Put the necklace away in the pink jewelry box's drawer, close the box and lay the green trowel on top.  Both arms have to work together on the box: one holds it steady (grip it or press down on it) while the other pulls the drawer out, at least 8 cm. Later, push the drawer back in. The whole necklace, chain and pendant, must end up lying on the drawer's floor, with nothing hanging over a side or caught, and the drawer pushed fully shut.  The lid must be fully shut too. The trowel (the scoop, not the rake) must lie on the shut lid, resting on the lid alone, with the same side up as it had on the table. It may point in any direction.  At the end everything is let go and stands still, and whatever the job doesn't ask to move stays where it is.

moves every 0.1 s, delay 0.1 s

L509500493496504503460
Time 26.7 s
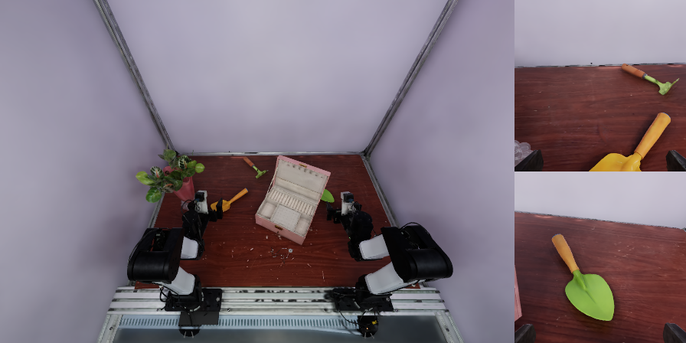C551 R588701368493526596599492510091 L448695370515518597599496486092

L518500485492508505460
L533498471485515510468
L548503458477522514487
L557514450469527519493
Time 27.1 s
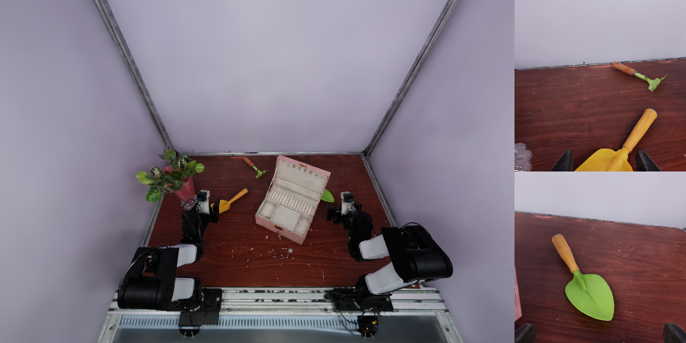C551 R588701368493526596599492510091 L456689364524523594597501475041

L558526446463528522500
L556538441461529527500
L552543436463529531500
L548538436468528533500
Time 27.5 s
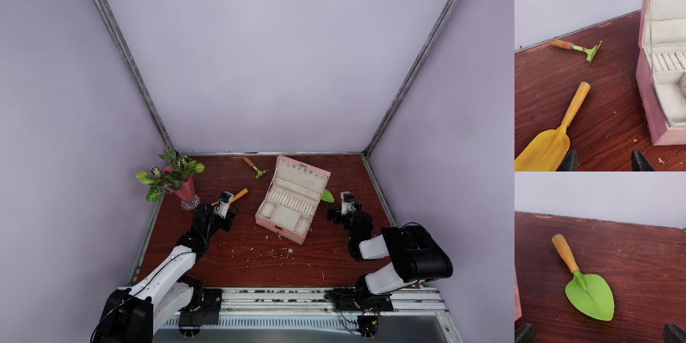C551 R588701368493526596599492510091 L479691350545554571582507443041

L544531440472528533500
L542528445475529533500
L541526448477529533500
L540529453480532534500
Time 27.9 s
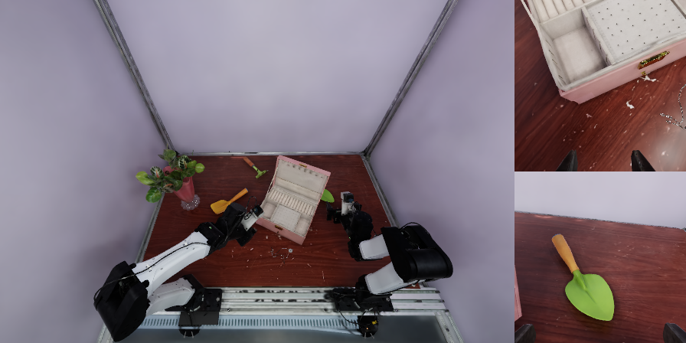C551 R588701368493526596599492510091 L499699333543582537554509416041

L539531458482535535500
L531532467485533532500
L525530473487532530500
L513522478490526523500
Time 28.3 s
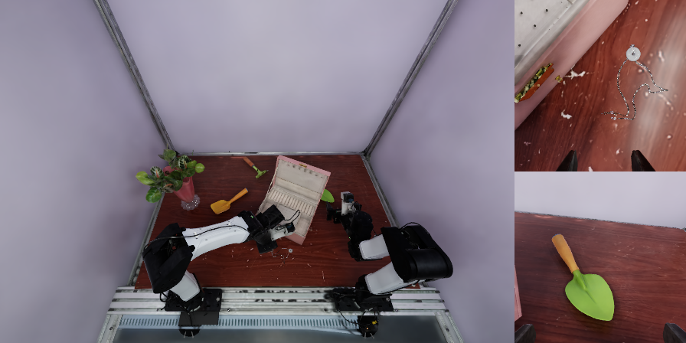C551 R588701368493526596599492510091 L515709323523597510519505402041

L507515482492521519500
L498506487494513513500
L494502491496508509500
L491500493497505506500
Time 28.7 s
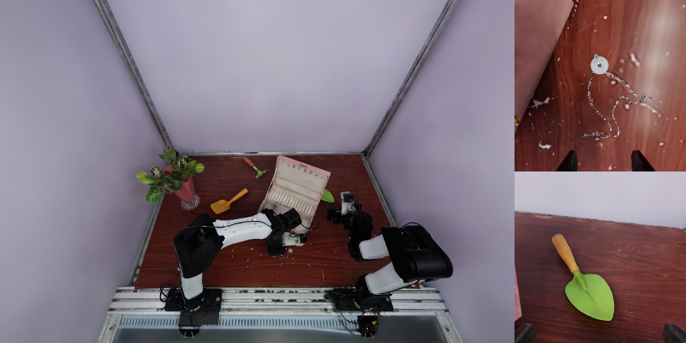C551 R588701368493526596599492510091 L519713321512599502503502400041

L492499494498503505500
L493499495498502504500
L494499495498502504500
L495499496499502503500
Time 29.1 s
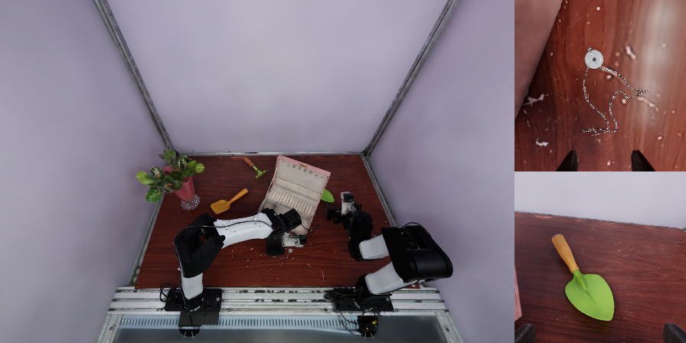C551 R588701368493526596599492510091 L517713320509600501501501400041

L498499497
L499500498
hold
hold
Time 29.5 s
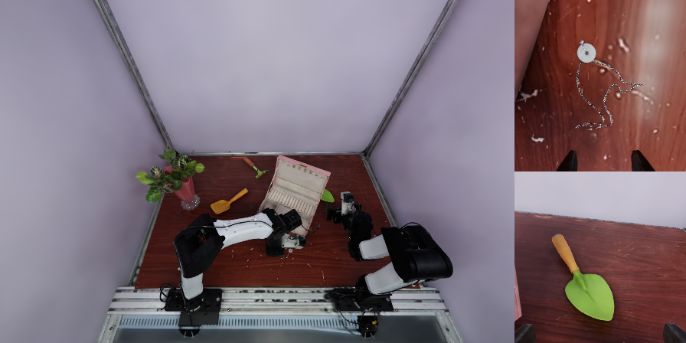C551 R588701368493526596599492510091 L517713319508600500500500400041

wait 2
L503511502500501502500
L506522503500503504500
L507530503500504504500
L508531503501505503500
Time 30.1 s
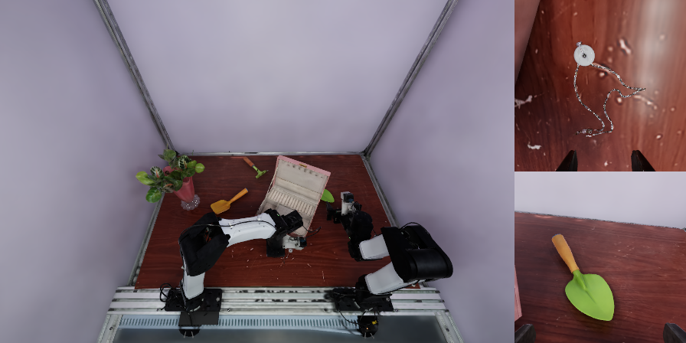C551 R588701368493526596599492510091 L517719319503600498498498400041

L507522504502503500500
L506516504
L504513503
L502514501
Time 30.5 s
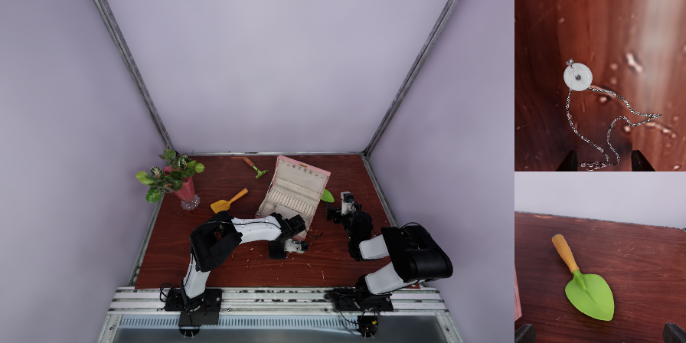C551 R588701368493526596599492510091 L520724320503600500496500400041

L499513500
L497510499
L497506499
L497506499
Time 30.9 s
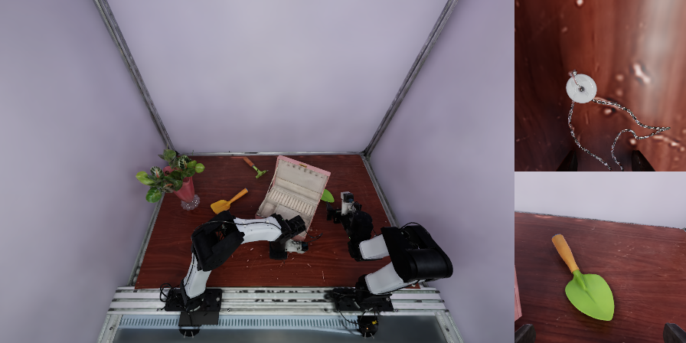C551 R588701368493526596599492510091 L520726320503600500495500400041

L497506499
L497506499
L496506498
L496506498
L496506498
L496506498
L496506498
L496506498
L496506498
L496504498499500501495
L496502498499500501495
L496502498499500501491
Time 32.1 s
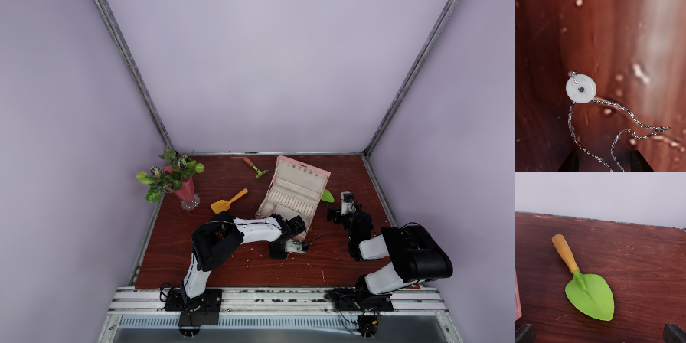C551 R588701368493526596599492510091 L520726320504600500495500400037

L497502499499500501491
L497502499499500501491
L497502499499500501491
L497502499499500501491
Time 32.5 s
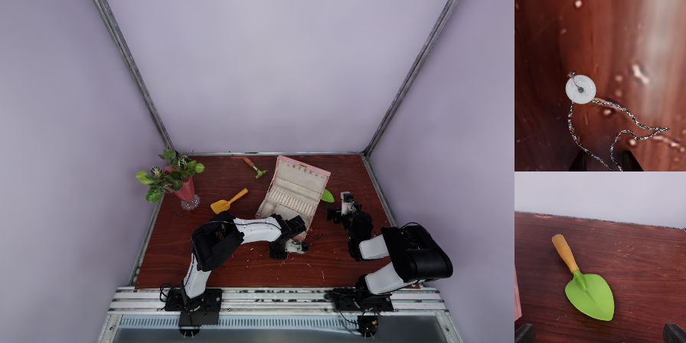C551 R588701368493526596599492510091 L520726320504600500495500400022

L497502499499499501491
L497502499500499501491
L497502499500499501492
L497502499500499501494
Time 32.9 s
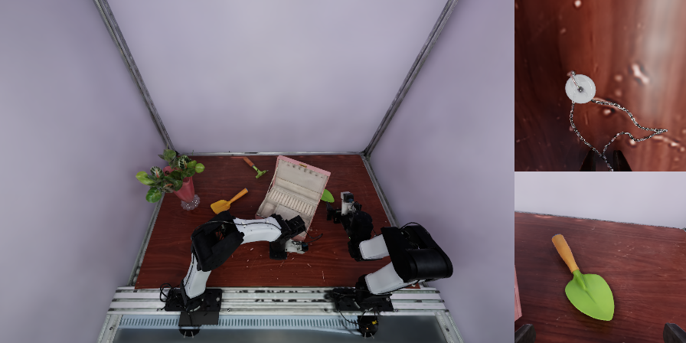C551 R588701368493526596599492510091 L520726320504600500495500400011

L497502499499499501495
L497502499499500501495
L497502499499500501495
L497502499
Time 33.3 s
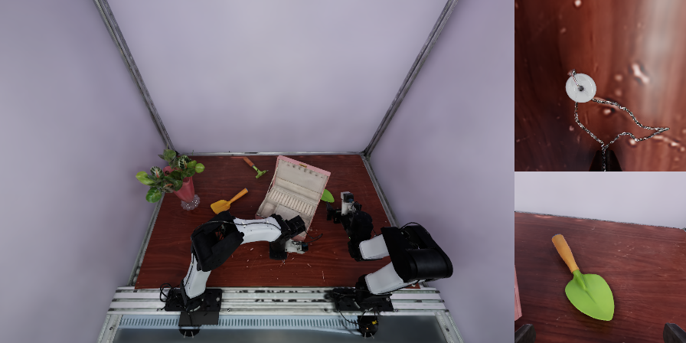C551 R588701368493526596599492510091 L520726320504600500495500400003

L497502499
L497502499
L497502499500499501506
L497502499
L497502499
L497491498
L496481497
L494465497499497501500
L493450497499494500500
L494425502501489497500
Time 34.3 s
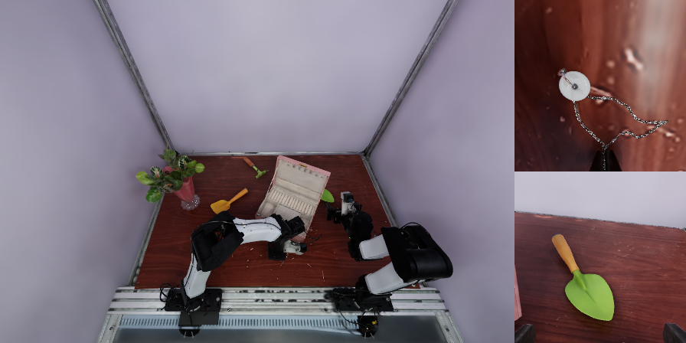C551 R588701368493526596599492510091 L516724318498600497496497400003

L495406507504484494500
L483409513504477494500
L469421518503472496500
L464446517501473499500
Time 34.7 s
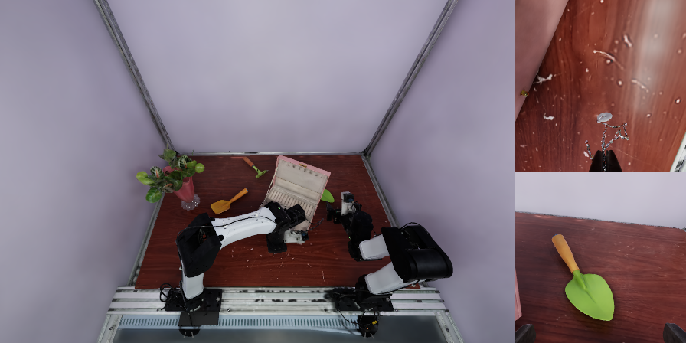C551 R588701368493526596599492510091 L512699323503600500518500402003

L469460513500477499500
L484472507501486498500
L494475504503492497500
L501477503504496495500
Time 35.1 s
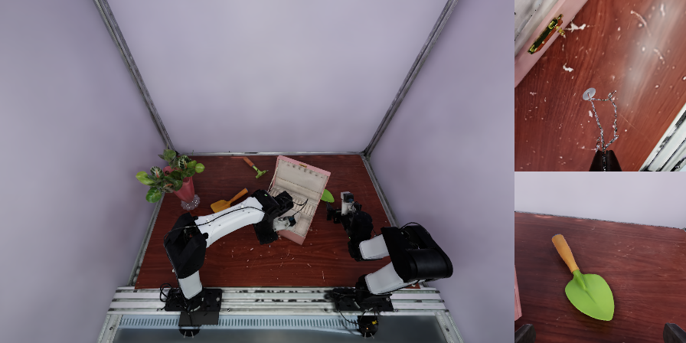C551 R588701368493526596599492510091 L505697324499600497531498405003

L503477504504498494500
L505477505505498494500
L505477505505499494500
L504480505504499494500
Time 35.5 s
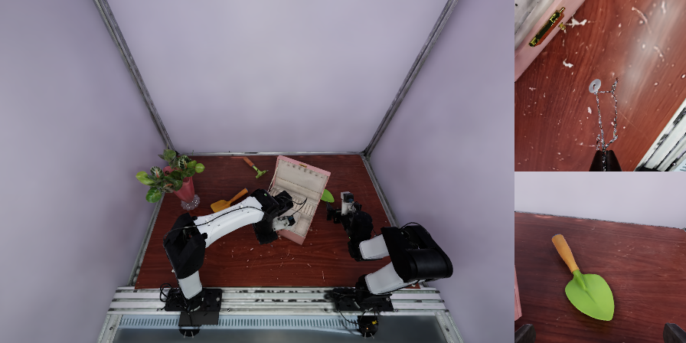C551 R588701368493526596599492510091 L506694324501600499532499405003

L502488503503499496500
L500496501
hold
L500502501
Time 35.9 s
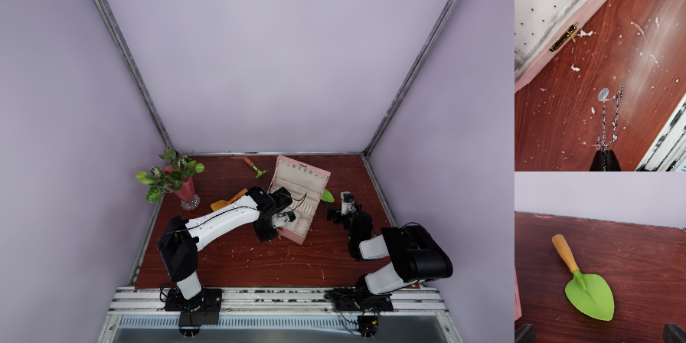C551 R588701368493526596599492510091 L506690325504600502533500406003

L500502501
L500502501
L500502501
L501502500
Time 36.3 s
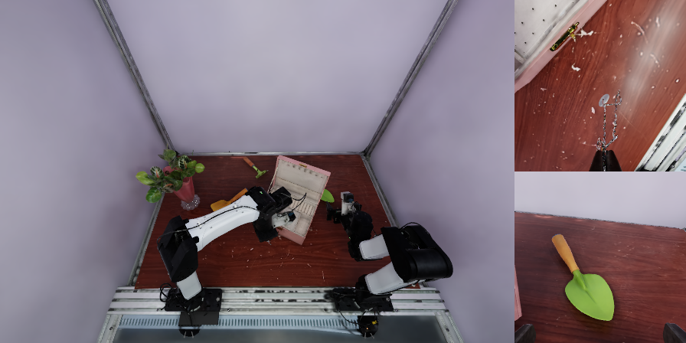C551 R588701368493526596599492510091 L506690325504600502533500406003

hold
L501502500
L501502500
hold
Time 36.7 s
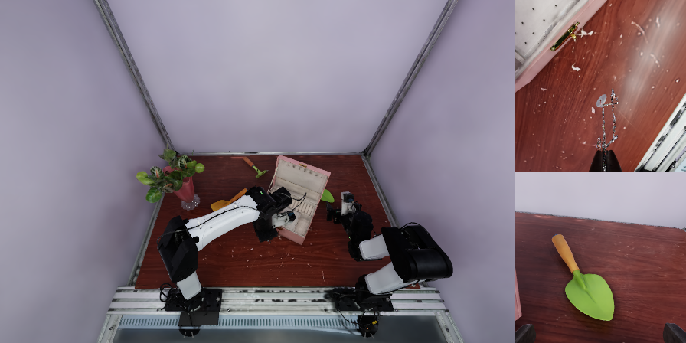C551 R588701368493526596599492510091 L506690325504600502533500406003

hold
hold
hold
hold
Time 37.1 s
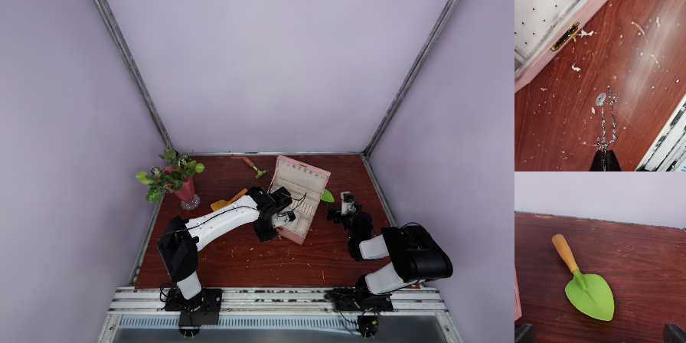C551 R588701368493526596599492510091 L506690325505600502533500406003

hold
hold
hold
hold
hold
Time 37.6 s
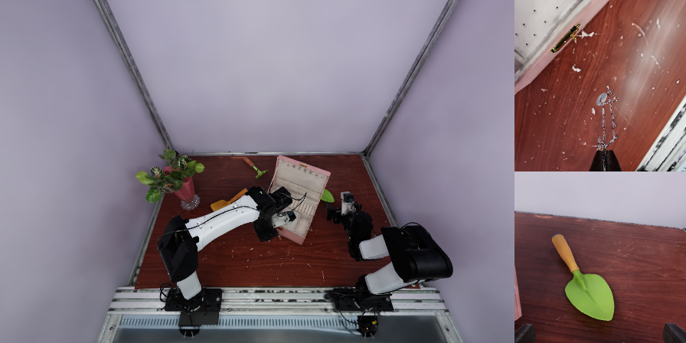C551 R588701368493526596599492510091 L506690325505600502533500406003

hold
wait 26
L492500506500495500500
L485501513500490500500
L471501525500480500500
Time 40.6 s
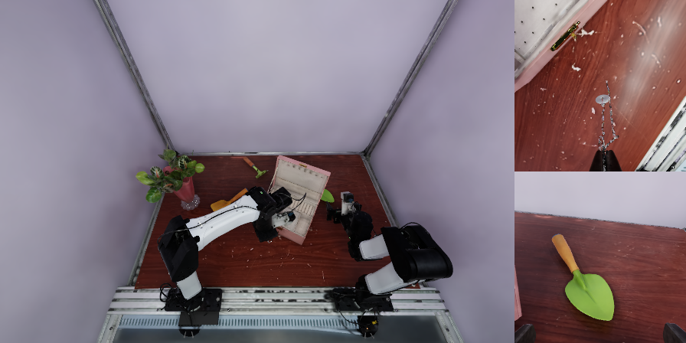C551 R588701368493526596599492510091 L504691326503600501536500407003

L461499534501472499500
L453497540502465498500
L449494543504462497500
L454496540505463496500
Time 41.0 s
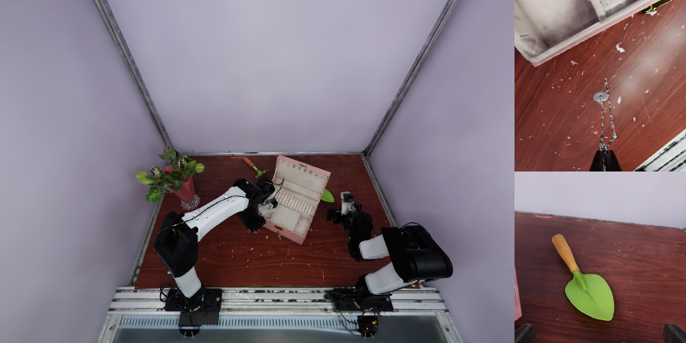C551 R588701368493526596599492510091 L489694338501600500566499425003

L460499536505465496500
L474515521505475497500
L485528510504483497500
L488534493504491498500
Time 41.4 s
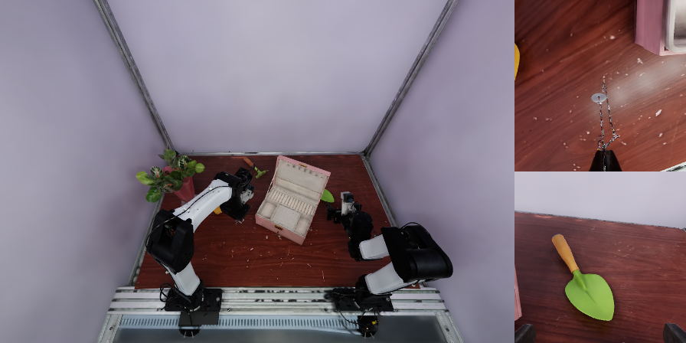C551 R588701368493526596599492510091 L476703344500600499587500450003

L489530485506496497500
L489525481508498496500
L489522481509499495500
L490521484509499496500
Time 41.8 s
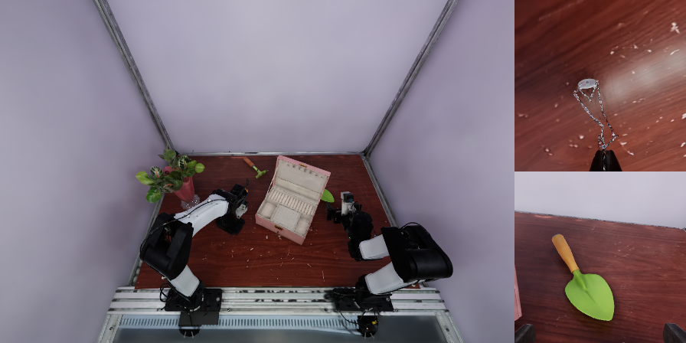C551 R588701368493526596599492510091 L471714335500600499587500451003

L490521485508500496500
L493517491508500496500
L495513495507500496500
L497508499507500497500
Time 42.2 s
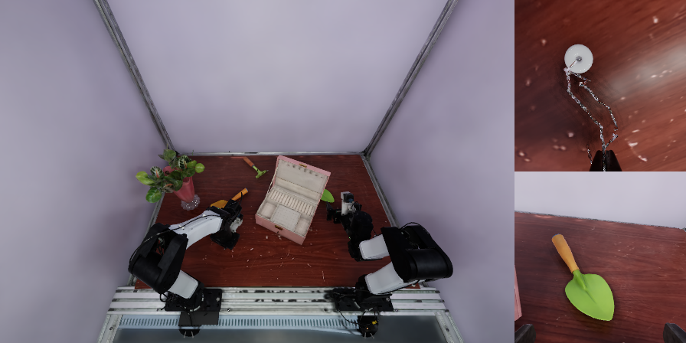C551 R588701368493526596599492510091 L466723326501600500588499452003

L498506499506500497500
L499502502506500497500
L501498505505500497500
L502495508505500498500
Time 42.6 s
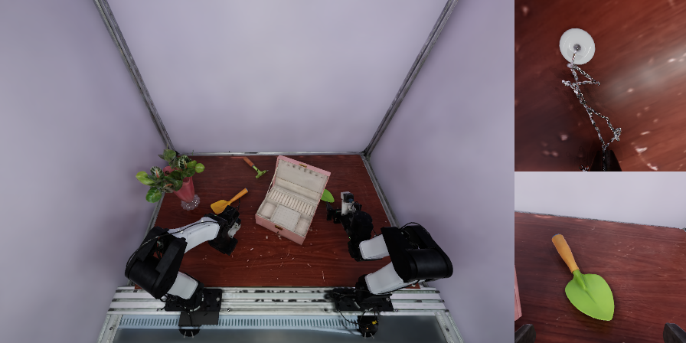C551 R588701368493526596599492510091 L465725324502600502588500452003

L502495507504500498500
L502495506504500498500
L502495505503500499500
L501495504503500499500
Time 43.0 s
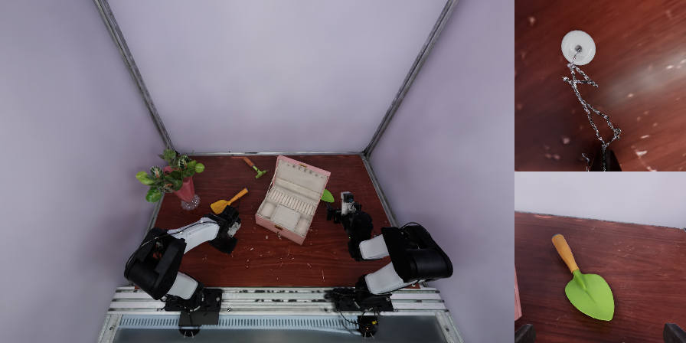C551 R588701368493526596599492510091 L466725325503600504588500452003

L500497503
L500498502
hold
hold
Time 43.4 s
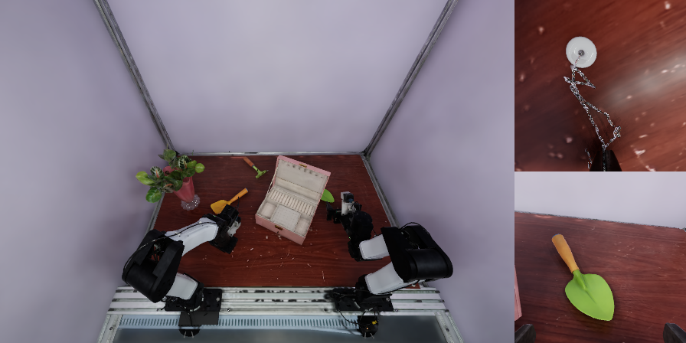C551 R588701368493526596599492510091 L466724326503600506588500452003

hold
hold
hold
hold
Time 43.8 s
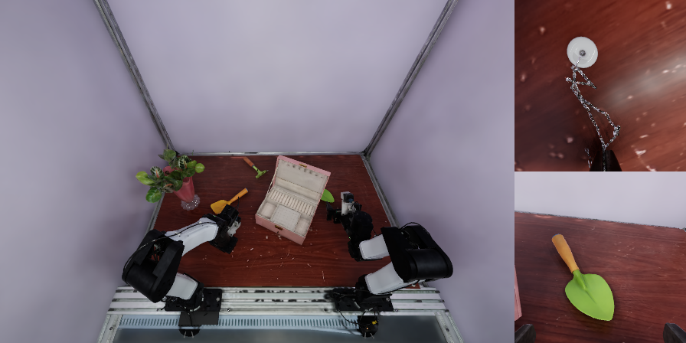C551 R588701368493526596599492510091 L466724326503600506588500452003

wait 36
R493497490496502501460 L500500500500500500520
R486495480492505502460 L500500500500500500520
R474489460485509505464 L500500500500500500512
R470493445477515506484
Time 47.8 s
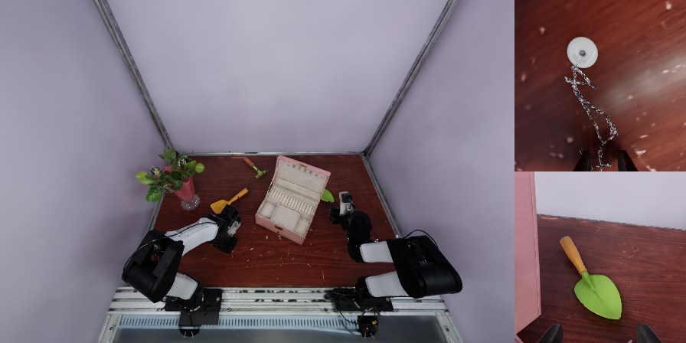C551 R578692362490527596599496511041 L466724326503600506588500452021

R472505434468520506492 L501487500
R478514431461525504500 L501475500
R481518424456528501500 L516470499510500494500
R481514417455531500500 L530472497520500489500
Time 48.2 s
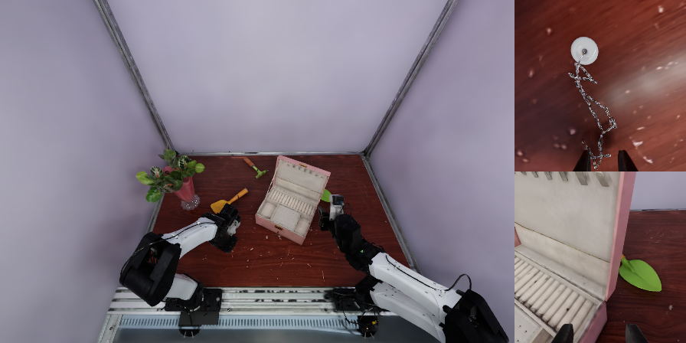C551 R563688349491547588600508506037 L467719327505599510588500452021

R485511431453535500500 L544483491529500483500
R488510447451539501500 L552492492535497479500
R497514470452539502500 L556495500540494475500
R504521484455536502500 L560491510544492472500
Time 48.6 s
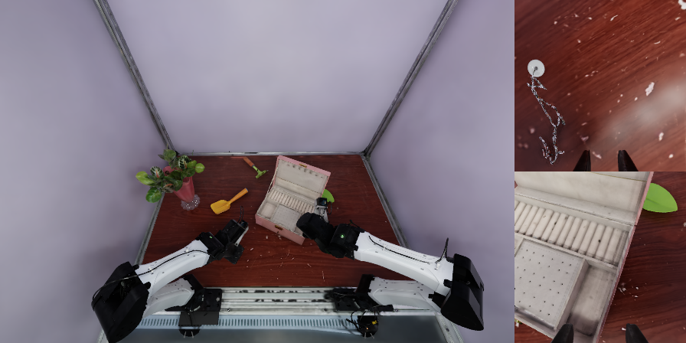C551 R549690337507580559597508478037 L480717319523590537583502444021

R512521486464527502500 L568488519544489469500
R507515487471519502500 L577484524544488467500
R504508486481510501500 L578482532540488467500
R505503487488505500500 L577479536538490465500
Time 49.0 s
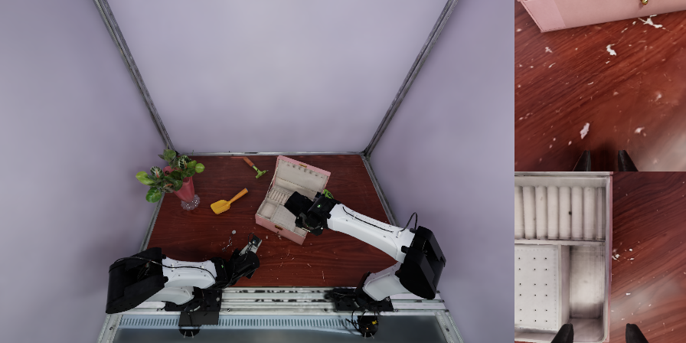C551 R549695338513594531589503454037 L497724319534569564582511444021

R507500489493503498500 L566472537531492467500
R507499491495502498500 L555473535525494472500
R507498494497502497500 L539473525517497478500
R507498495497502497500 L521474514510498485500
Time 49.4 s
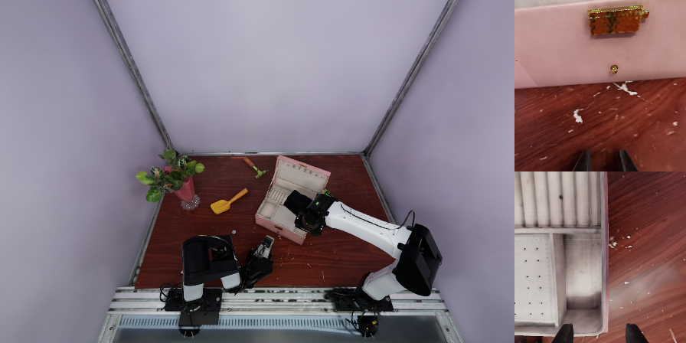C551 R549696336513595527588501453037 L513723328543544579586506450021

R506498497498502498500 L510477509507498489500
R504499498 L506486507504498493500
R502500498 L504490505503498495500
L503493505503498496500
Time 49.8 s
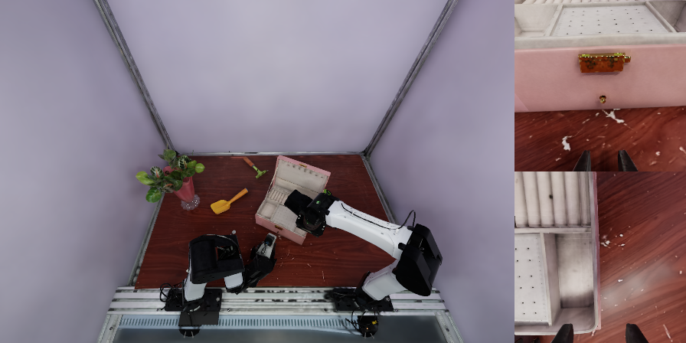C551 R551695335515596525588499452037 L515718329545537581587501451021

L502495503502499497500
L501498502
hold
L499503500
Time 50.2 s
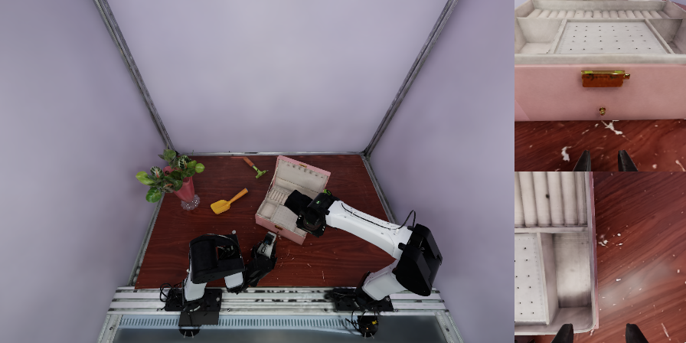C551 R551695335515596525587499452037 L515717330546534582587500451021

L499503500
L500502500
hold
hold
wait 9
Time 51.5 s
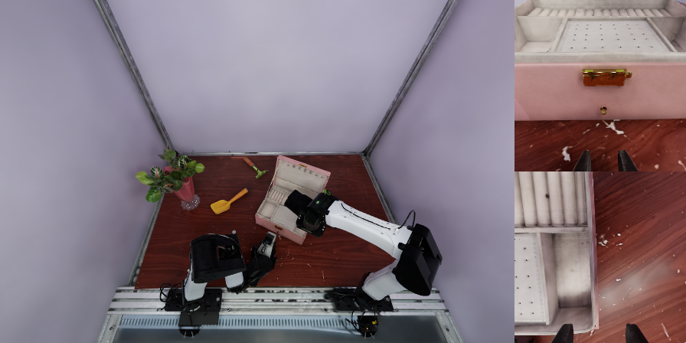C551 R551695335515596525587499452037 L515717330545535582587500452021

hold
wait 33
R500508502495499502500 L504503508
R499516503490499505500 L509506517500499500500
R498523504486498507500 L512508522
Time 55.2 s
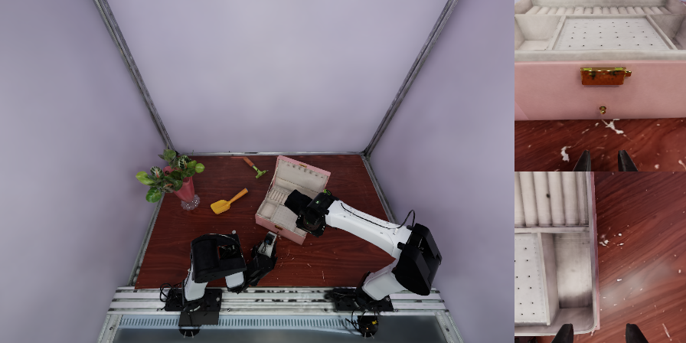C551 R552698336514597520587498450037 L517719333544536582588500453021

R496526502485497509500 L513505521501499500500
R495527499488496508500 L511502516
R495527497490496507500 L509500514
R497527495491496506500 L507500513
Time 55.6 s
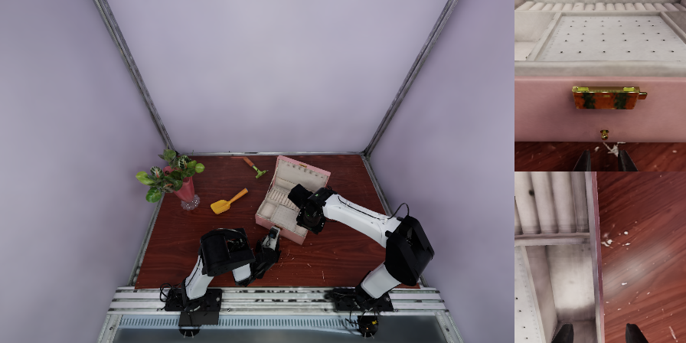C551 R551704338508599511587498451037 L520721338543536583589500453021

R498527496492497505500 L507500513
R499519496494497504500 L505500508
R498512495496497503500 L503500504
R499507495497498502500 L501499502
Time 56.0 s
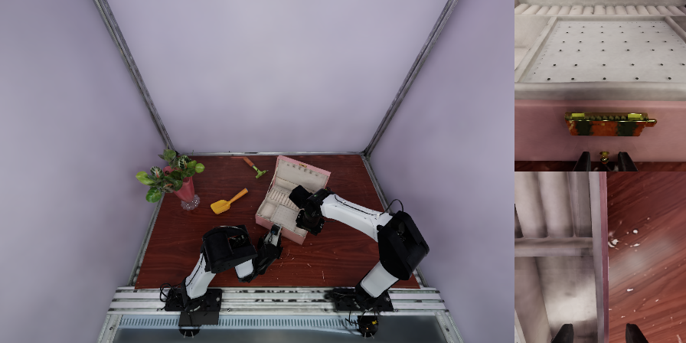C551 R551709338505600507588499452037 L521721341544536582588500453021

R500506494497498501500 L500498502
R502506493497499500500 L500498502
R502506493497499500500 L500499502
R502505494 L500498502
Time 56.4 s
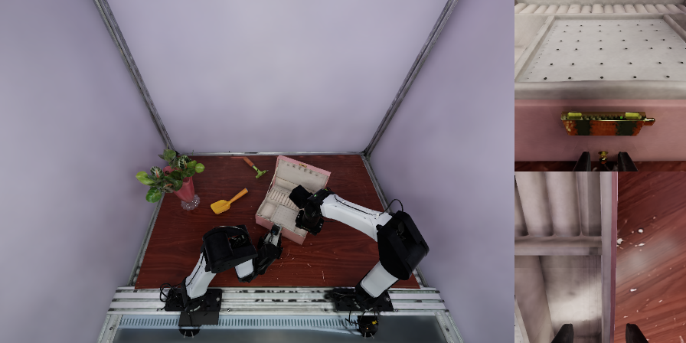C551 R550709338504600506588499453037 L522721341544536582588501453021

R501503496 L500498502
R501502498 L500498502
R501501499 L500498502
L500498502
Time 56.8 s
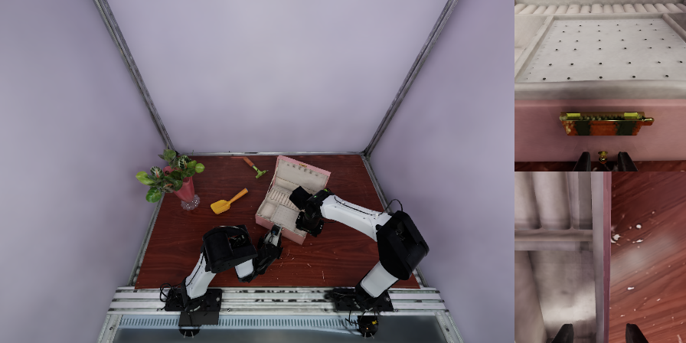C551 R551710336504600504589499454037 L522721341544536582588501452021

L500498502
hold
hold
R500500501500500500463 L500499501500499499479
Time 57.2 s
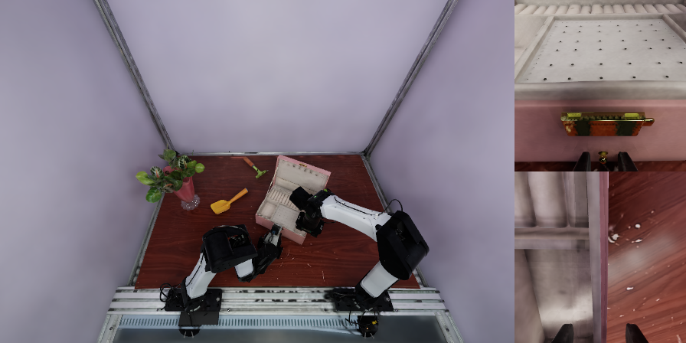C551 R551710336504600504589499454037 L522721341544536582588501452021

R500500501500500500463 L500499501500499499479
R500500501500500500485 L500499500500499499493
R500500500500500500495 L500499500500499499495
R500500500500500500495 L500499500500499499495
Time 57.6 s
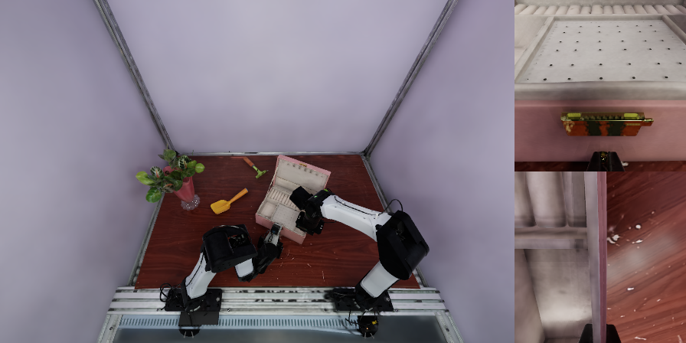C551 R551710337503600504588499453006 L522721341544536582588501452006

R500500500500500500495 L500499500500499500495
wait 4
L496499494
L493499487
L484500475
L477499464
L474499457
L473499457
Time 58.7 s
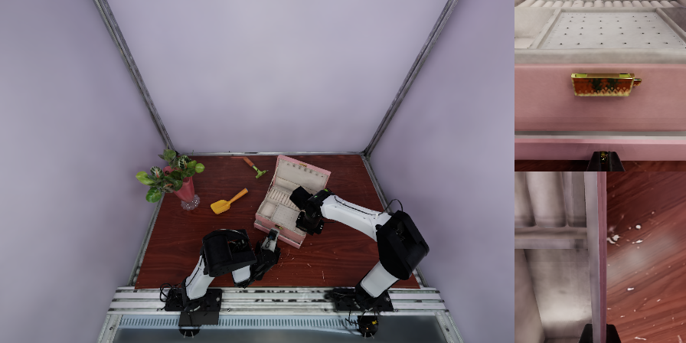C551 R551710337503600504588499453006 L516721331544536583588500453006

L477499462
L480499468
L487498481
L491498490
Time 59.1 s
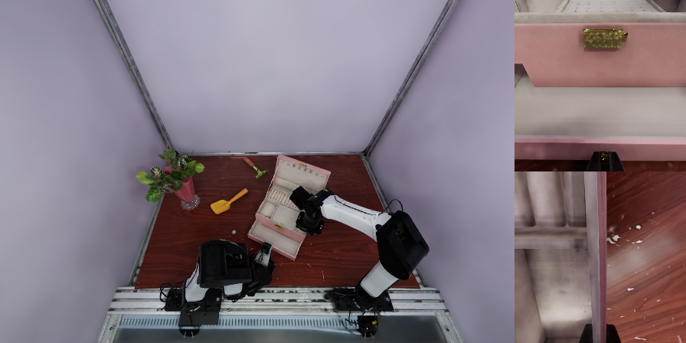C551 R551710337503600504589499453006 L511721322543535583589501454006

L494498496
L495498497
L495498497
L495498497
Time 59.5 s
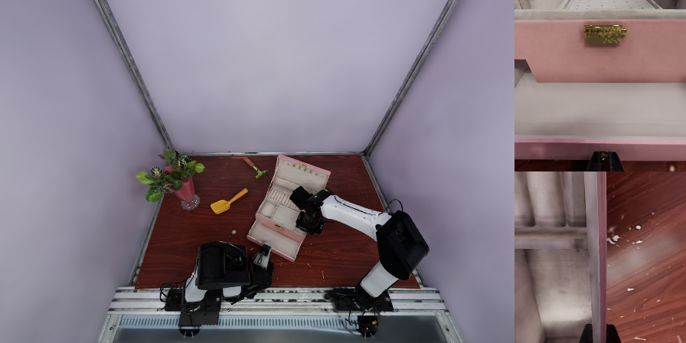C551 R551710337503600504589499453006 L511721321543536583589500454006

L496498498
L497498499
L497498501
L498498501
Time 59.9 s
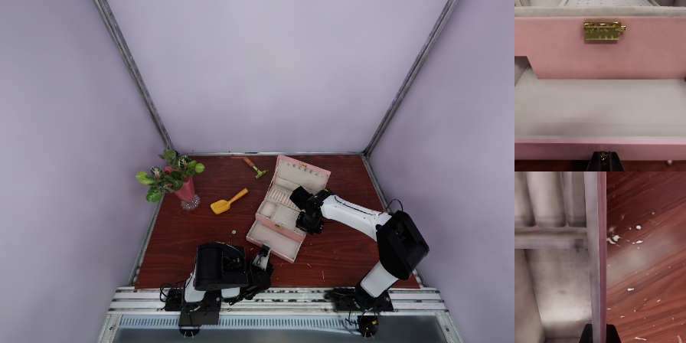C551 R551710337503600504588499453006 L511721320544536582588500453006

L499499501
L499499502
L499499502
L499499501
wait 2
L499499501
L499499501
hold
L500499501501500500527
L500499501501500500527
L501500500500500500519
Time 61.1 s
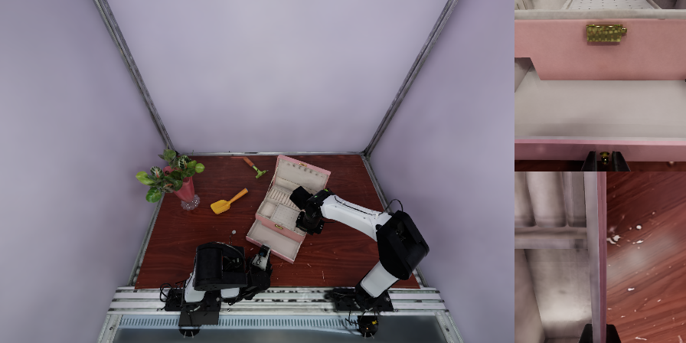C551 R551710337503600504588499453006 L510719321542533585589501455031

L503505497498503501500
L503507496497504501500
L503507496497504501500
L498505489495503502500
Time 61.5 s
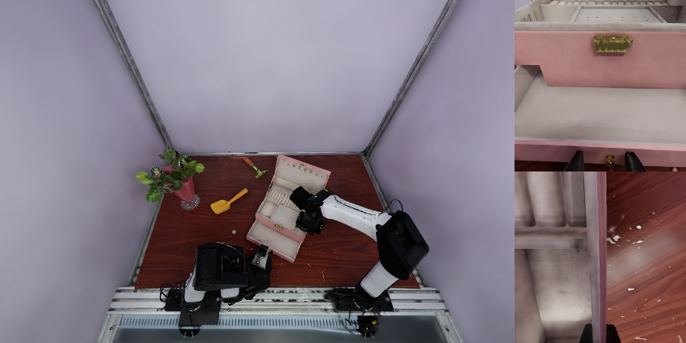C551 R551710337503600504588499453006 L510719321542533585589500455031

L493501483493503503500
L478488485482500508500
L465479490471497513500
L446488503460495521500
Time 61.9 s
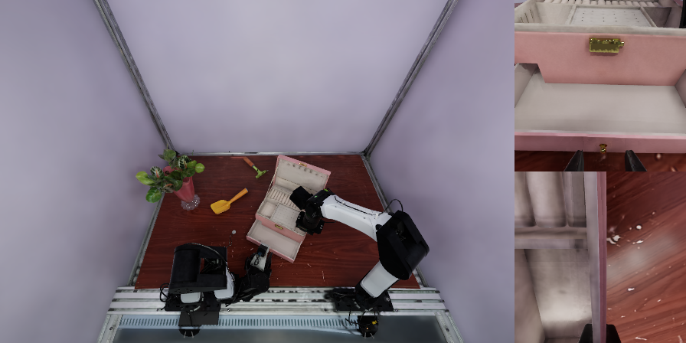C551 R551710337503600504588499453006 L509710318546537581588491454031

L426510511450495532500
L407524515440497539500
L397526512432498539500
L400526503430500535500
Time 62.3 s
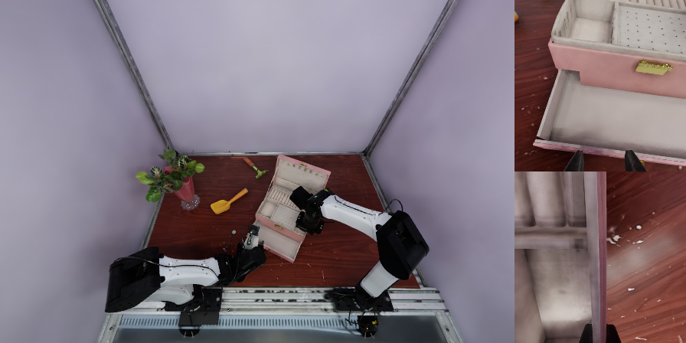C551 R551710337503600504588499453006 L493707331527568569595495468031

L409527490430503529500
L436527473441508520500
L464524462453512512500
L484513464470511505500
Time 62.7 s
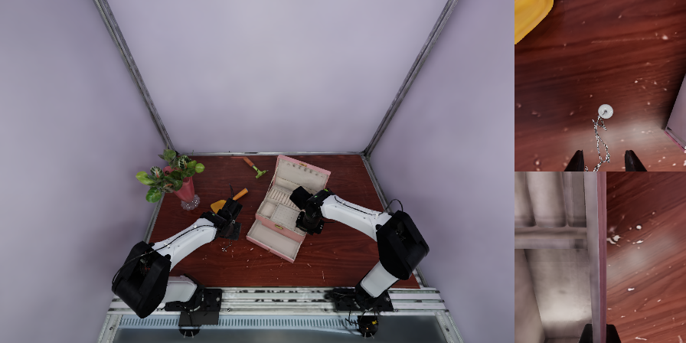C551 R551710337503600504588499453006 L469714336503597522597503475031

L493502477482507501500
L498498484490504500500
L500498489493503500500
L500498492495501500500
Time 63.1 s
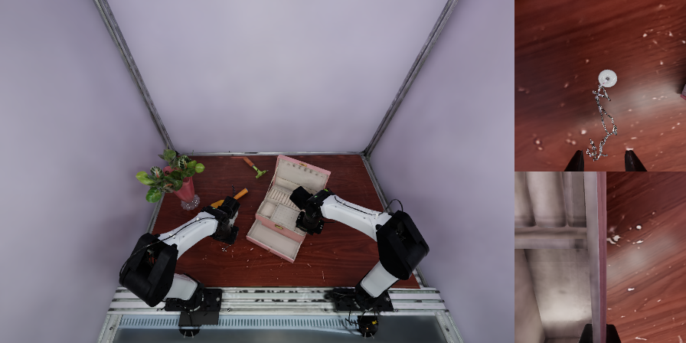C551 R551710337503600504588499453006 L467715332502599512595501470031

L500498493495501500500
L500498494496500500500
L500500496
L499501497
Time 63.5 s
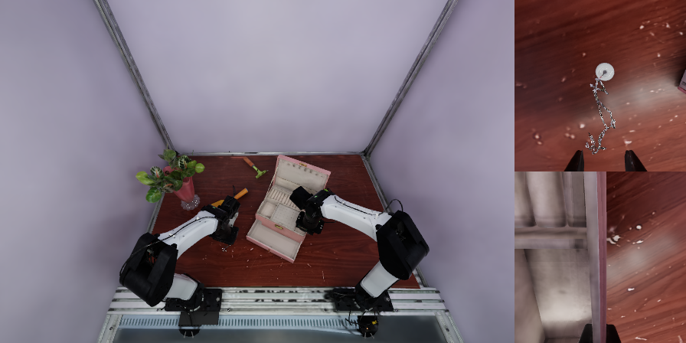C551 R551710337503600504588499453006 L467714330502600508595501469031

hold
hold
hold
hold
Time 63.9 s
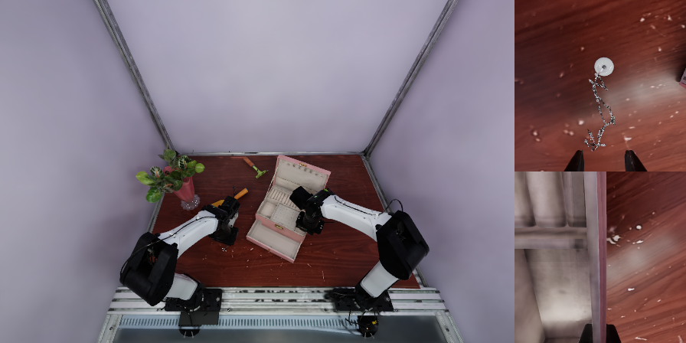C551 R551710337503600504588499453006 L467715330502600507595500469031

L501507504499492500500
L503514508497484500500
L504521510497479501500
L505523513498477500500
L505520511501483499500
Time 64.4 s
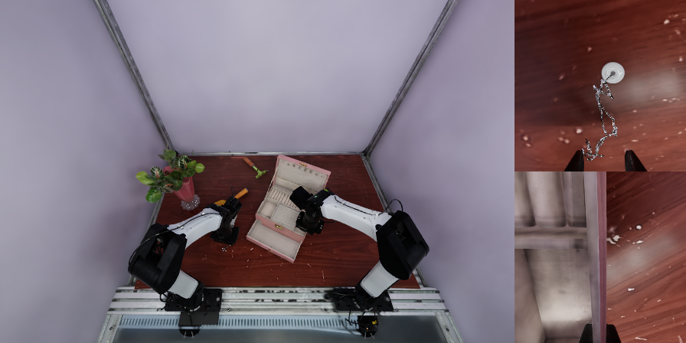C551 R551710337503600504588499453006 L467721331499600501599501483031

L504517510502489498500
L503514508503494498500
L501515504502496499500
L500513500
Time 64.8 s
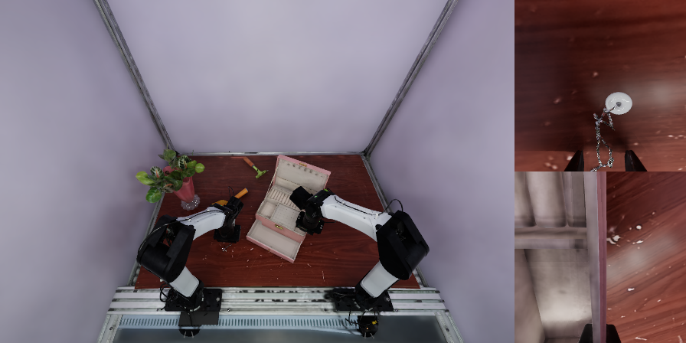C551 R551710337503600504588499453006 L469725334500600503600500491031

L499509498
L499506498
L499506498
L499506497
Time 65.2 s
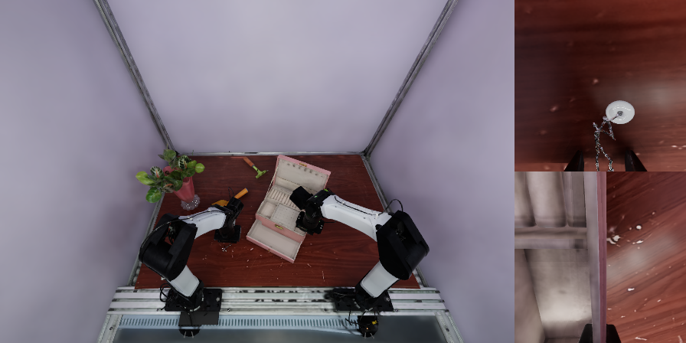C551 R551710337503600504588499453006 L469726334500600503600500492031

L498506497
L498506497
L498505497
L498505497
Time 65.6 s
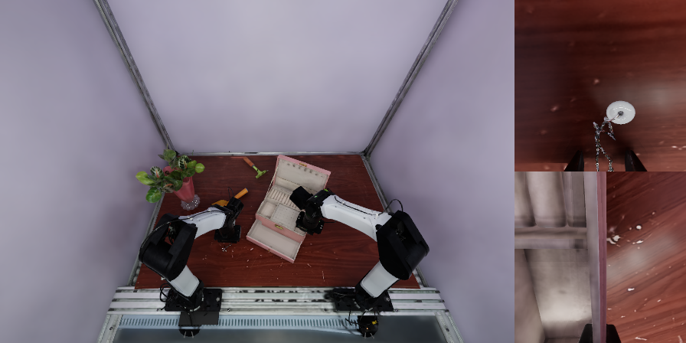C551 R551710337503600504588499453006 L469726334500600503600500493031

L498505497
L498505497
L498506497
L498506497
L498504497500500500495
L498502497500500500495
L499502497500500500491
L499502497499500500491
L499502496499500500491
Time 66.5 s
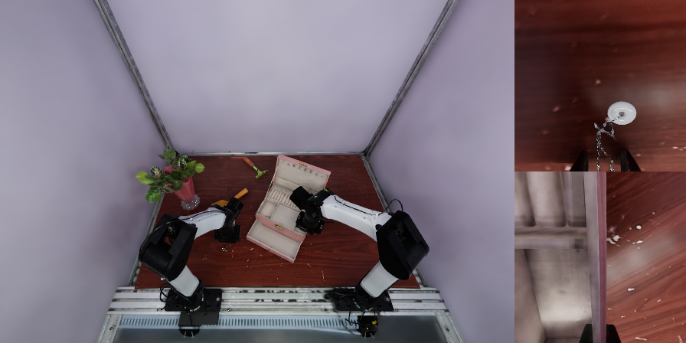C551 R551710337503600504588499453006 L469726334500600503600500493020

L499502497499500500491
L499502497499500500492
L499502497499500500493
L499502497499500500495
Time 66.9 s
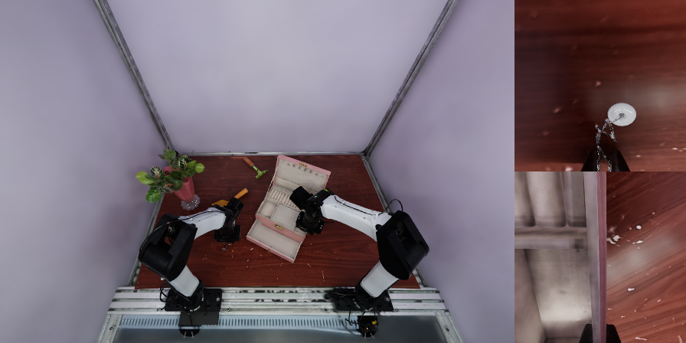C551 R551710337503600504588499453006 L468726334500600504600500493009

L499502496499500500495
L499502496499500500495
L499502496
L499502496
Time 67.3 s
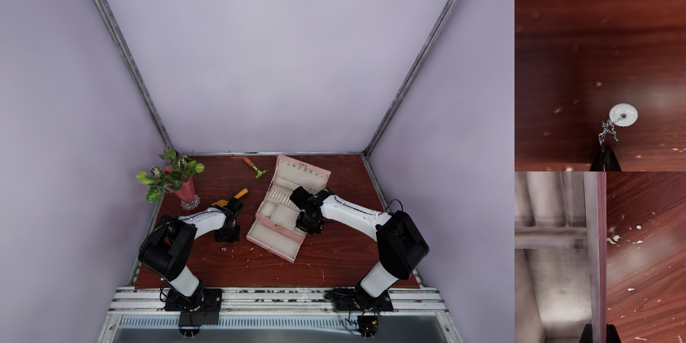C551 R551710337503600504588499453006 L468725334500600503600500493003

L499502496
L499502496
L499493495499500500506
L498484494
L500471493501502500500
L502458494504504499500
L508440497510508497500
L512428497514512496500
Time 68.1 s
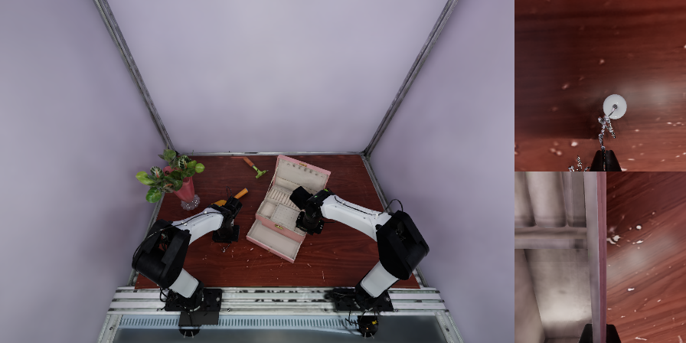C551 R551710337503600504588499453006 L470714332503600508599497490003

L514422495516515497500
L511422493516515498500
L507431493514514500500
L504439493513512501500
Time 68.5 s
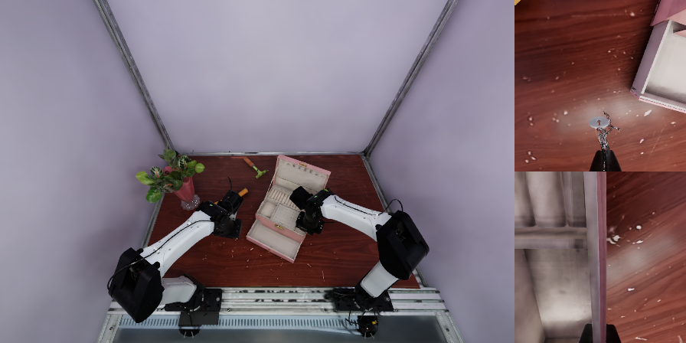C551 R551710337503600504588499453006 L475694332512597522597494477003

L501453494510510502500
L500462496509508502500
L497475498507505502500
L497482499506503501500
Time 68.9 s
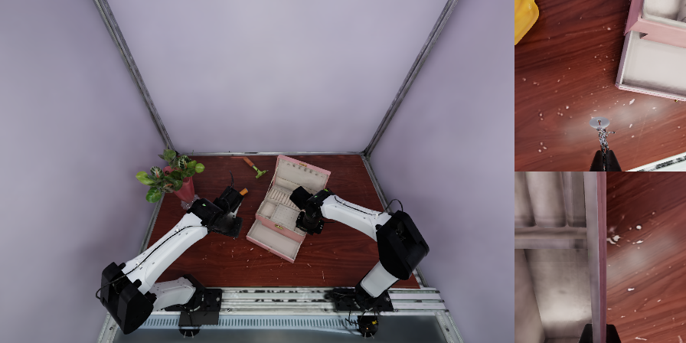C551 R551710337503600504588499453006 L476684330513595527595495469003

L497485501505502501500
L498486502505502501500
L499486503506502500500
L499486504506502500500
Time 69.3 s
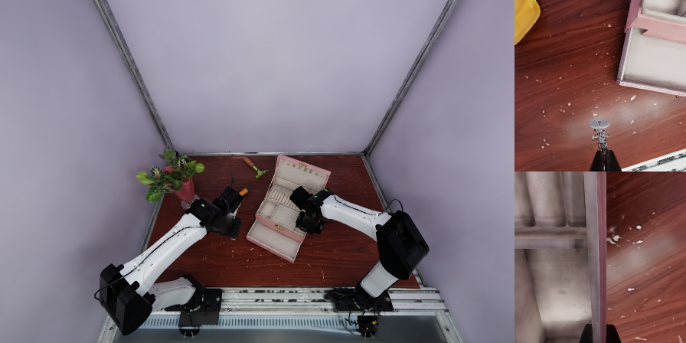C551 R551710337503600504588499453006 L476684329512596527595496469003

L500487503505501500500
L500491503504501500500
L500497501
hold
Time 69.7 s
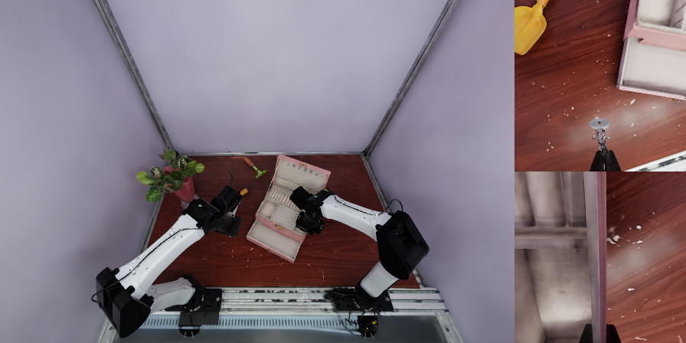C551 R551710337503600504588499453006 L476681330513594531594498467003

hold
hold
hold
hold
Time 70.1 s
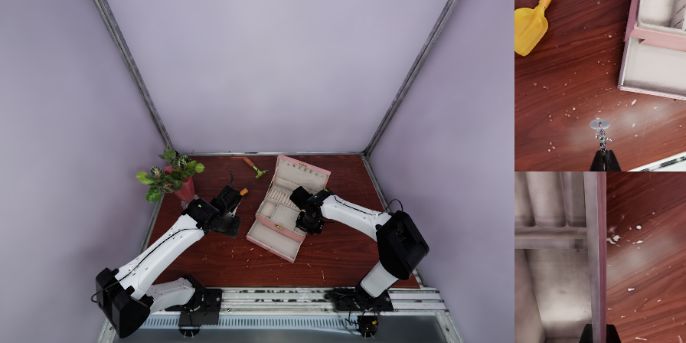C551 R551710337503600504588499453006 L476680330513594531594498467003

hold
hold
hold
hold
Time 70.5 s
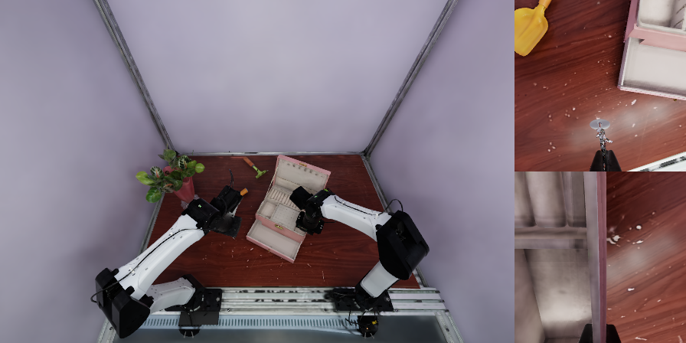C551 R551710337503600504588499453006 L476680330513594531594498467003

hold
hold
hold
hold
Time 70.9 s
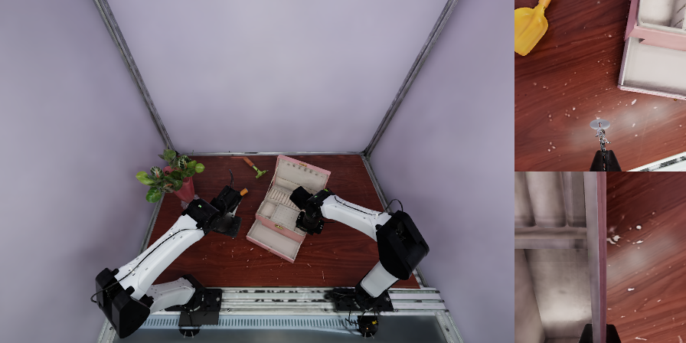C551 R551710337503600504588499453006 L475681330513594531594498467003

hold
hold
hold
hold
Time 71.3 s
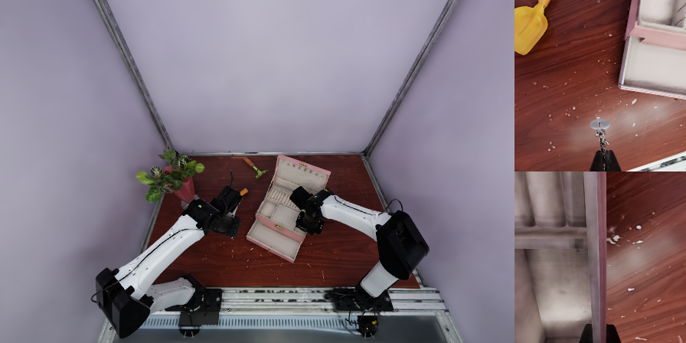C551 R551710337503600504588499453006 L476681330513594531594498467002

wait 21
L509500503501501499500
L518500507502502499500
L534500514505505498500
L546499522508505498500
L555496530511506497500
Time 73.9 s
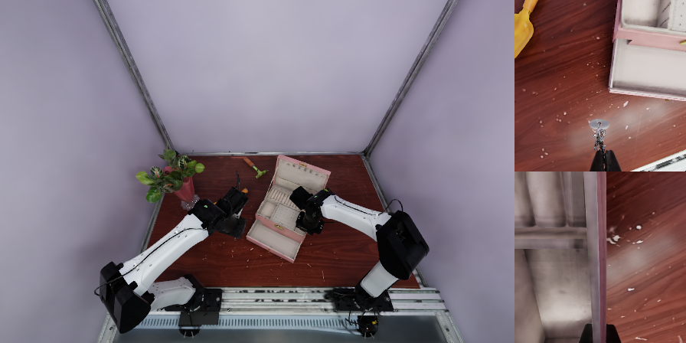C551 R551710337503600504588499453006 L486683331516594531591498459002

L560491535514505495500
L552500534514503495500
L543510530513502496500
L526524523510500497500
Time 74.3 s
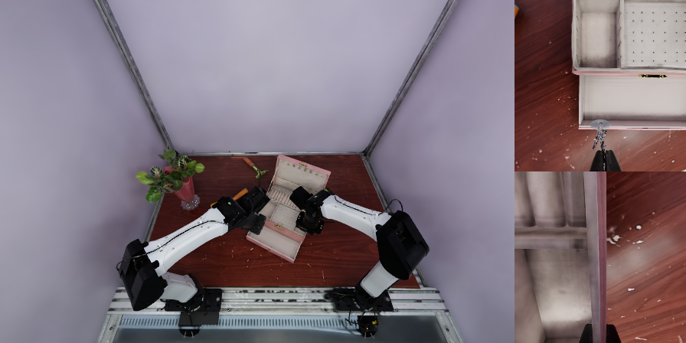C551 R551710337503600504588499453006 L502685338523589539588498452002

L513536517507498499500
L509543510504498500500
L513541507504498499500
L522536502505498498500
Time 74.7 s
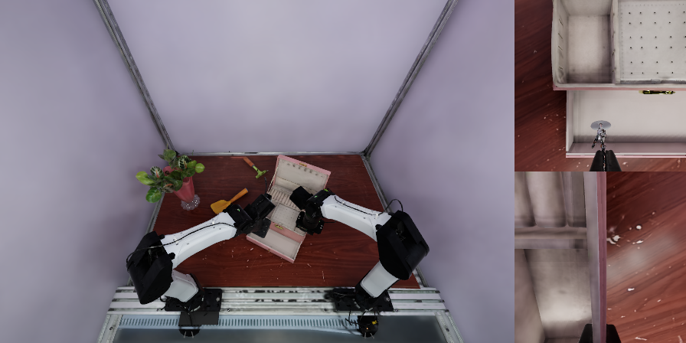C551 R551710337503600504588499453006 L503698338522589539588500452002

L528533499505498498500
L532531497505497498500
L531532497504496498500
L528533496504495499500
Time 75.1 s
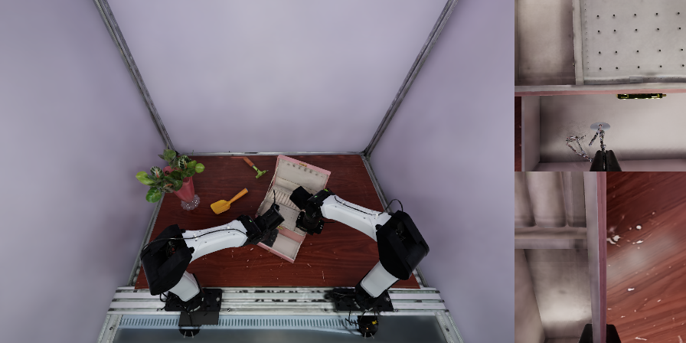C551 R551710337503600504588499453006 L512709334524589540587499450002

L527532496503495499500
L523527497504495499500
L519523499504495499500
L516517502504495499500
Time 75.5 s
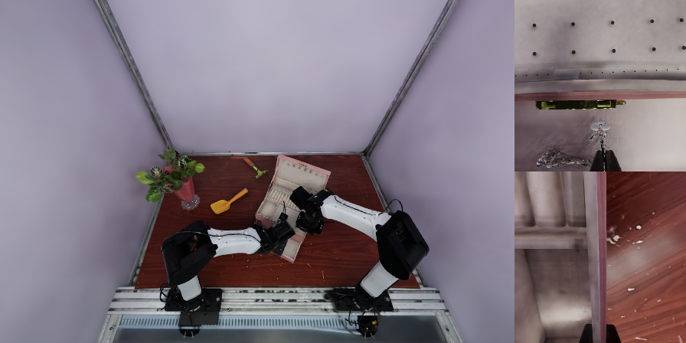C551 R551710337503600504588499453006 L520718330524589540587499450002

L513515502503496499500
L508512503502496501500
L502509503501497502500
L501504506502497502500
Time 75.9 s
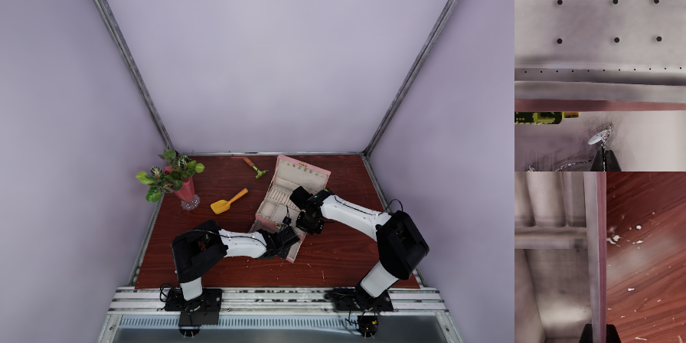C551 R551710337503600504588499453006 L523722329524588541588498452002

L501502506502497501500
L501502506502498501500
L501502506502498502500
L501501506502498502500
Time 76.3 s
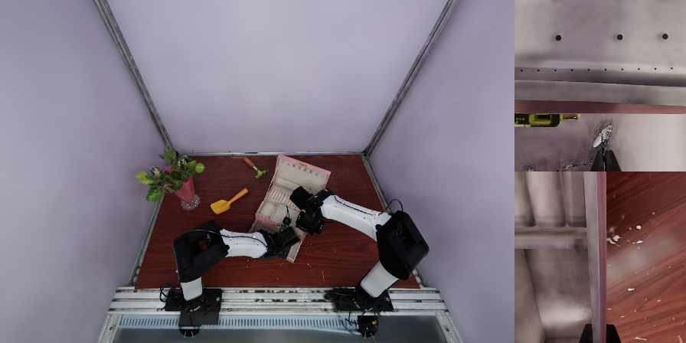C551 R551710337503600504588499453006 L524722330524588542588499453002

L500501504
L498501502
L498501500
L498501500
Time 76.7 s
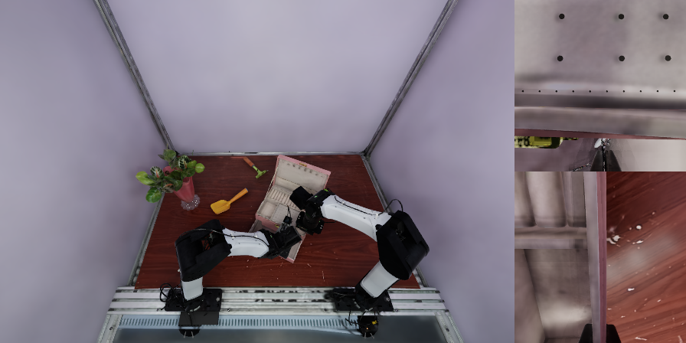C551 R551710337503600504588499453006 L524722331523587544589500454002

hold
hold
hold
hold
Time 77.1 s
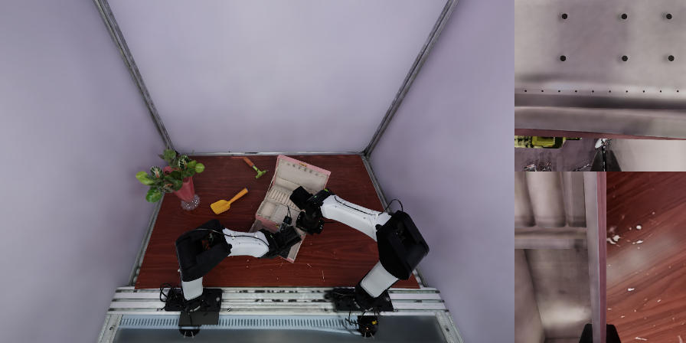C551 R551710337503600504588499453006 L524722331522587544589500454002

L499501499500500500528
L499500499500500500528
L500500500500500500517
hold
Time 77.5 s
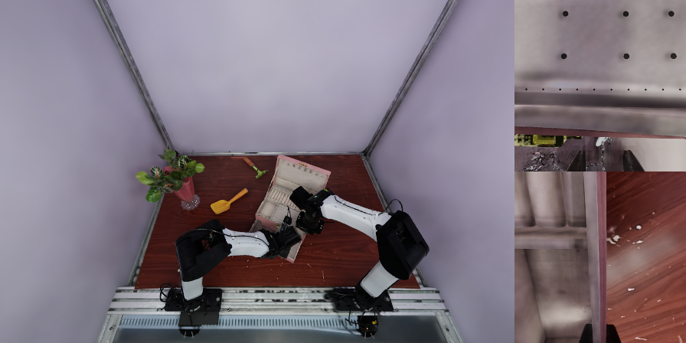C551 R551710337503600504588499453006 L524722330522587544589501454029

hold
hold
hold
hold
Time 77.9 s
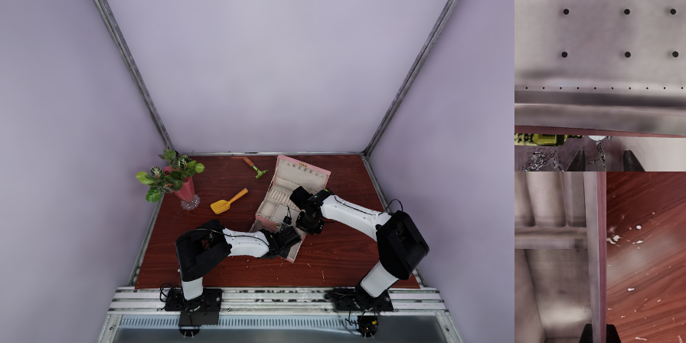C551 R551710337503600504588499453006 L524722330522587544589501454029

L498488495
L496476491
L489461483503500498500
L485447478507500494500
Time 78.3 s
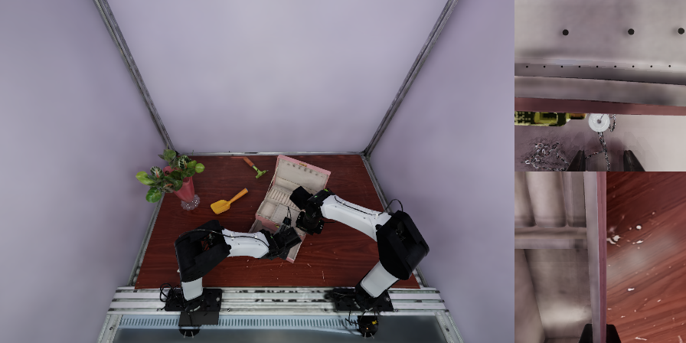C551 R551710337503600504588499453006 L522720328520588543588502453029

L468457469521500487500
L450478462532499483500
L452506470534497483500
L474512490532495480500
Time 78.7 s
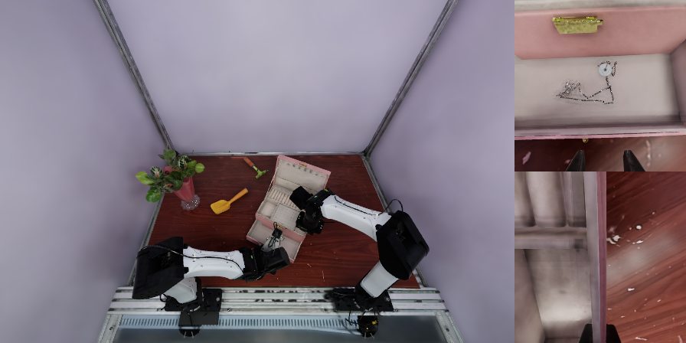C551 R551710337503600504588499453006 L507715312531574559585506447029

L500507509525493478500
L511503515519494479500
L517492513512495481500
L516485508508497484500
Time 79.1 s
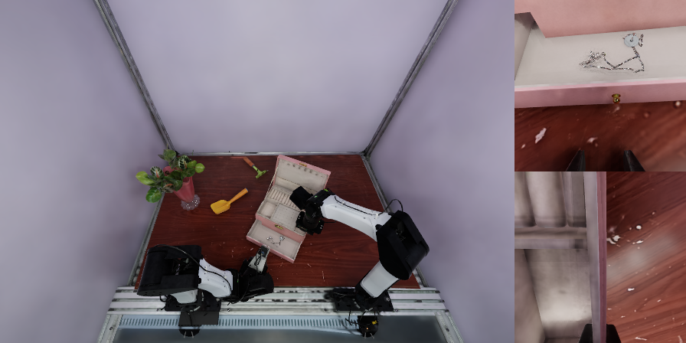C551 R551710337503600504588499453006 L505722314536557574588506453029

L513482505505499487500
L507487503504500493500
L502492502503500496500
L500495501
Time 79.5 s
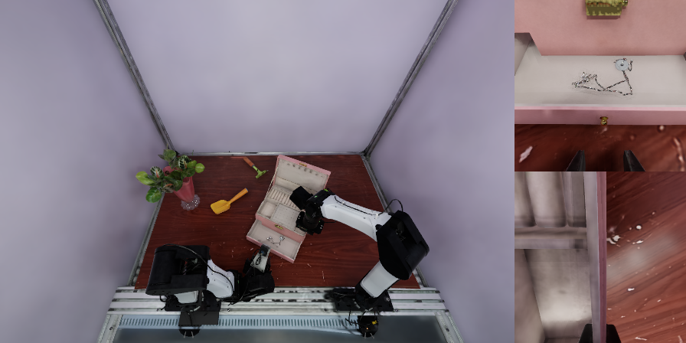C551 R551710337503600504588499453006 L507719315539552576589501454029

L499497501
L500497500
hold
hold
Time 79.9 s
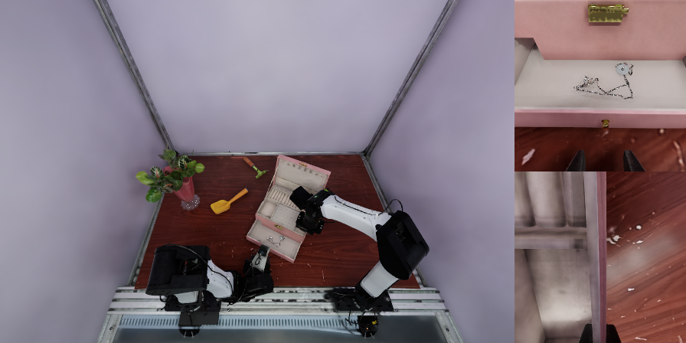C551 R551710337503600504588499453006 L507719315540551577589501454029

hold
hold
hold
hold
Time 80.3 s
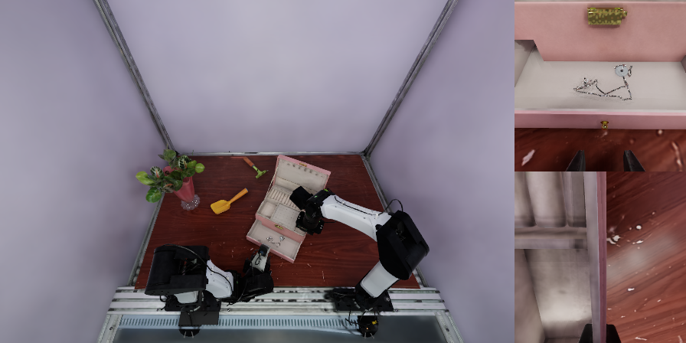C551 R551710337503600504588499453006 L507718315540550577589500454029

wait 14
L503501506
L506502512
L510502518
L513504521
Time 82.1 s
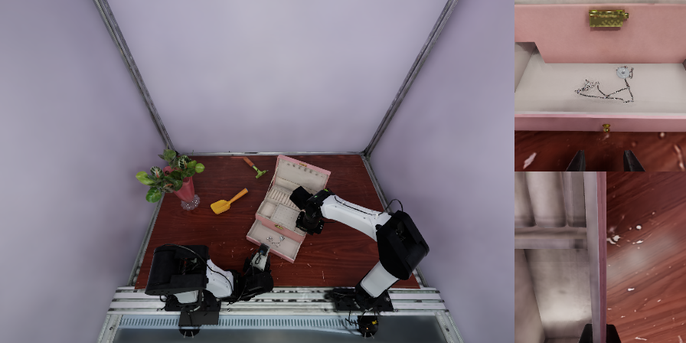C551 R551710337503600504588499453006 L507719318538550577589502455029

L520502524
L526499526499503498500
L529498531499504497500
L531498534499504497500
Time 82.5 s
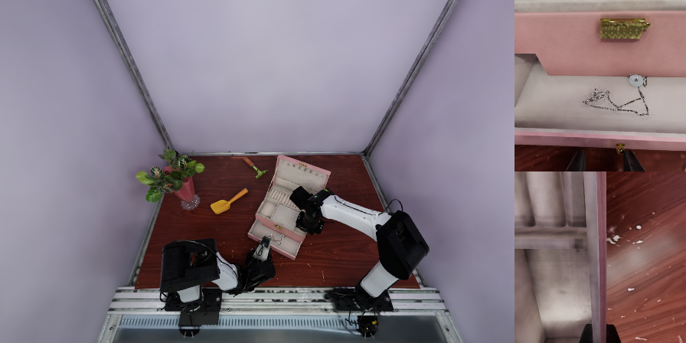C551 R551710337503600504588499453006 L511720328536551578590502457029

L531498534499504497500
L530499534500505498500
L526499526500505498500
L522499520500505498500
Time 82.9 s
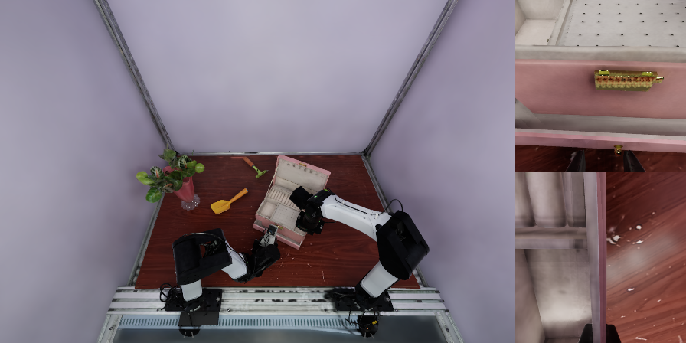C551 R551710337503600504588499453006 L517720338536551578590502456029

L519500515500505498500
L517500515499504498500
L514500512500503498500
L512499508500502498500
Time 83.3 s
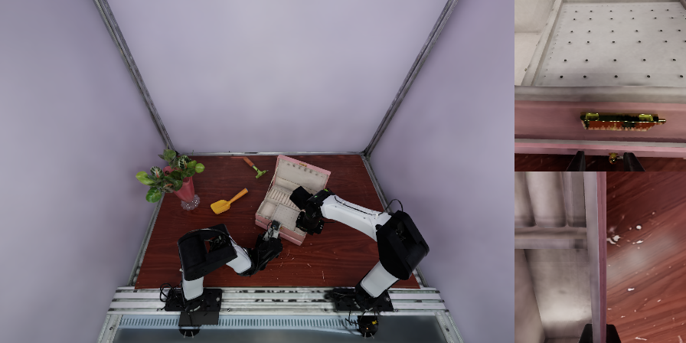C551 R551710337503600504588499453006 L519719341538552577589502455029

L509501505
L508501504
L502499494
L496497484
L482489474502502497500
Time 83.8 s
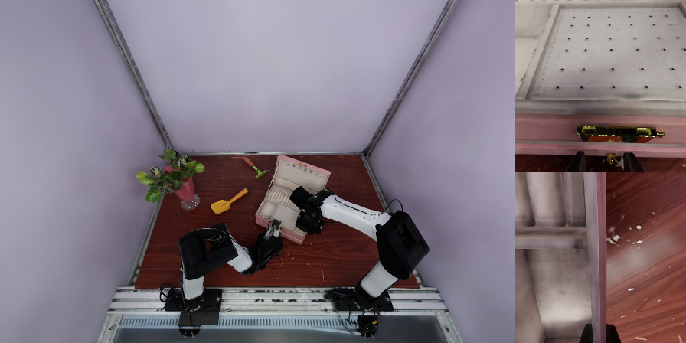C551 R551710337503600504588499453006 L519720340538552576589502454029

L470479468506501494500
L471474475508499492500
L478474484508498491500
L489481495506497493500
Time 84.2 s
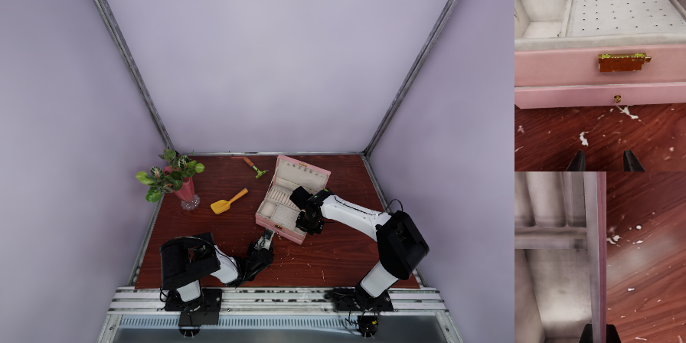C551 R551710337503600504588499453006 L510716329542548577587503451029

L495487500504497495500
L499491502503497496500
L500493501502498496500
L501494501501499496500
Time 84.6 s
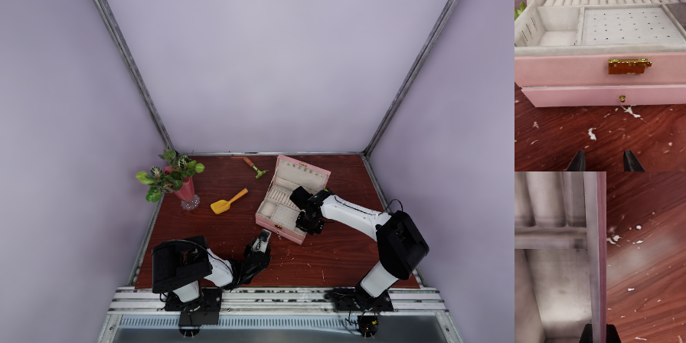C551 R551710337503600504588499453006 L508714329542545579588503452029

L500495501501499496500
L500495501501499497500
L500496501
L501497501
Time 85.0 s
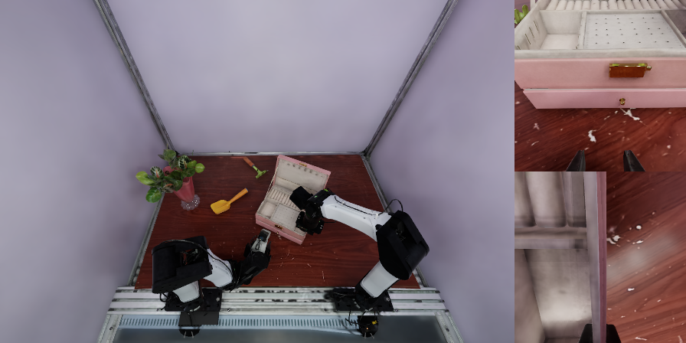C551 R551710337503600504588499453006 L508713329542543580588501453029

hold
hold
hold
hold
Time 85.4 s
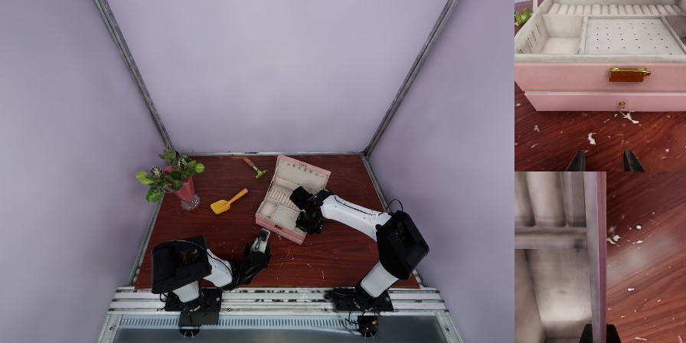C551 R551710337503600504588499453006 L509712329542543580588500453029

L508506507498500502500
L517511514496500502500
L527518522494501504500
L531525526492501505500
L525524522493502505500
L519520516493503505500
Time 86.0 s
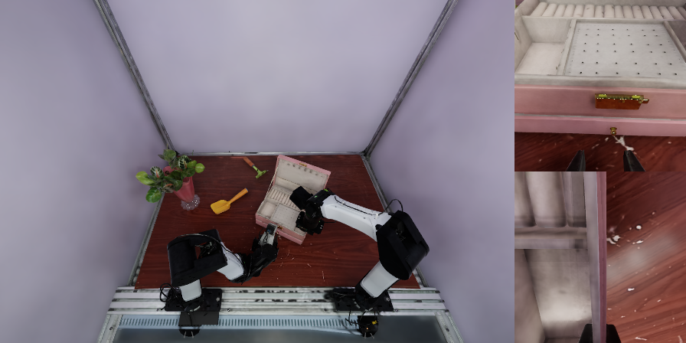C551 R551710337503600504588499453006 L518716337540546579589499455029

L511516511495504505500
L509513511496503504500
L508513512497503505500
L508513512497503505500
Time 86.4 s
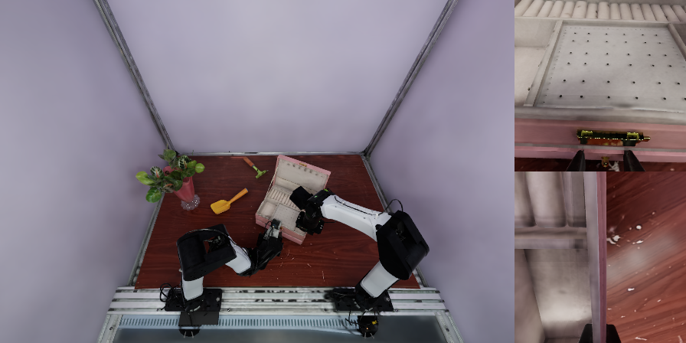C551 R551710337503600504588499453006 L521717341540547578589498455029

L506512508497503505500
L504511507497503504500
R499500498 L503511506497502503500
R498500498 L503511506497502503500
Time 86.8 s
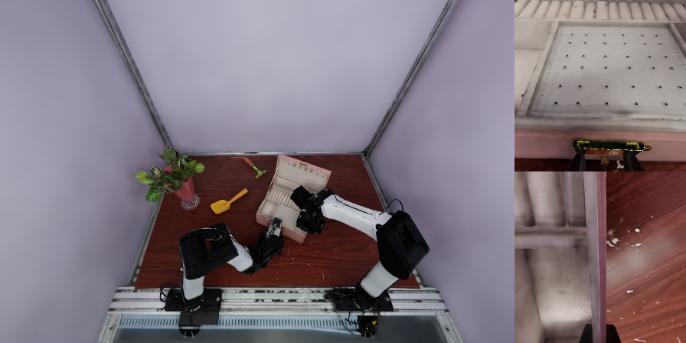C551 R551710337503600505588499453006 L522717342541548578589499454029

R498500498 L499510498497502503500
R499500498 L495509490497502503500
R499500498 L486505480498502503500
R499500498 L477502472499502502500
R500500499 L472491470503501500500
L471483475505499497500
L476483483506498497500
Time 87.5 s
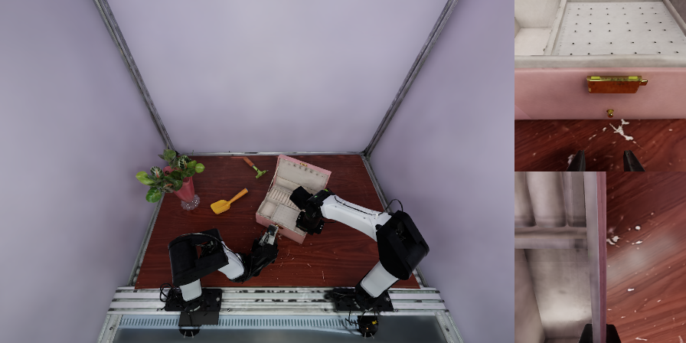C551 R551710337503600505588499452006 L513716332542548577587501451029

L482485490505498496500
L490492496504498498500
L494497499
L498499500
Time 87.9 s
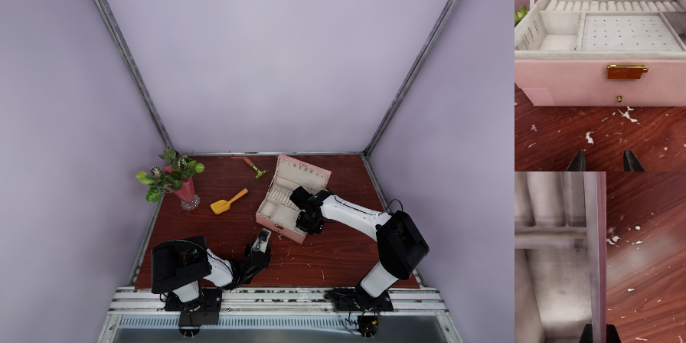C551 R551710337503600505588499452006 L509713329542544579588500453029

hold
hold
hold
hold
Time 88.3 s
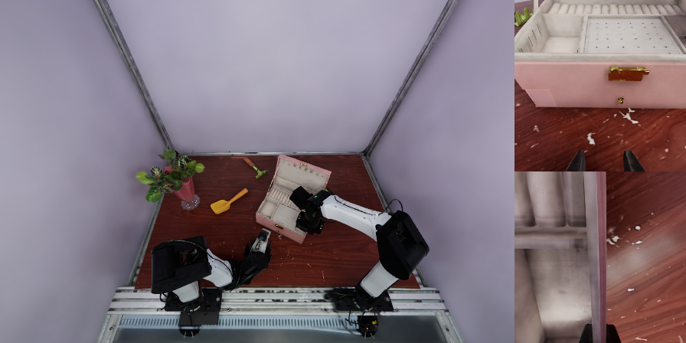C551 R551710337504600504588499453012 L509712329542543580588500453029

R500500500500499500540
R500500500500499500540
R498499502501500501540
R492497510504500503526
R491497512505501504519
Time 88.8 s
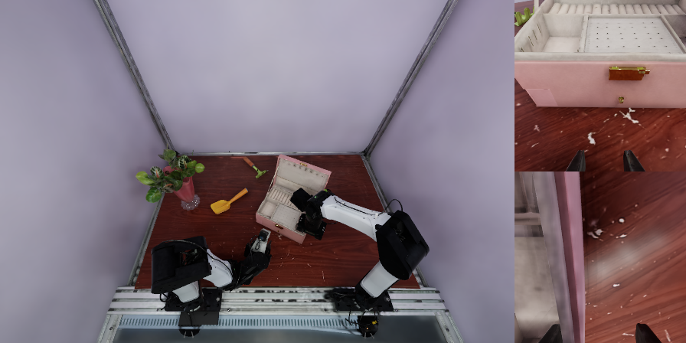C551 R553711334507600500588494454063 L509712329542543580588501453029

R491497512505501504507
R491497511505501503500
R493497509504501503500
R495497506503500502500
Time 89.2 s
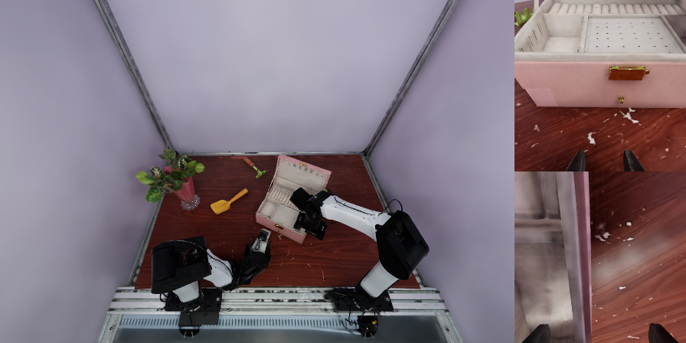C551 R552711336505600503589497454070 L508712329542543580588501453029

R495486502
R496475497
R507464495507494501500
R521459492513487501500
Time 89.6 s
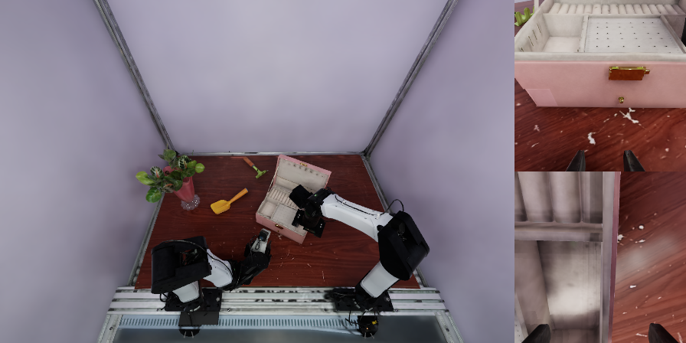C551 R549705338501600508589503455070 L508712329542543580588501453029

R539460494521478501500
R551467497527471500500
R555473504530467499500
R549474511533463499500
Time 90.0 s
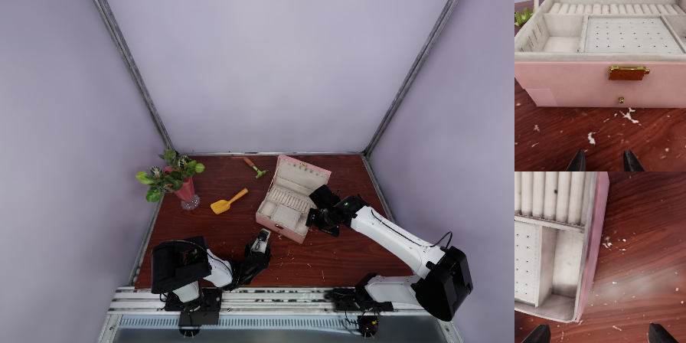C551 R563691335491594533596517476070 L508712329542543580588501453029

R537474524535460499500
R527475532536457500500
R513476550536455500500
R501476564537452501500
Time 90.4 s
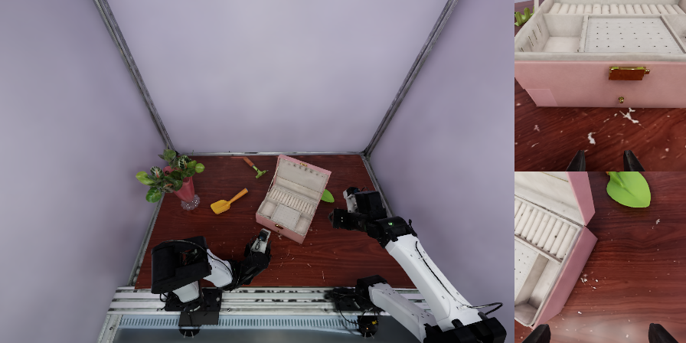C551 R580683343478579558597521508070 L508712329542543580588501453029

R489474572539452502500
R484474573539454503500
R478469564535464504500
R474461555532473503500
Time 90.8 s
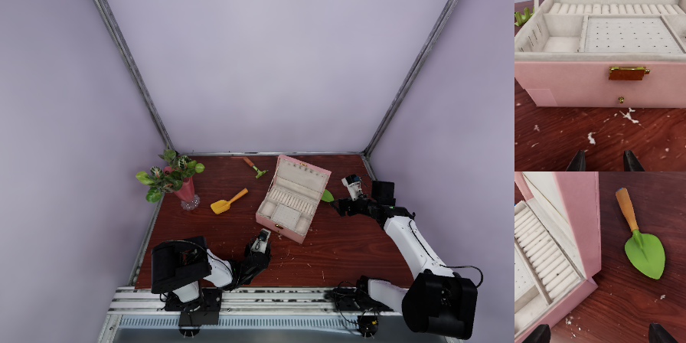C551 R580683366451560563585517550070 L508712329542543580588501453029

R468466545524483502500
R465477538515489501500
R468486530509493502500
R476491527506497502500
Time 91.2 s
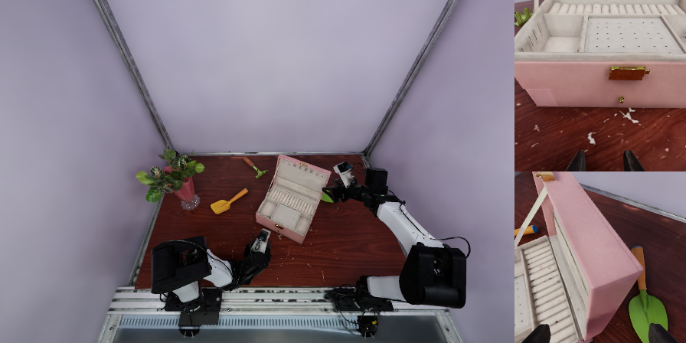C551 R570677376442552563577510563070 L508712329542543580588501453029

R488494519504500502500
R495495513503501501500
R499495508503501501500
R499495507
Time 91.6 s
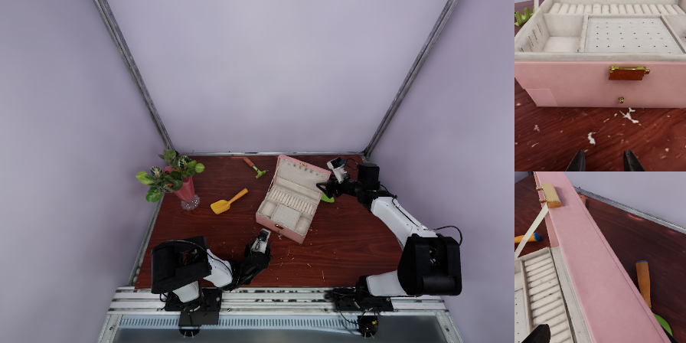C551 R568677379442551564578509563070 L508712329542543580588501453029

R498496506
R498496505
R498497505
R498498503
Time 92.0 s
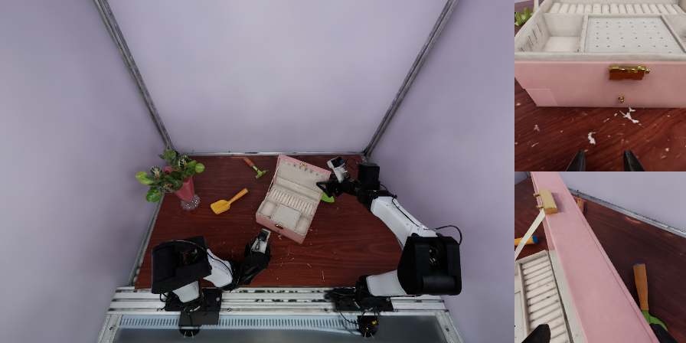C551 R568676380443549565578508562070 L508712329542543580588501453029

R498499501
hold
hold
hold
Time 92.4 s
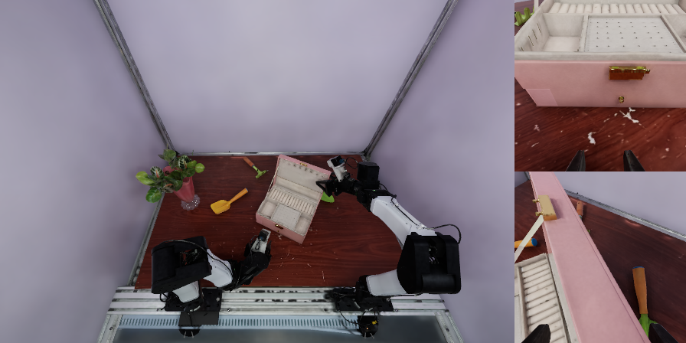C551 R568676381442549566578508562070 L508712329542543580588501453029

hold
R495498491504496496479
R490496482510492491479
R482494466520486483489
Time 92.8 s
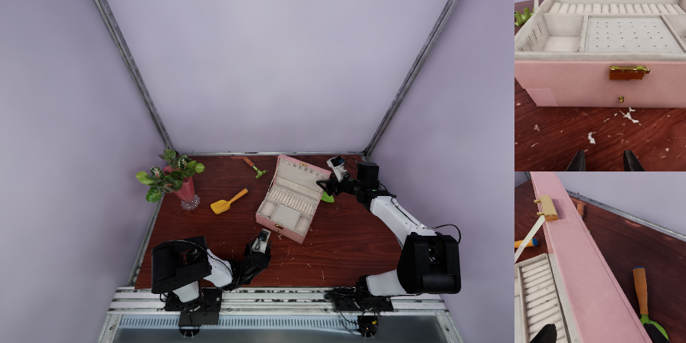C551 R566675380442548565576505564050 L508712329542543580588501453029

R476494451528482476500
R471501444532479471500
R471509445534478468500
R476520451536480467500
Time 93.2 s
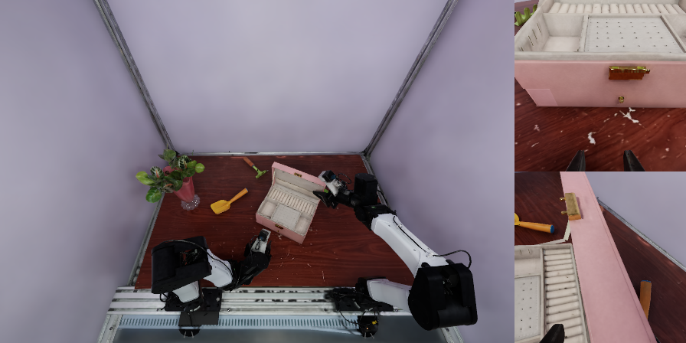C551 R556674363438543566559470575050 L508712329542543580588501453029

R480528455537482466500
R484536461538484467500
R488539468539486467500
R494537479536489469500
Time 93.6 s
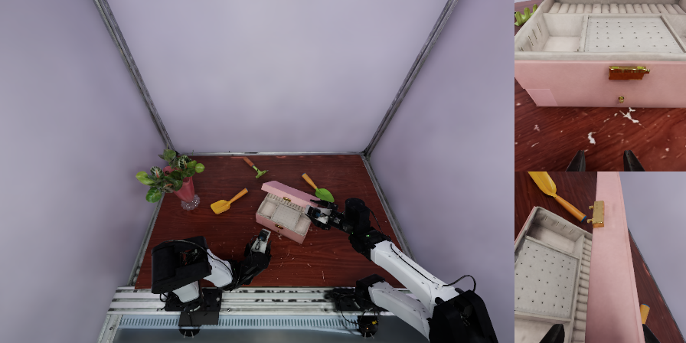C551 R547688345435540564521429567050 L508712329542543580588501453029

R498529488534491470500
R503517494530493476500
R506512496526495480500
R513508493518498487500
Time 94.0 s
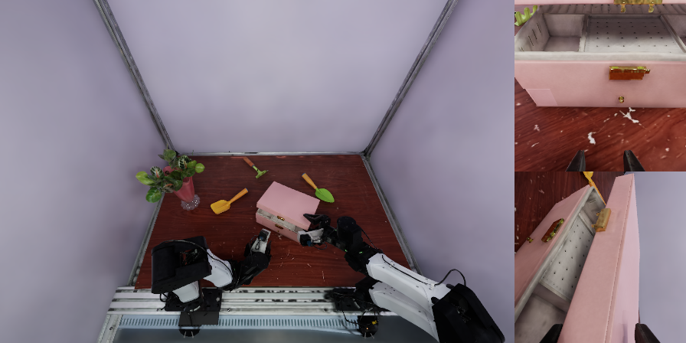C551 R546695341436539566498413550050 L508713329542543580588501453029

R518505489512500492500
R524500483508501496500
R528500477504502497500
R527505475500501496500
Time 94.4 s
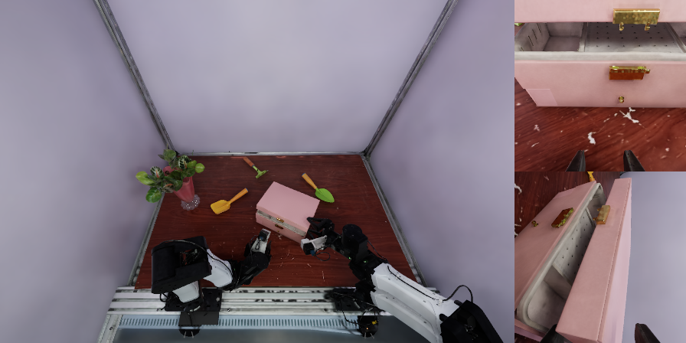C551 R551692337437532571496407537050 L508713329542543580588501453029

R524512474496500495500
R517526480491499493500
R510533486489499493500
R504529491490499494500
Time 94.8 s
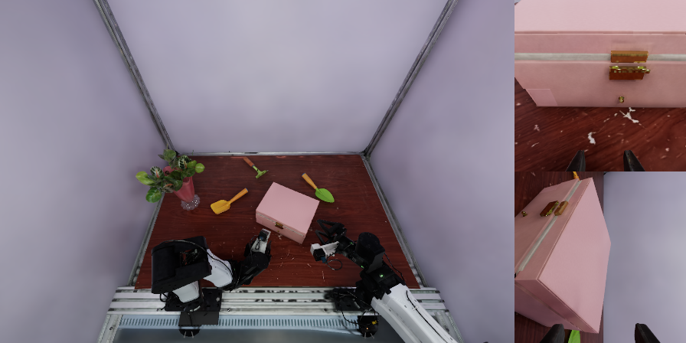C551 R556689331437530572496407535050 L508713329542543580588501453029

R503521495494499496500
R503516497496500497500
R503514497497500497500
R503513498497501497500
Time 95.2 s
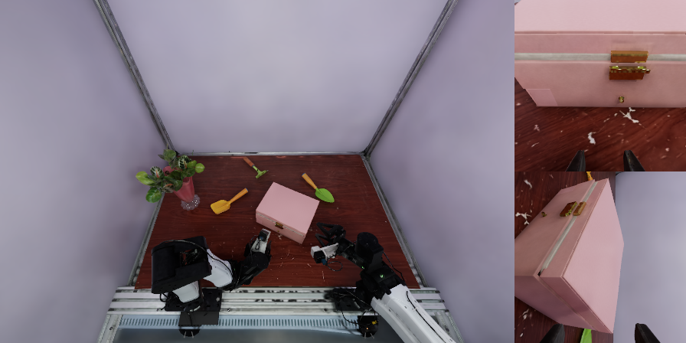C551 R556692330437534570493408538050 L508713329542543580588501453029

R503509499
R502504500
hold
hold
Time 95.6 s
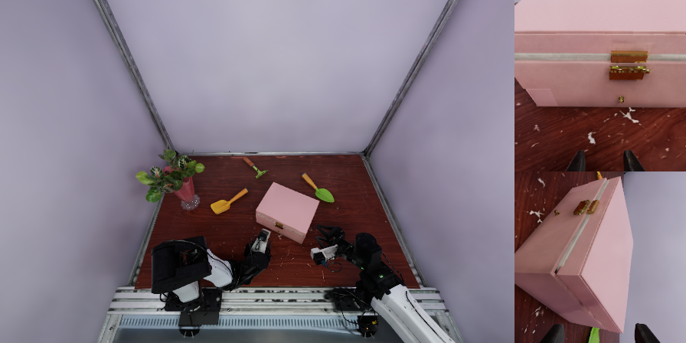C551 R557694330438536569492409540050 L508713329542543580588501453029

hold
hold
hold
hold
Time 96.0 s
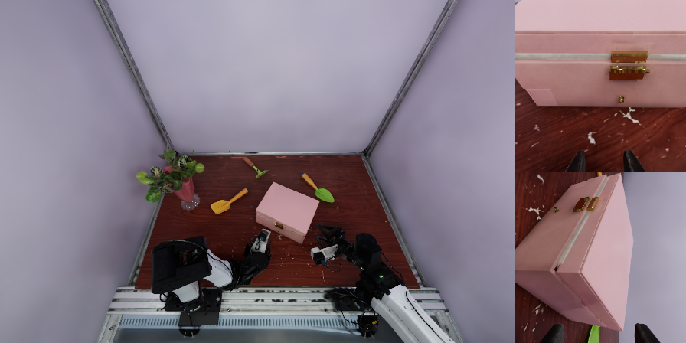C551 R557694330438536570492409540050 L508713329542543580588501453029

hold
hold
R505496510495502502500
R510494520490505503500
R518485540481511506500
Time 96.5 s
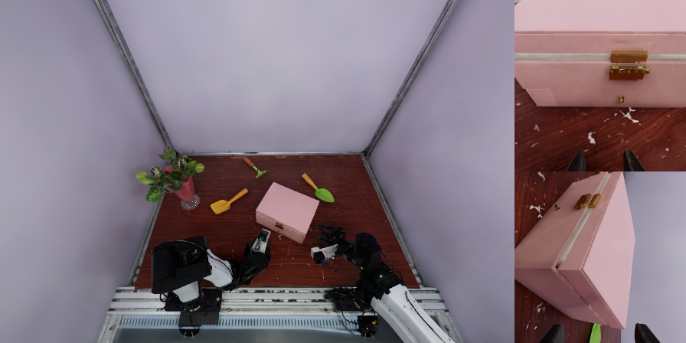C551 R560697332442542570493412547050 L508713329542543580588501453029

R518471554478513510500
R519465566476516513500
R519470567473518514500
R518482565469520514500
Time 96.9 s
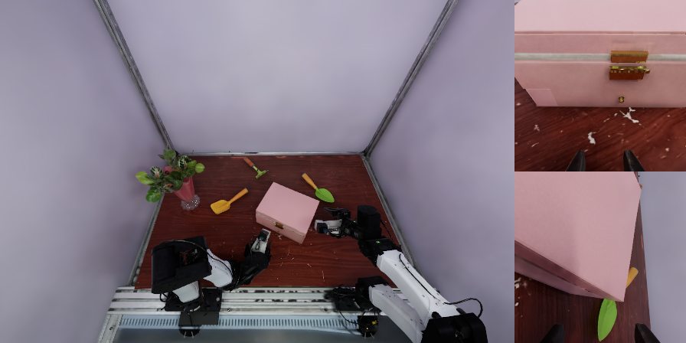C551 R568691353453557567510428568050 L508713329542543580588501453029

R518490564466523514500
R517500564464526514500
R518508563462530513500
R516516560461532512500
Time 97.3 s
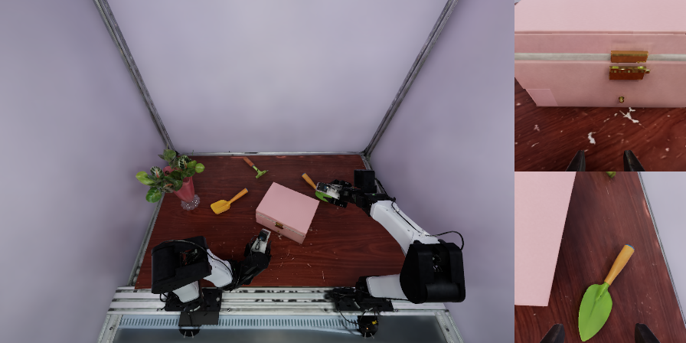C551 R574687382462573556538458582050 L508713329542543580588501453029

R515521559461534511500
R509532548464532509500
R504541536466530508500
R497551516471524506500
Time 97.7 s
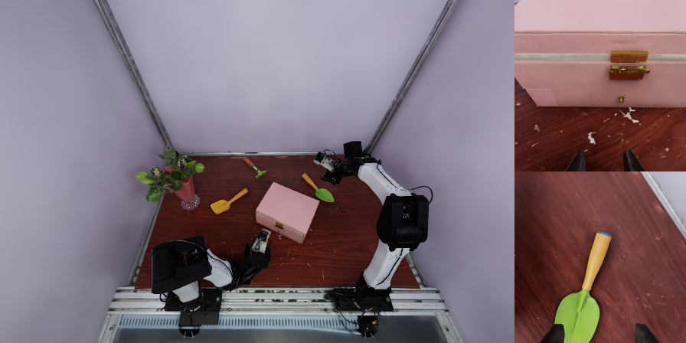C551 R577695402470585543564485575050 L508713329542543580588501453029

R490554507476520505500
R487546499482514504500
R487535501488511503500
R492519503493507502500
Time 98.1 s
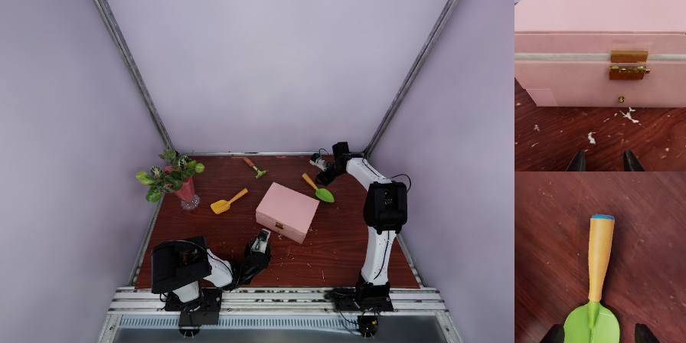C551 R575708402473591531574499568050 L508713329542543580588501453029

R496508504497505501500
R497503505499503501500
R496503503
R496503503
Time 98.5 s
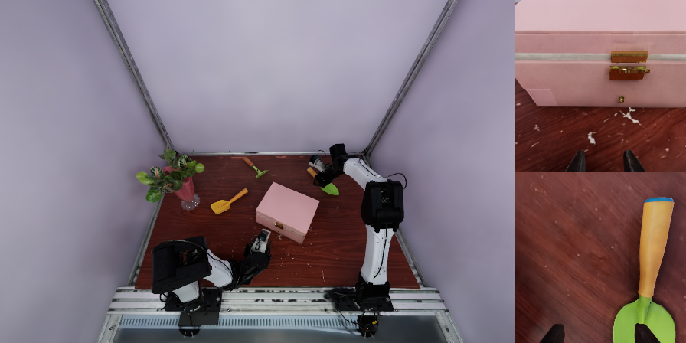C551 R575710403474592531576500565050 L508713329542543580588501453029

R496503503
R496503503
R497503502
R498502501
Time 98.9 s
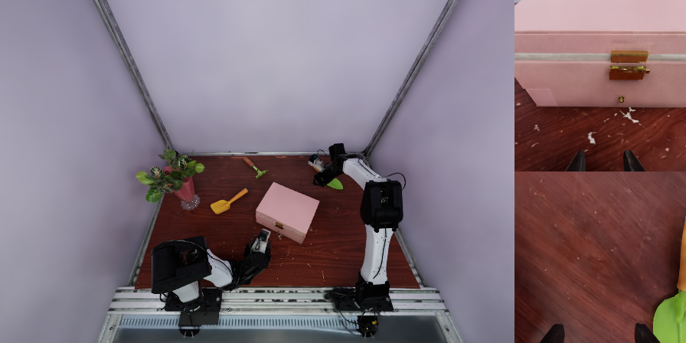C551 R574710403474592531577501564050 L508713329542543580588501453029

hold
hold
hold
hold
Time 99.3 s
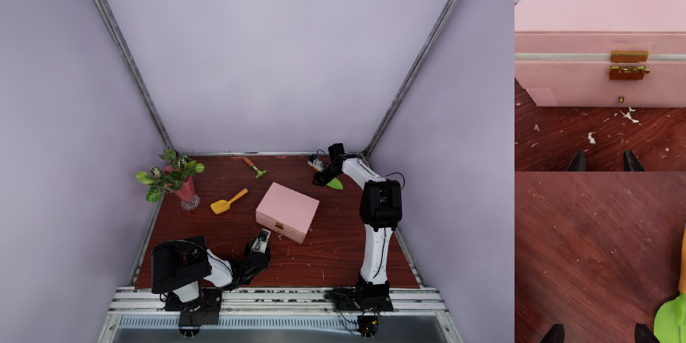C551 R574710404474591531577500564050 L508713329542543580588501453029

hold
R507501506502500500500
R514502514505501500500
R527503530511502499500
R538503543517503498500
R542504550520503498500
R539505550521502497500
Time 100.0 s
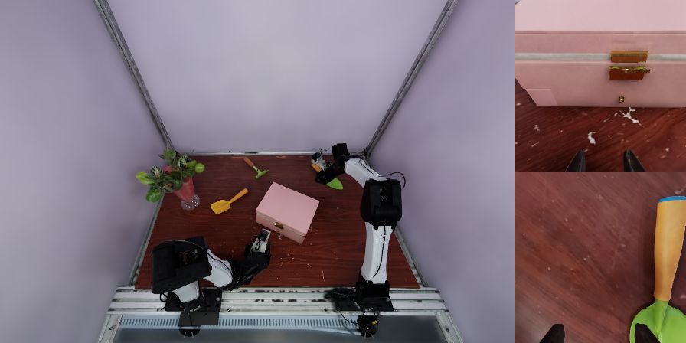C551 R582713412476588540580494560050 L508713329542543580588501453029

R523511543516500498500
R509517536512499498500
R501518529508498499500
R497517523506498499500
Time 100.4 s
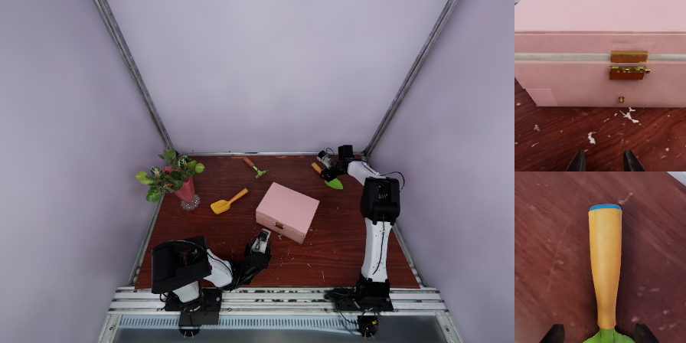C551 R588720423478584549581488558050 L508713329542543580588501453029

R496513519505498499500
R495510518505498499500
R496504513504498499500
R498503508503499499500
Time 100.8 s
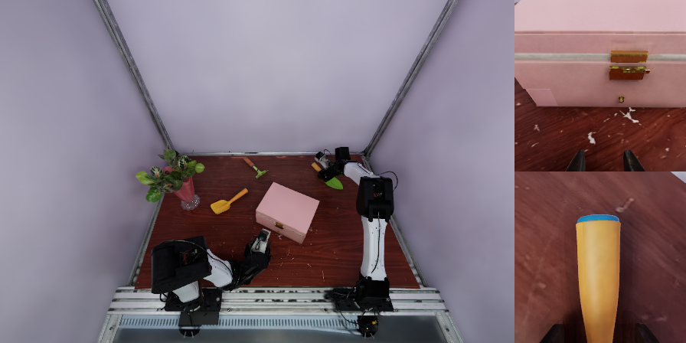C551 R587724428477583551580486558050 L508713329542543580588501453029

R500503503
R500503502
R501503502
R501503502
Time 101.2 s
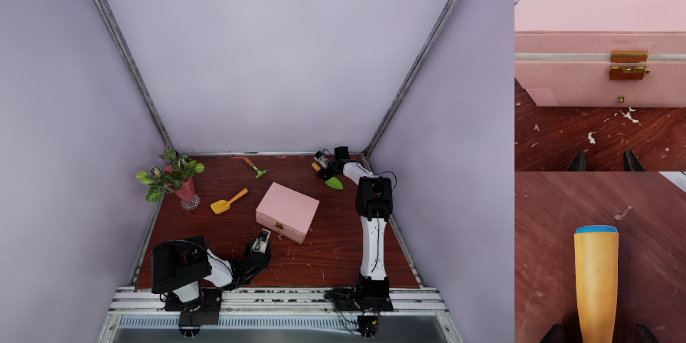C551 R586724428477582552580486558050 L508713329542543580588501453029

R501503501
R501503500
R501503499
R501503499
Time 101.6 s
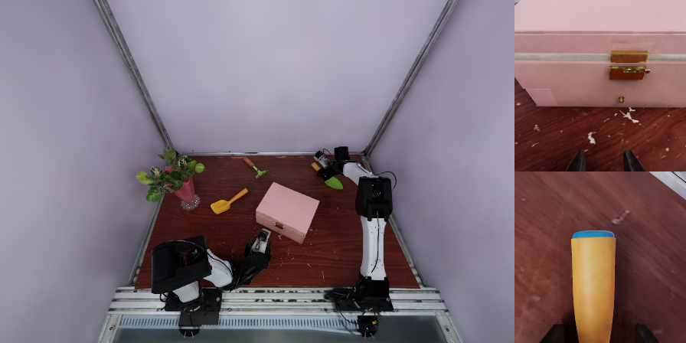C551 R586724429477582553580485558050 L508713329542543580588501453029

R500503498
R500503498
R500503498
R500504498499500499460
R500503498499500500460
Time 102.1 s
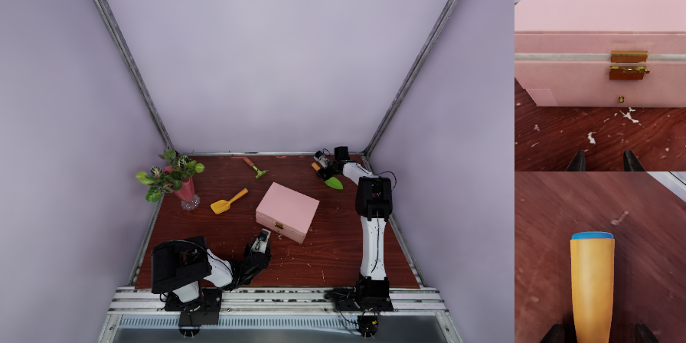C551 R587724429478582553580484558031 L508713329542543580588501453029

R500502498499500500469
R500501498499500500481
R500501498499500500481
R500501498499500500481
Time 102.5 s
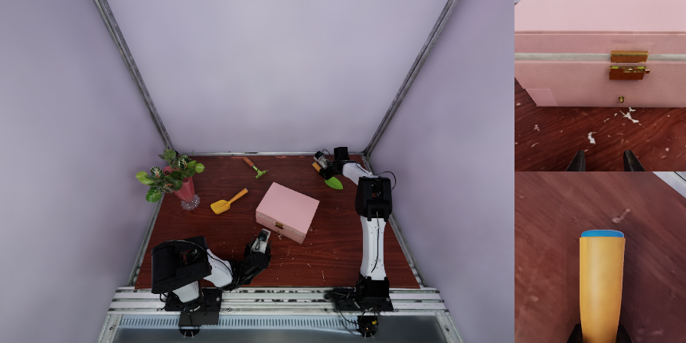C551 R587725429478582553580484558020 L508713329542543580588501453029

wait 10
R500489499
R500478499
R500453499
R500428502
R500405505504500500490
R499387509508500500490
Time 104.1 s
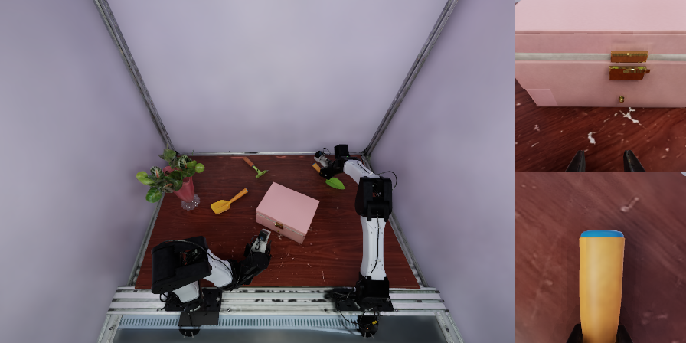C551 R587718427478586546580489560020 L508713329542543580588501453029

R485395491508500500490
R471409472507500500490
R455437453505500500490
R447454450506501501490
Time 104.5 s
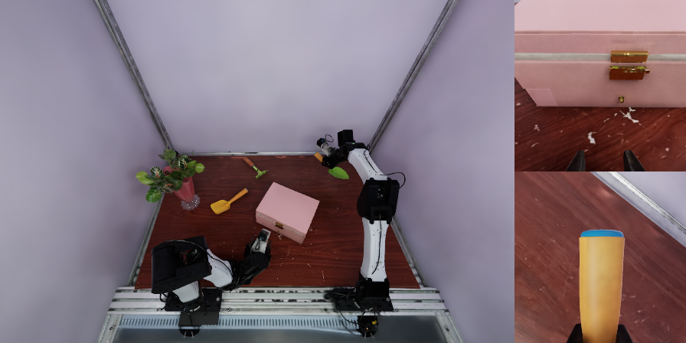C551 R577697416478587544577488562020 L508713329542543580588501453029

R447465453508502502490
R450466462511504502490
R453463467514505503490
R452460469515506504490
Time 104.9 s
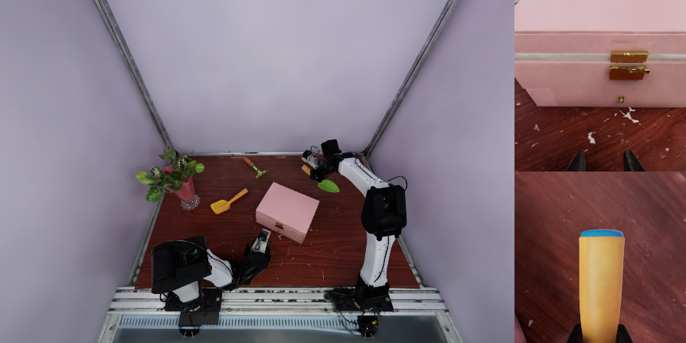C551 R561698397479589539575489565020 L508713329542543580588501453029

R451459468515506505490
R449460468515506505490
R449463467514507505490
R449466466513507506490
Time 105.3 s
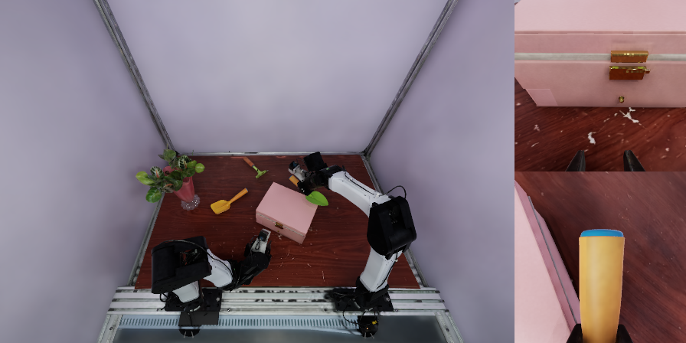C551 R542696377480589542574485566020 L508713329542543580588501453029

R455468470512508507490
R460469475512508507490
R473477488511509507490
R482485498511509508490
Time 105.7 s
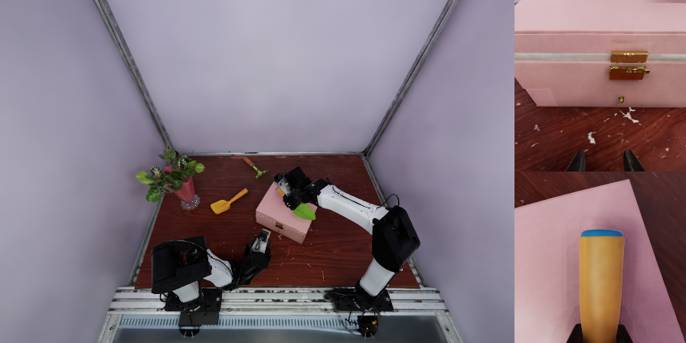C551 R530696365481588543573483566020 L508713329542543580588501453029

R491489507510508508490
R495488513510507508490
R496490514509505507490
R496494512507504506490
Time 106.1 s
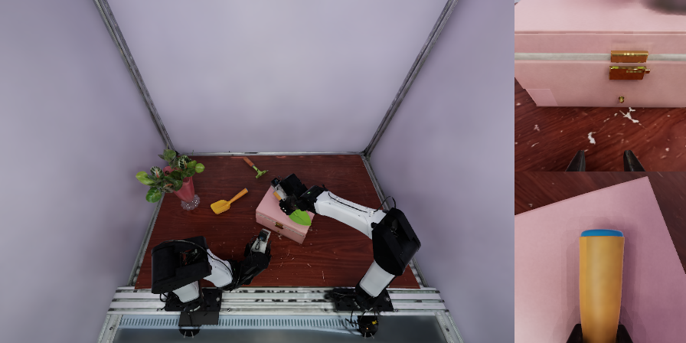C551 R528698365480585548576483562020 L508713329542543580588501453029

R497494509506504505490
R498494507504503504490
R499494506503503503490
R499495505503503503490
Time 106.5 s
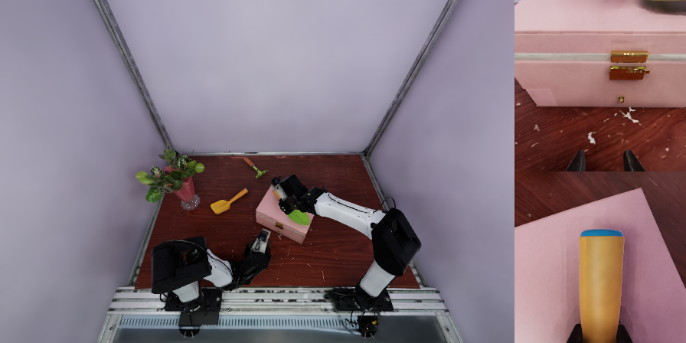C551 R528698365479584550577483561020 L508713329542543580588501453029

R500494505503503503490
R499495505503503503490
R500495504502502502490
R500495503
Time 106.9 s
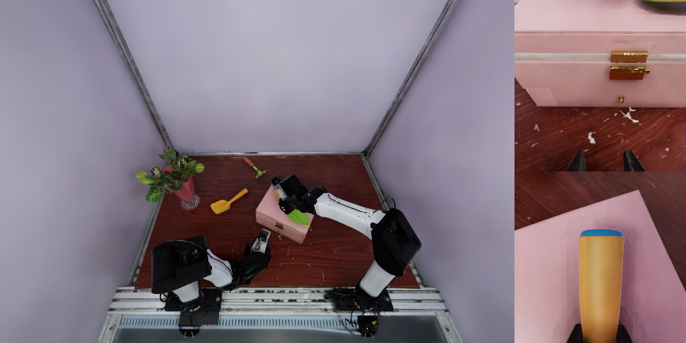C551 R528698366479583551578483560020 L508713329542543580588501453029

R500495503
R500495503
R500495503
R500495503
R499495502
R498495502
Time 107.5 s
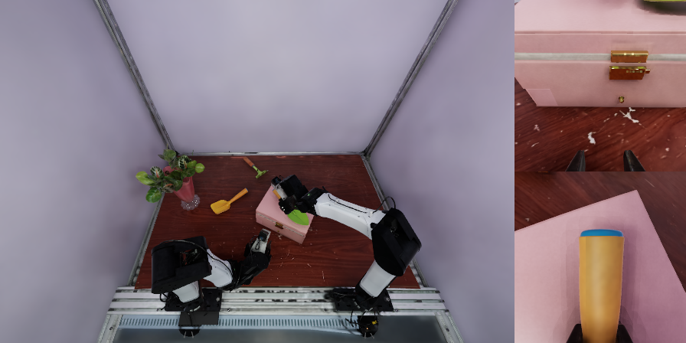C551 R528698366479583551579483559020 L508713329542543580588501453029

R498495501
R499495502
R498495502
R498495501
R498495501501500501529
R498496501501500501529
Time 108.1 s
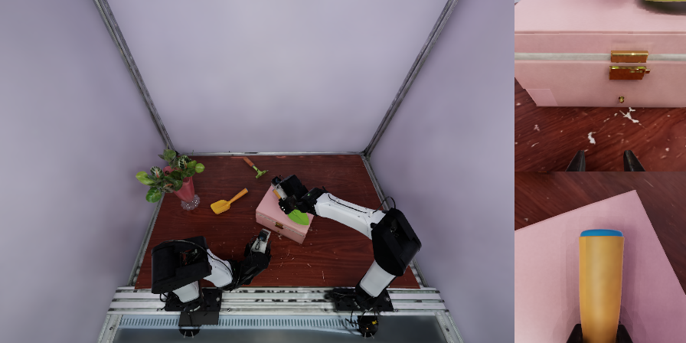C551 R528697366480583552579482559035 L508713329542543580588501453029

R498496501501500501524
R499498500
R499498500
R499498500
R498498500
R498498500
R499498501
R501486496
R503474492
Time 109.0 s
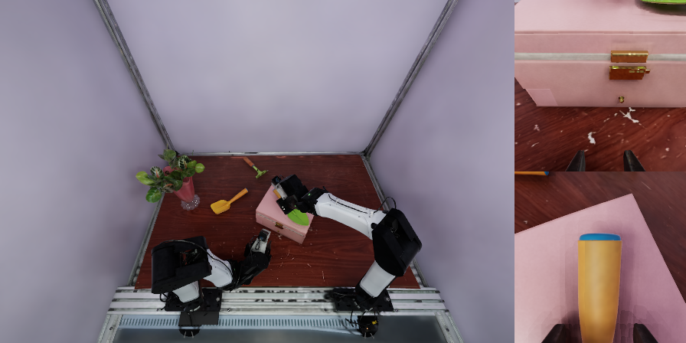C551 R528696367479583553579482559047 L508713329542543580588501453030

R510461480
R517456470
R531469452
R544484440497499497500
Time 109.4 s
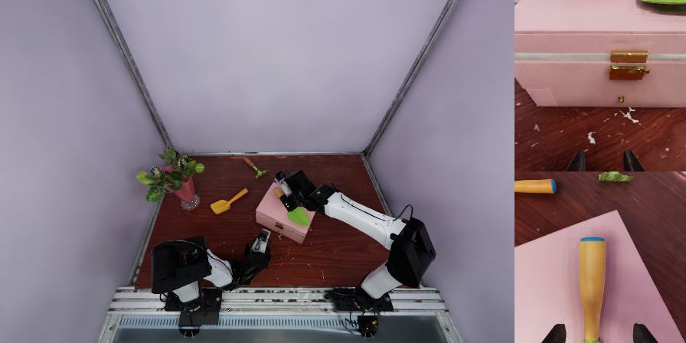C551 R531680361475579556580483558047 L508713329542543580588501453030

R550501435495500495500
R550511437494500494500
R538514453494500494500
R530517464494501493500
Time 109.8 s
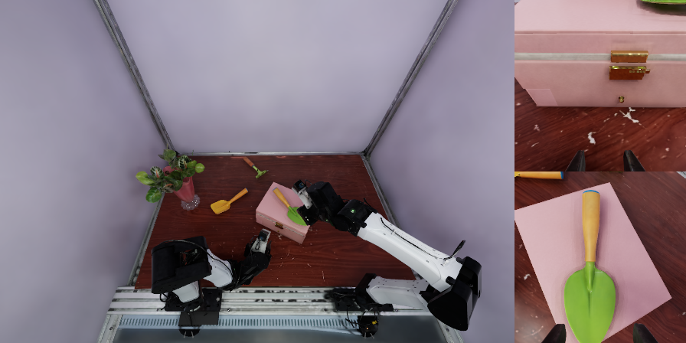C551 R545674342473578557579484559048 L508713329542543580588501453029

R518518479494501493500
R511520488494501493500
R507519494495501494500
R506518496496501495500
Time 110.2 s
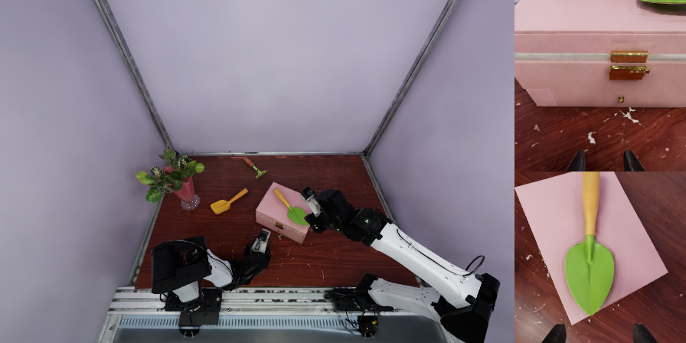C551 R548674338474579555579484559048 L508713329542543580588501453030

R505517496496501495500
R505517497496501495500
R504513498497500496500
R502509499498500497500
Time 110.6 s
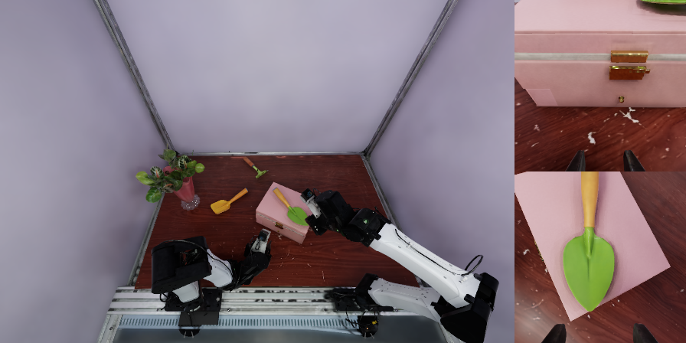C551 R549677337477581553579484559048 L508713329542543580588501453030

R501505499
R501502500
hold
hold
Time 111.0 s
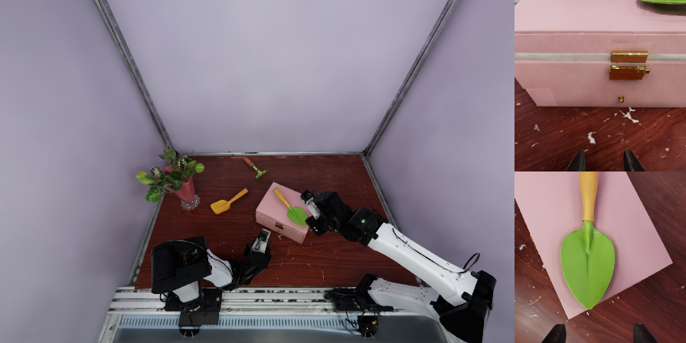C551 R550678337478582553579483559048 L508713329542543580588501453030

hold
hold
hold
hold
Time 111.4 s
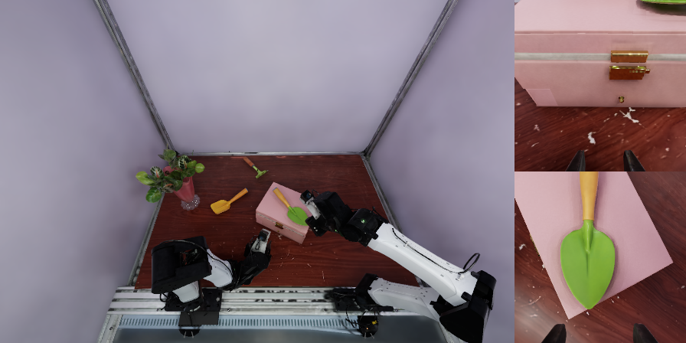C551 R550678337478582553579483559048 L508713329542543580588501453030

hold
hold
hold
hold
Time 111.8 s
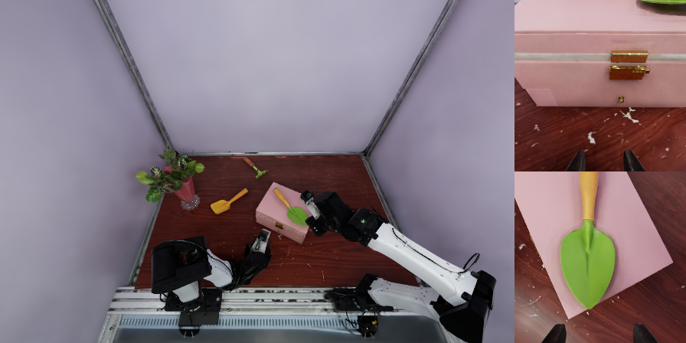C551 R550678337478582553579483559048 L508713329542543580588501453030

hold
hold
hold
hold
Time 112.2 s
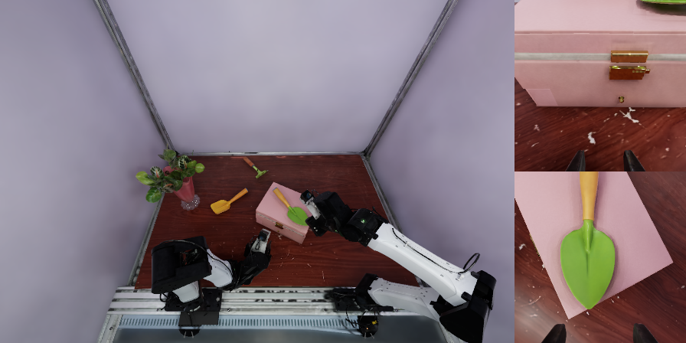C551 R550678337478582553579483559048 L508713329542543580588501453030

done
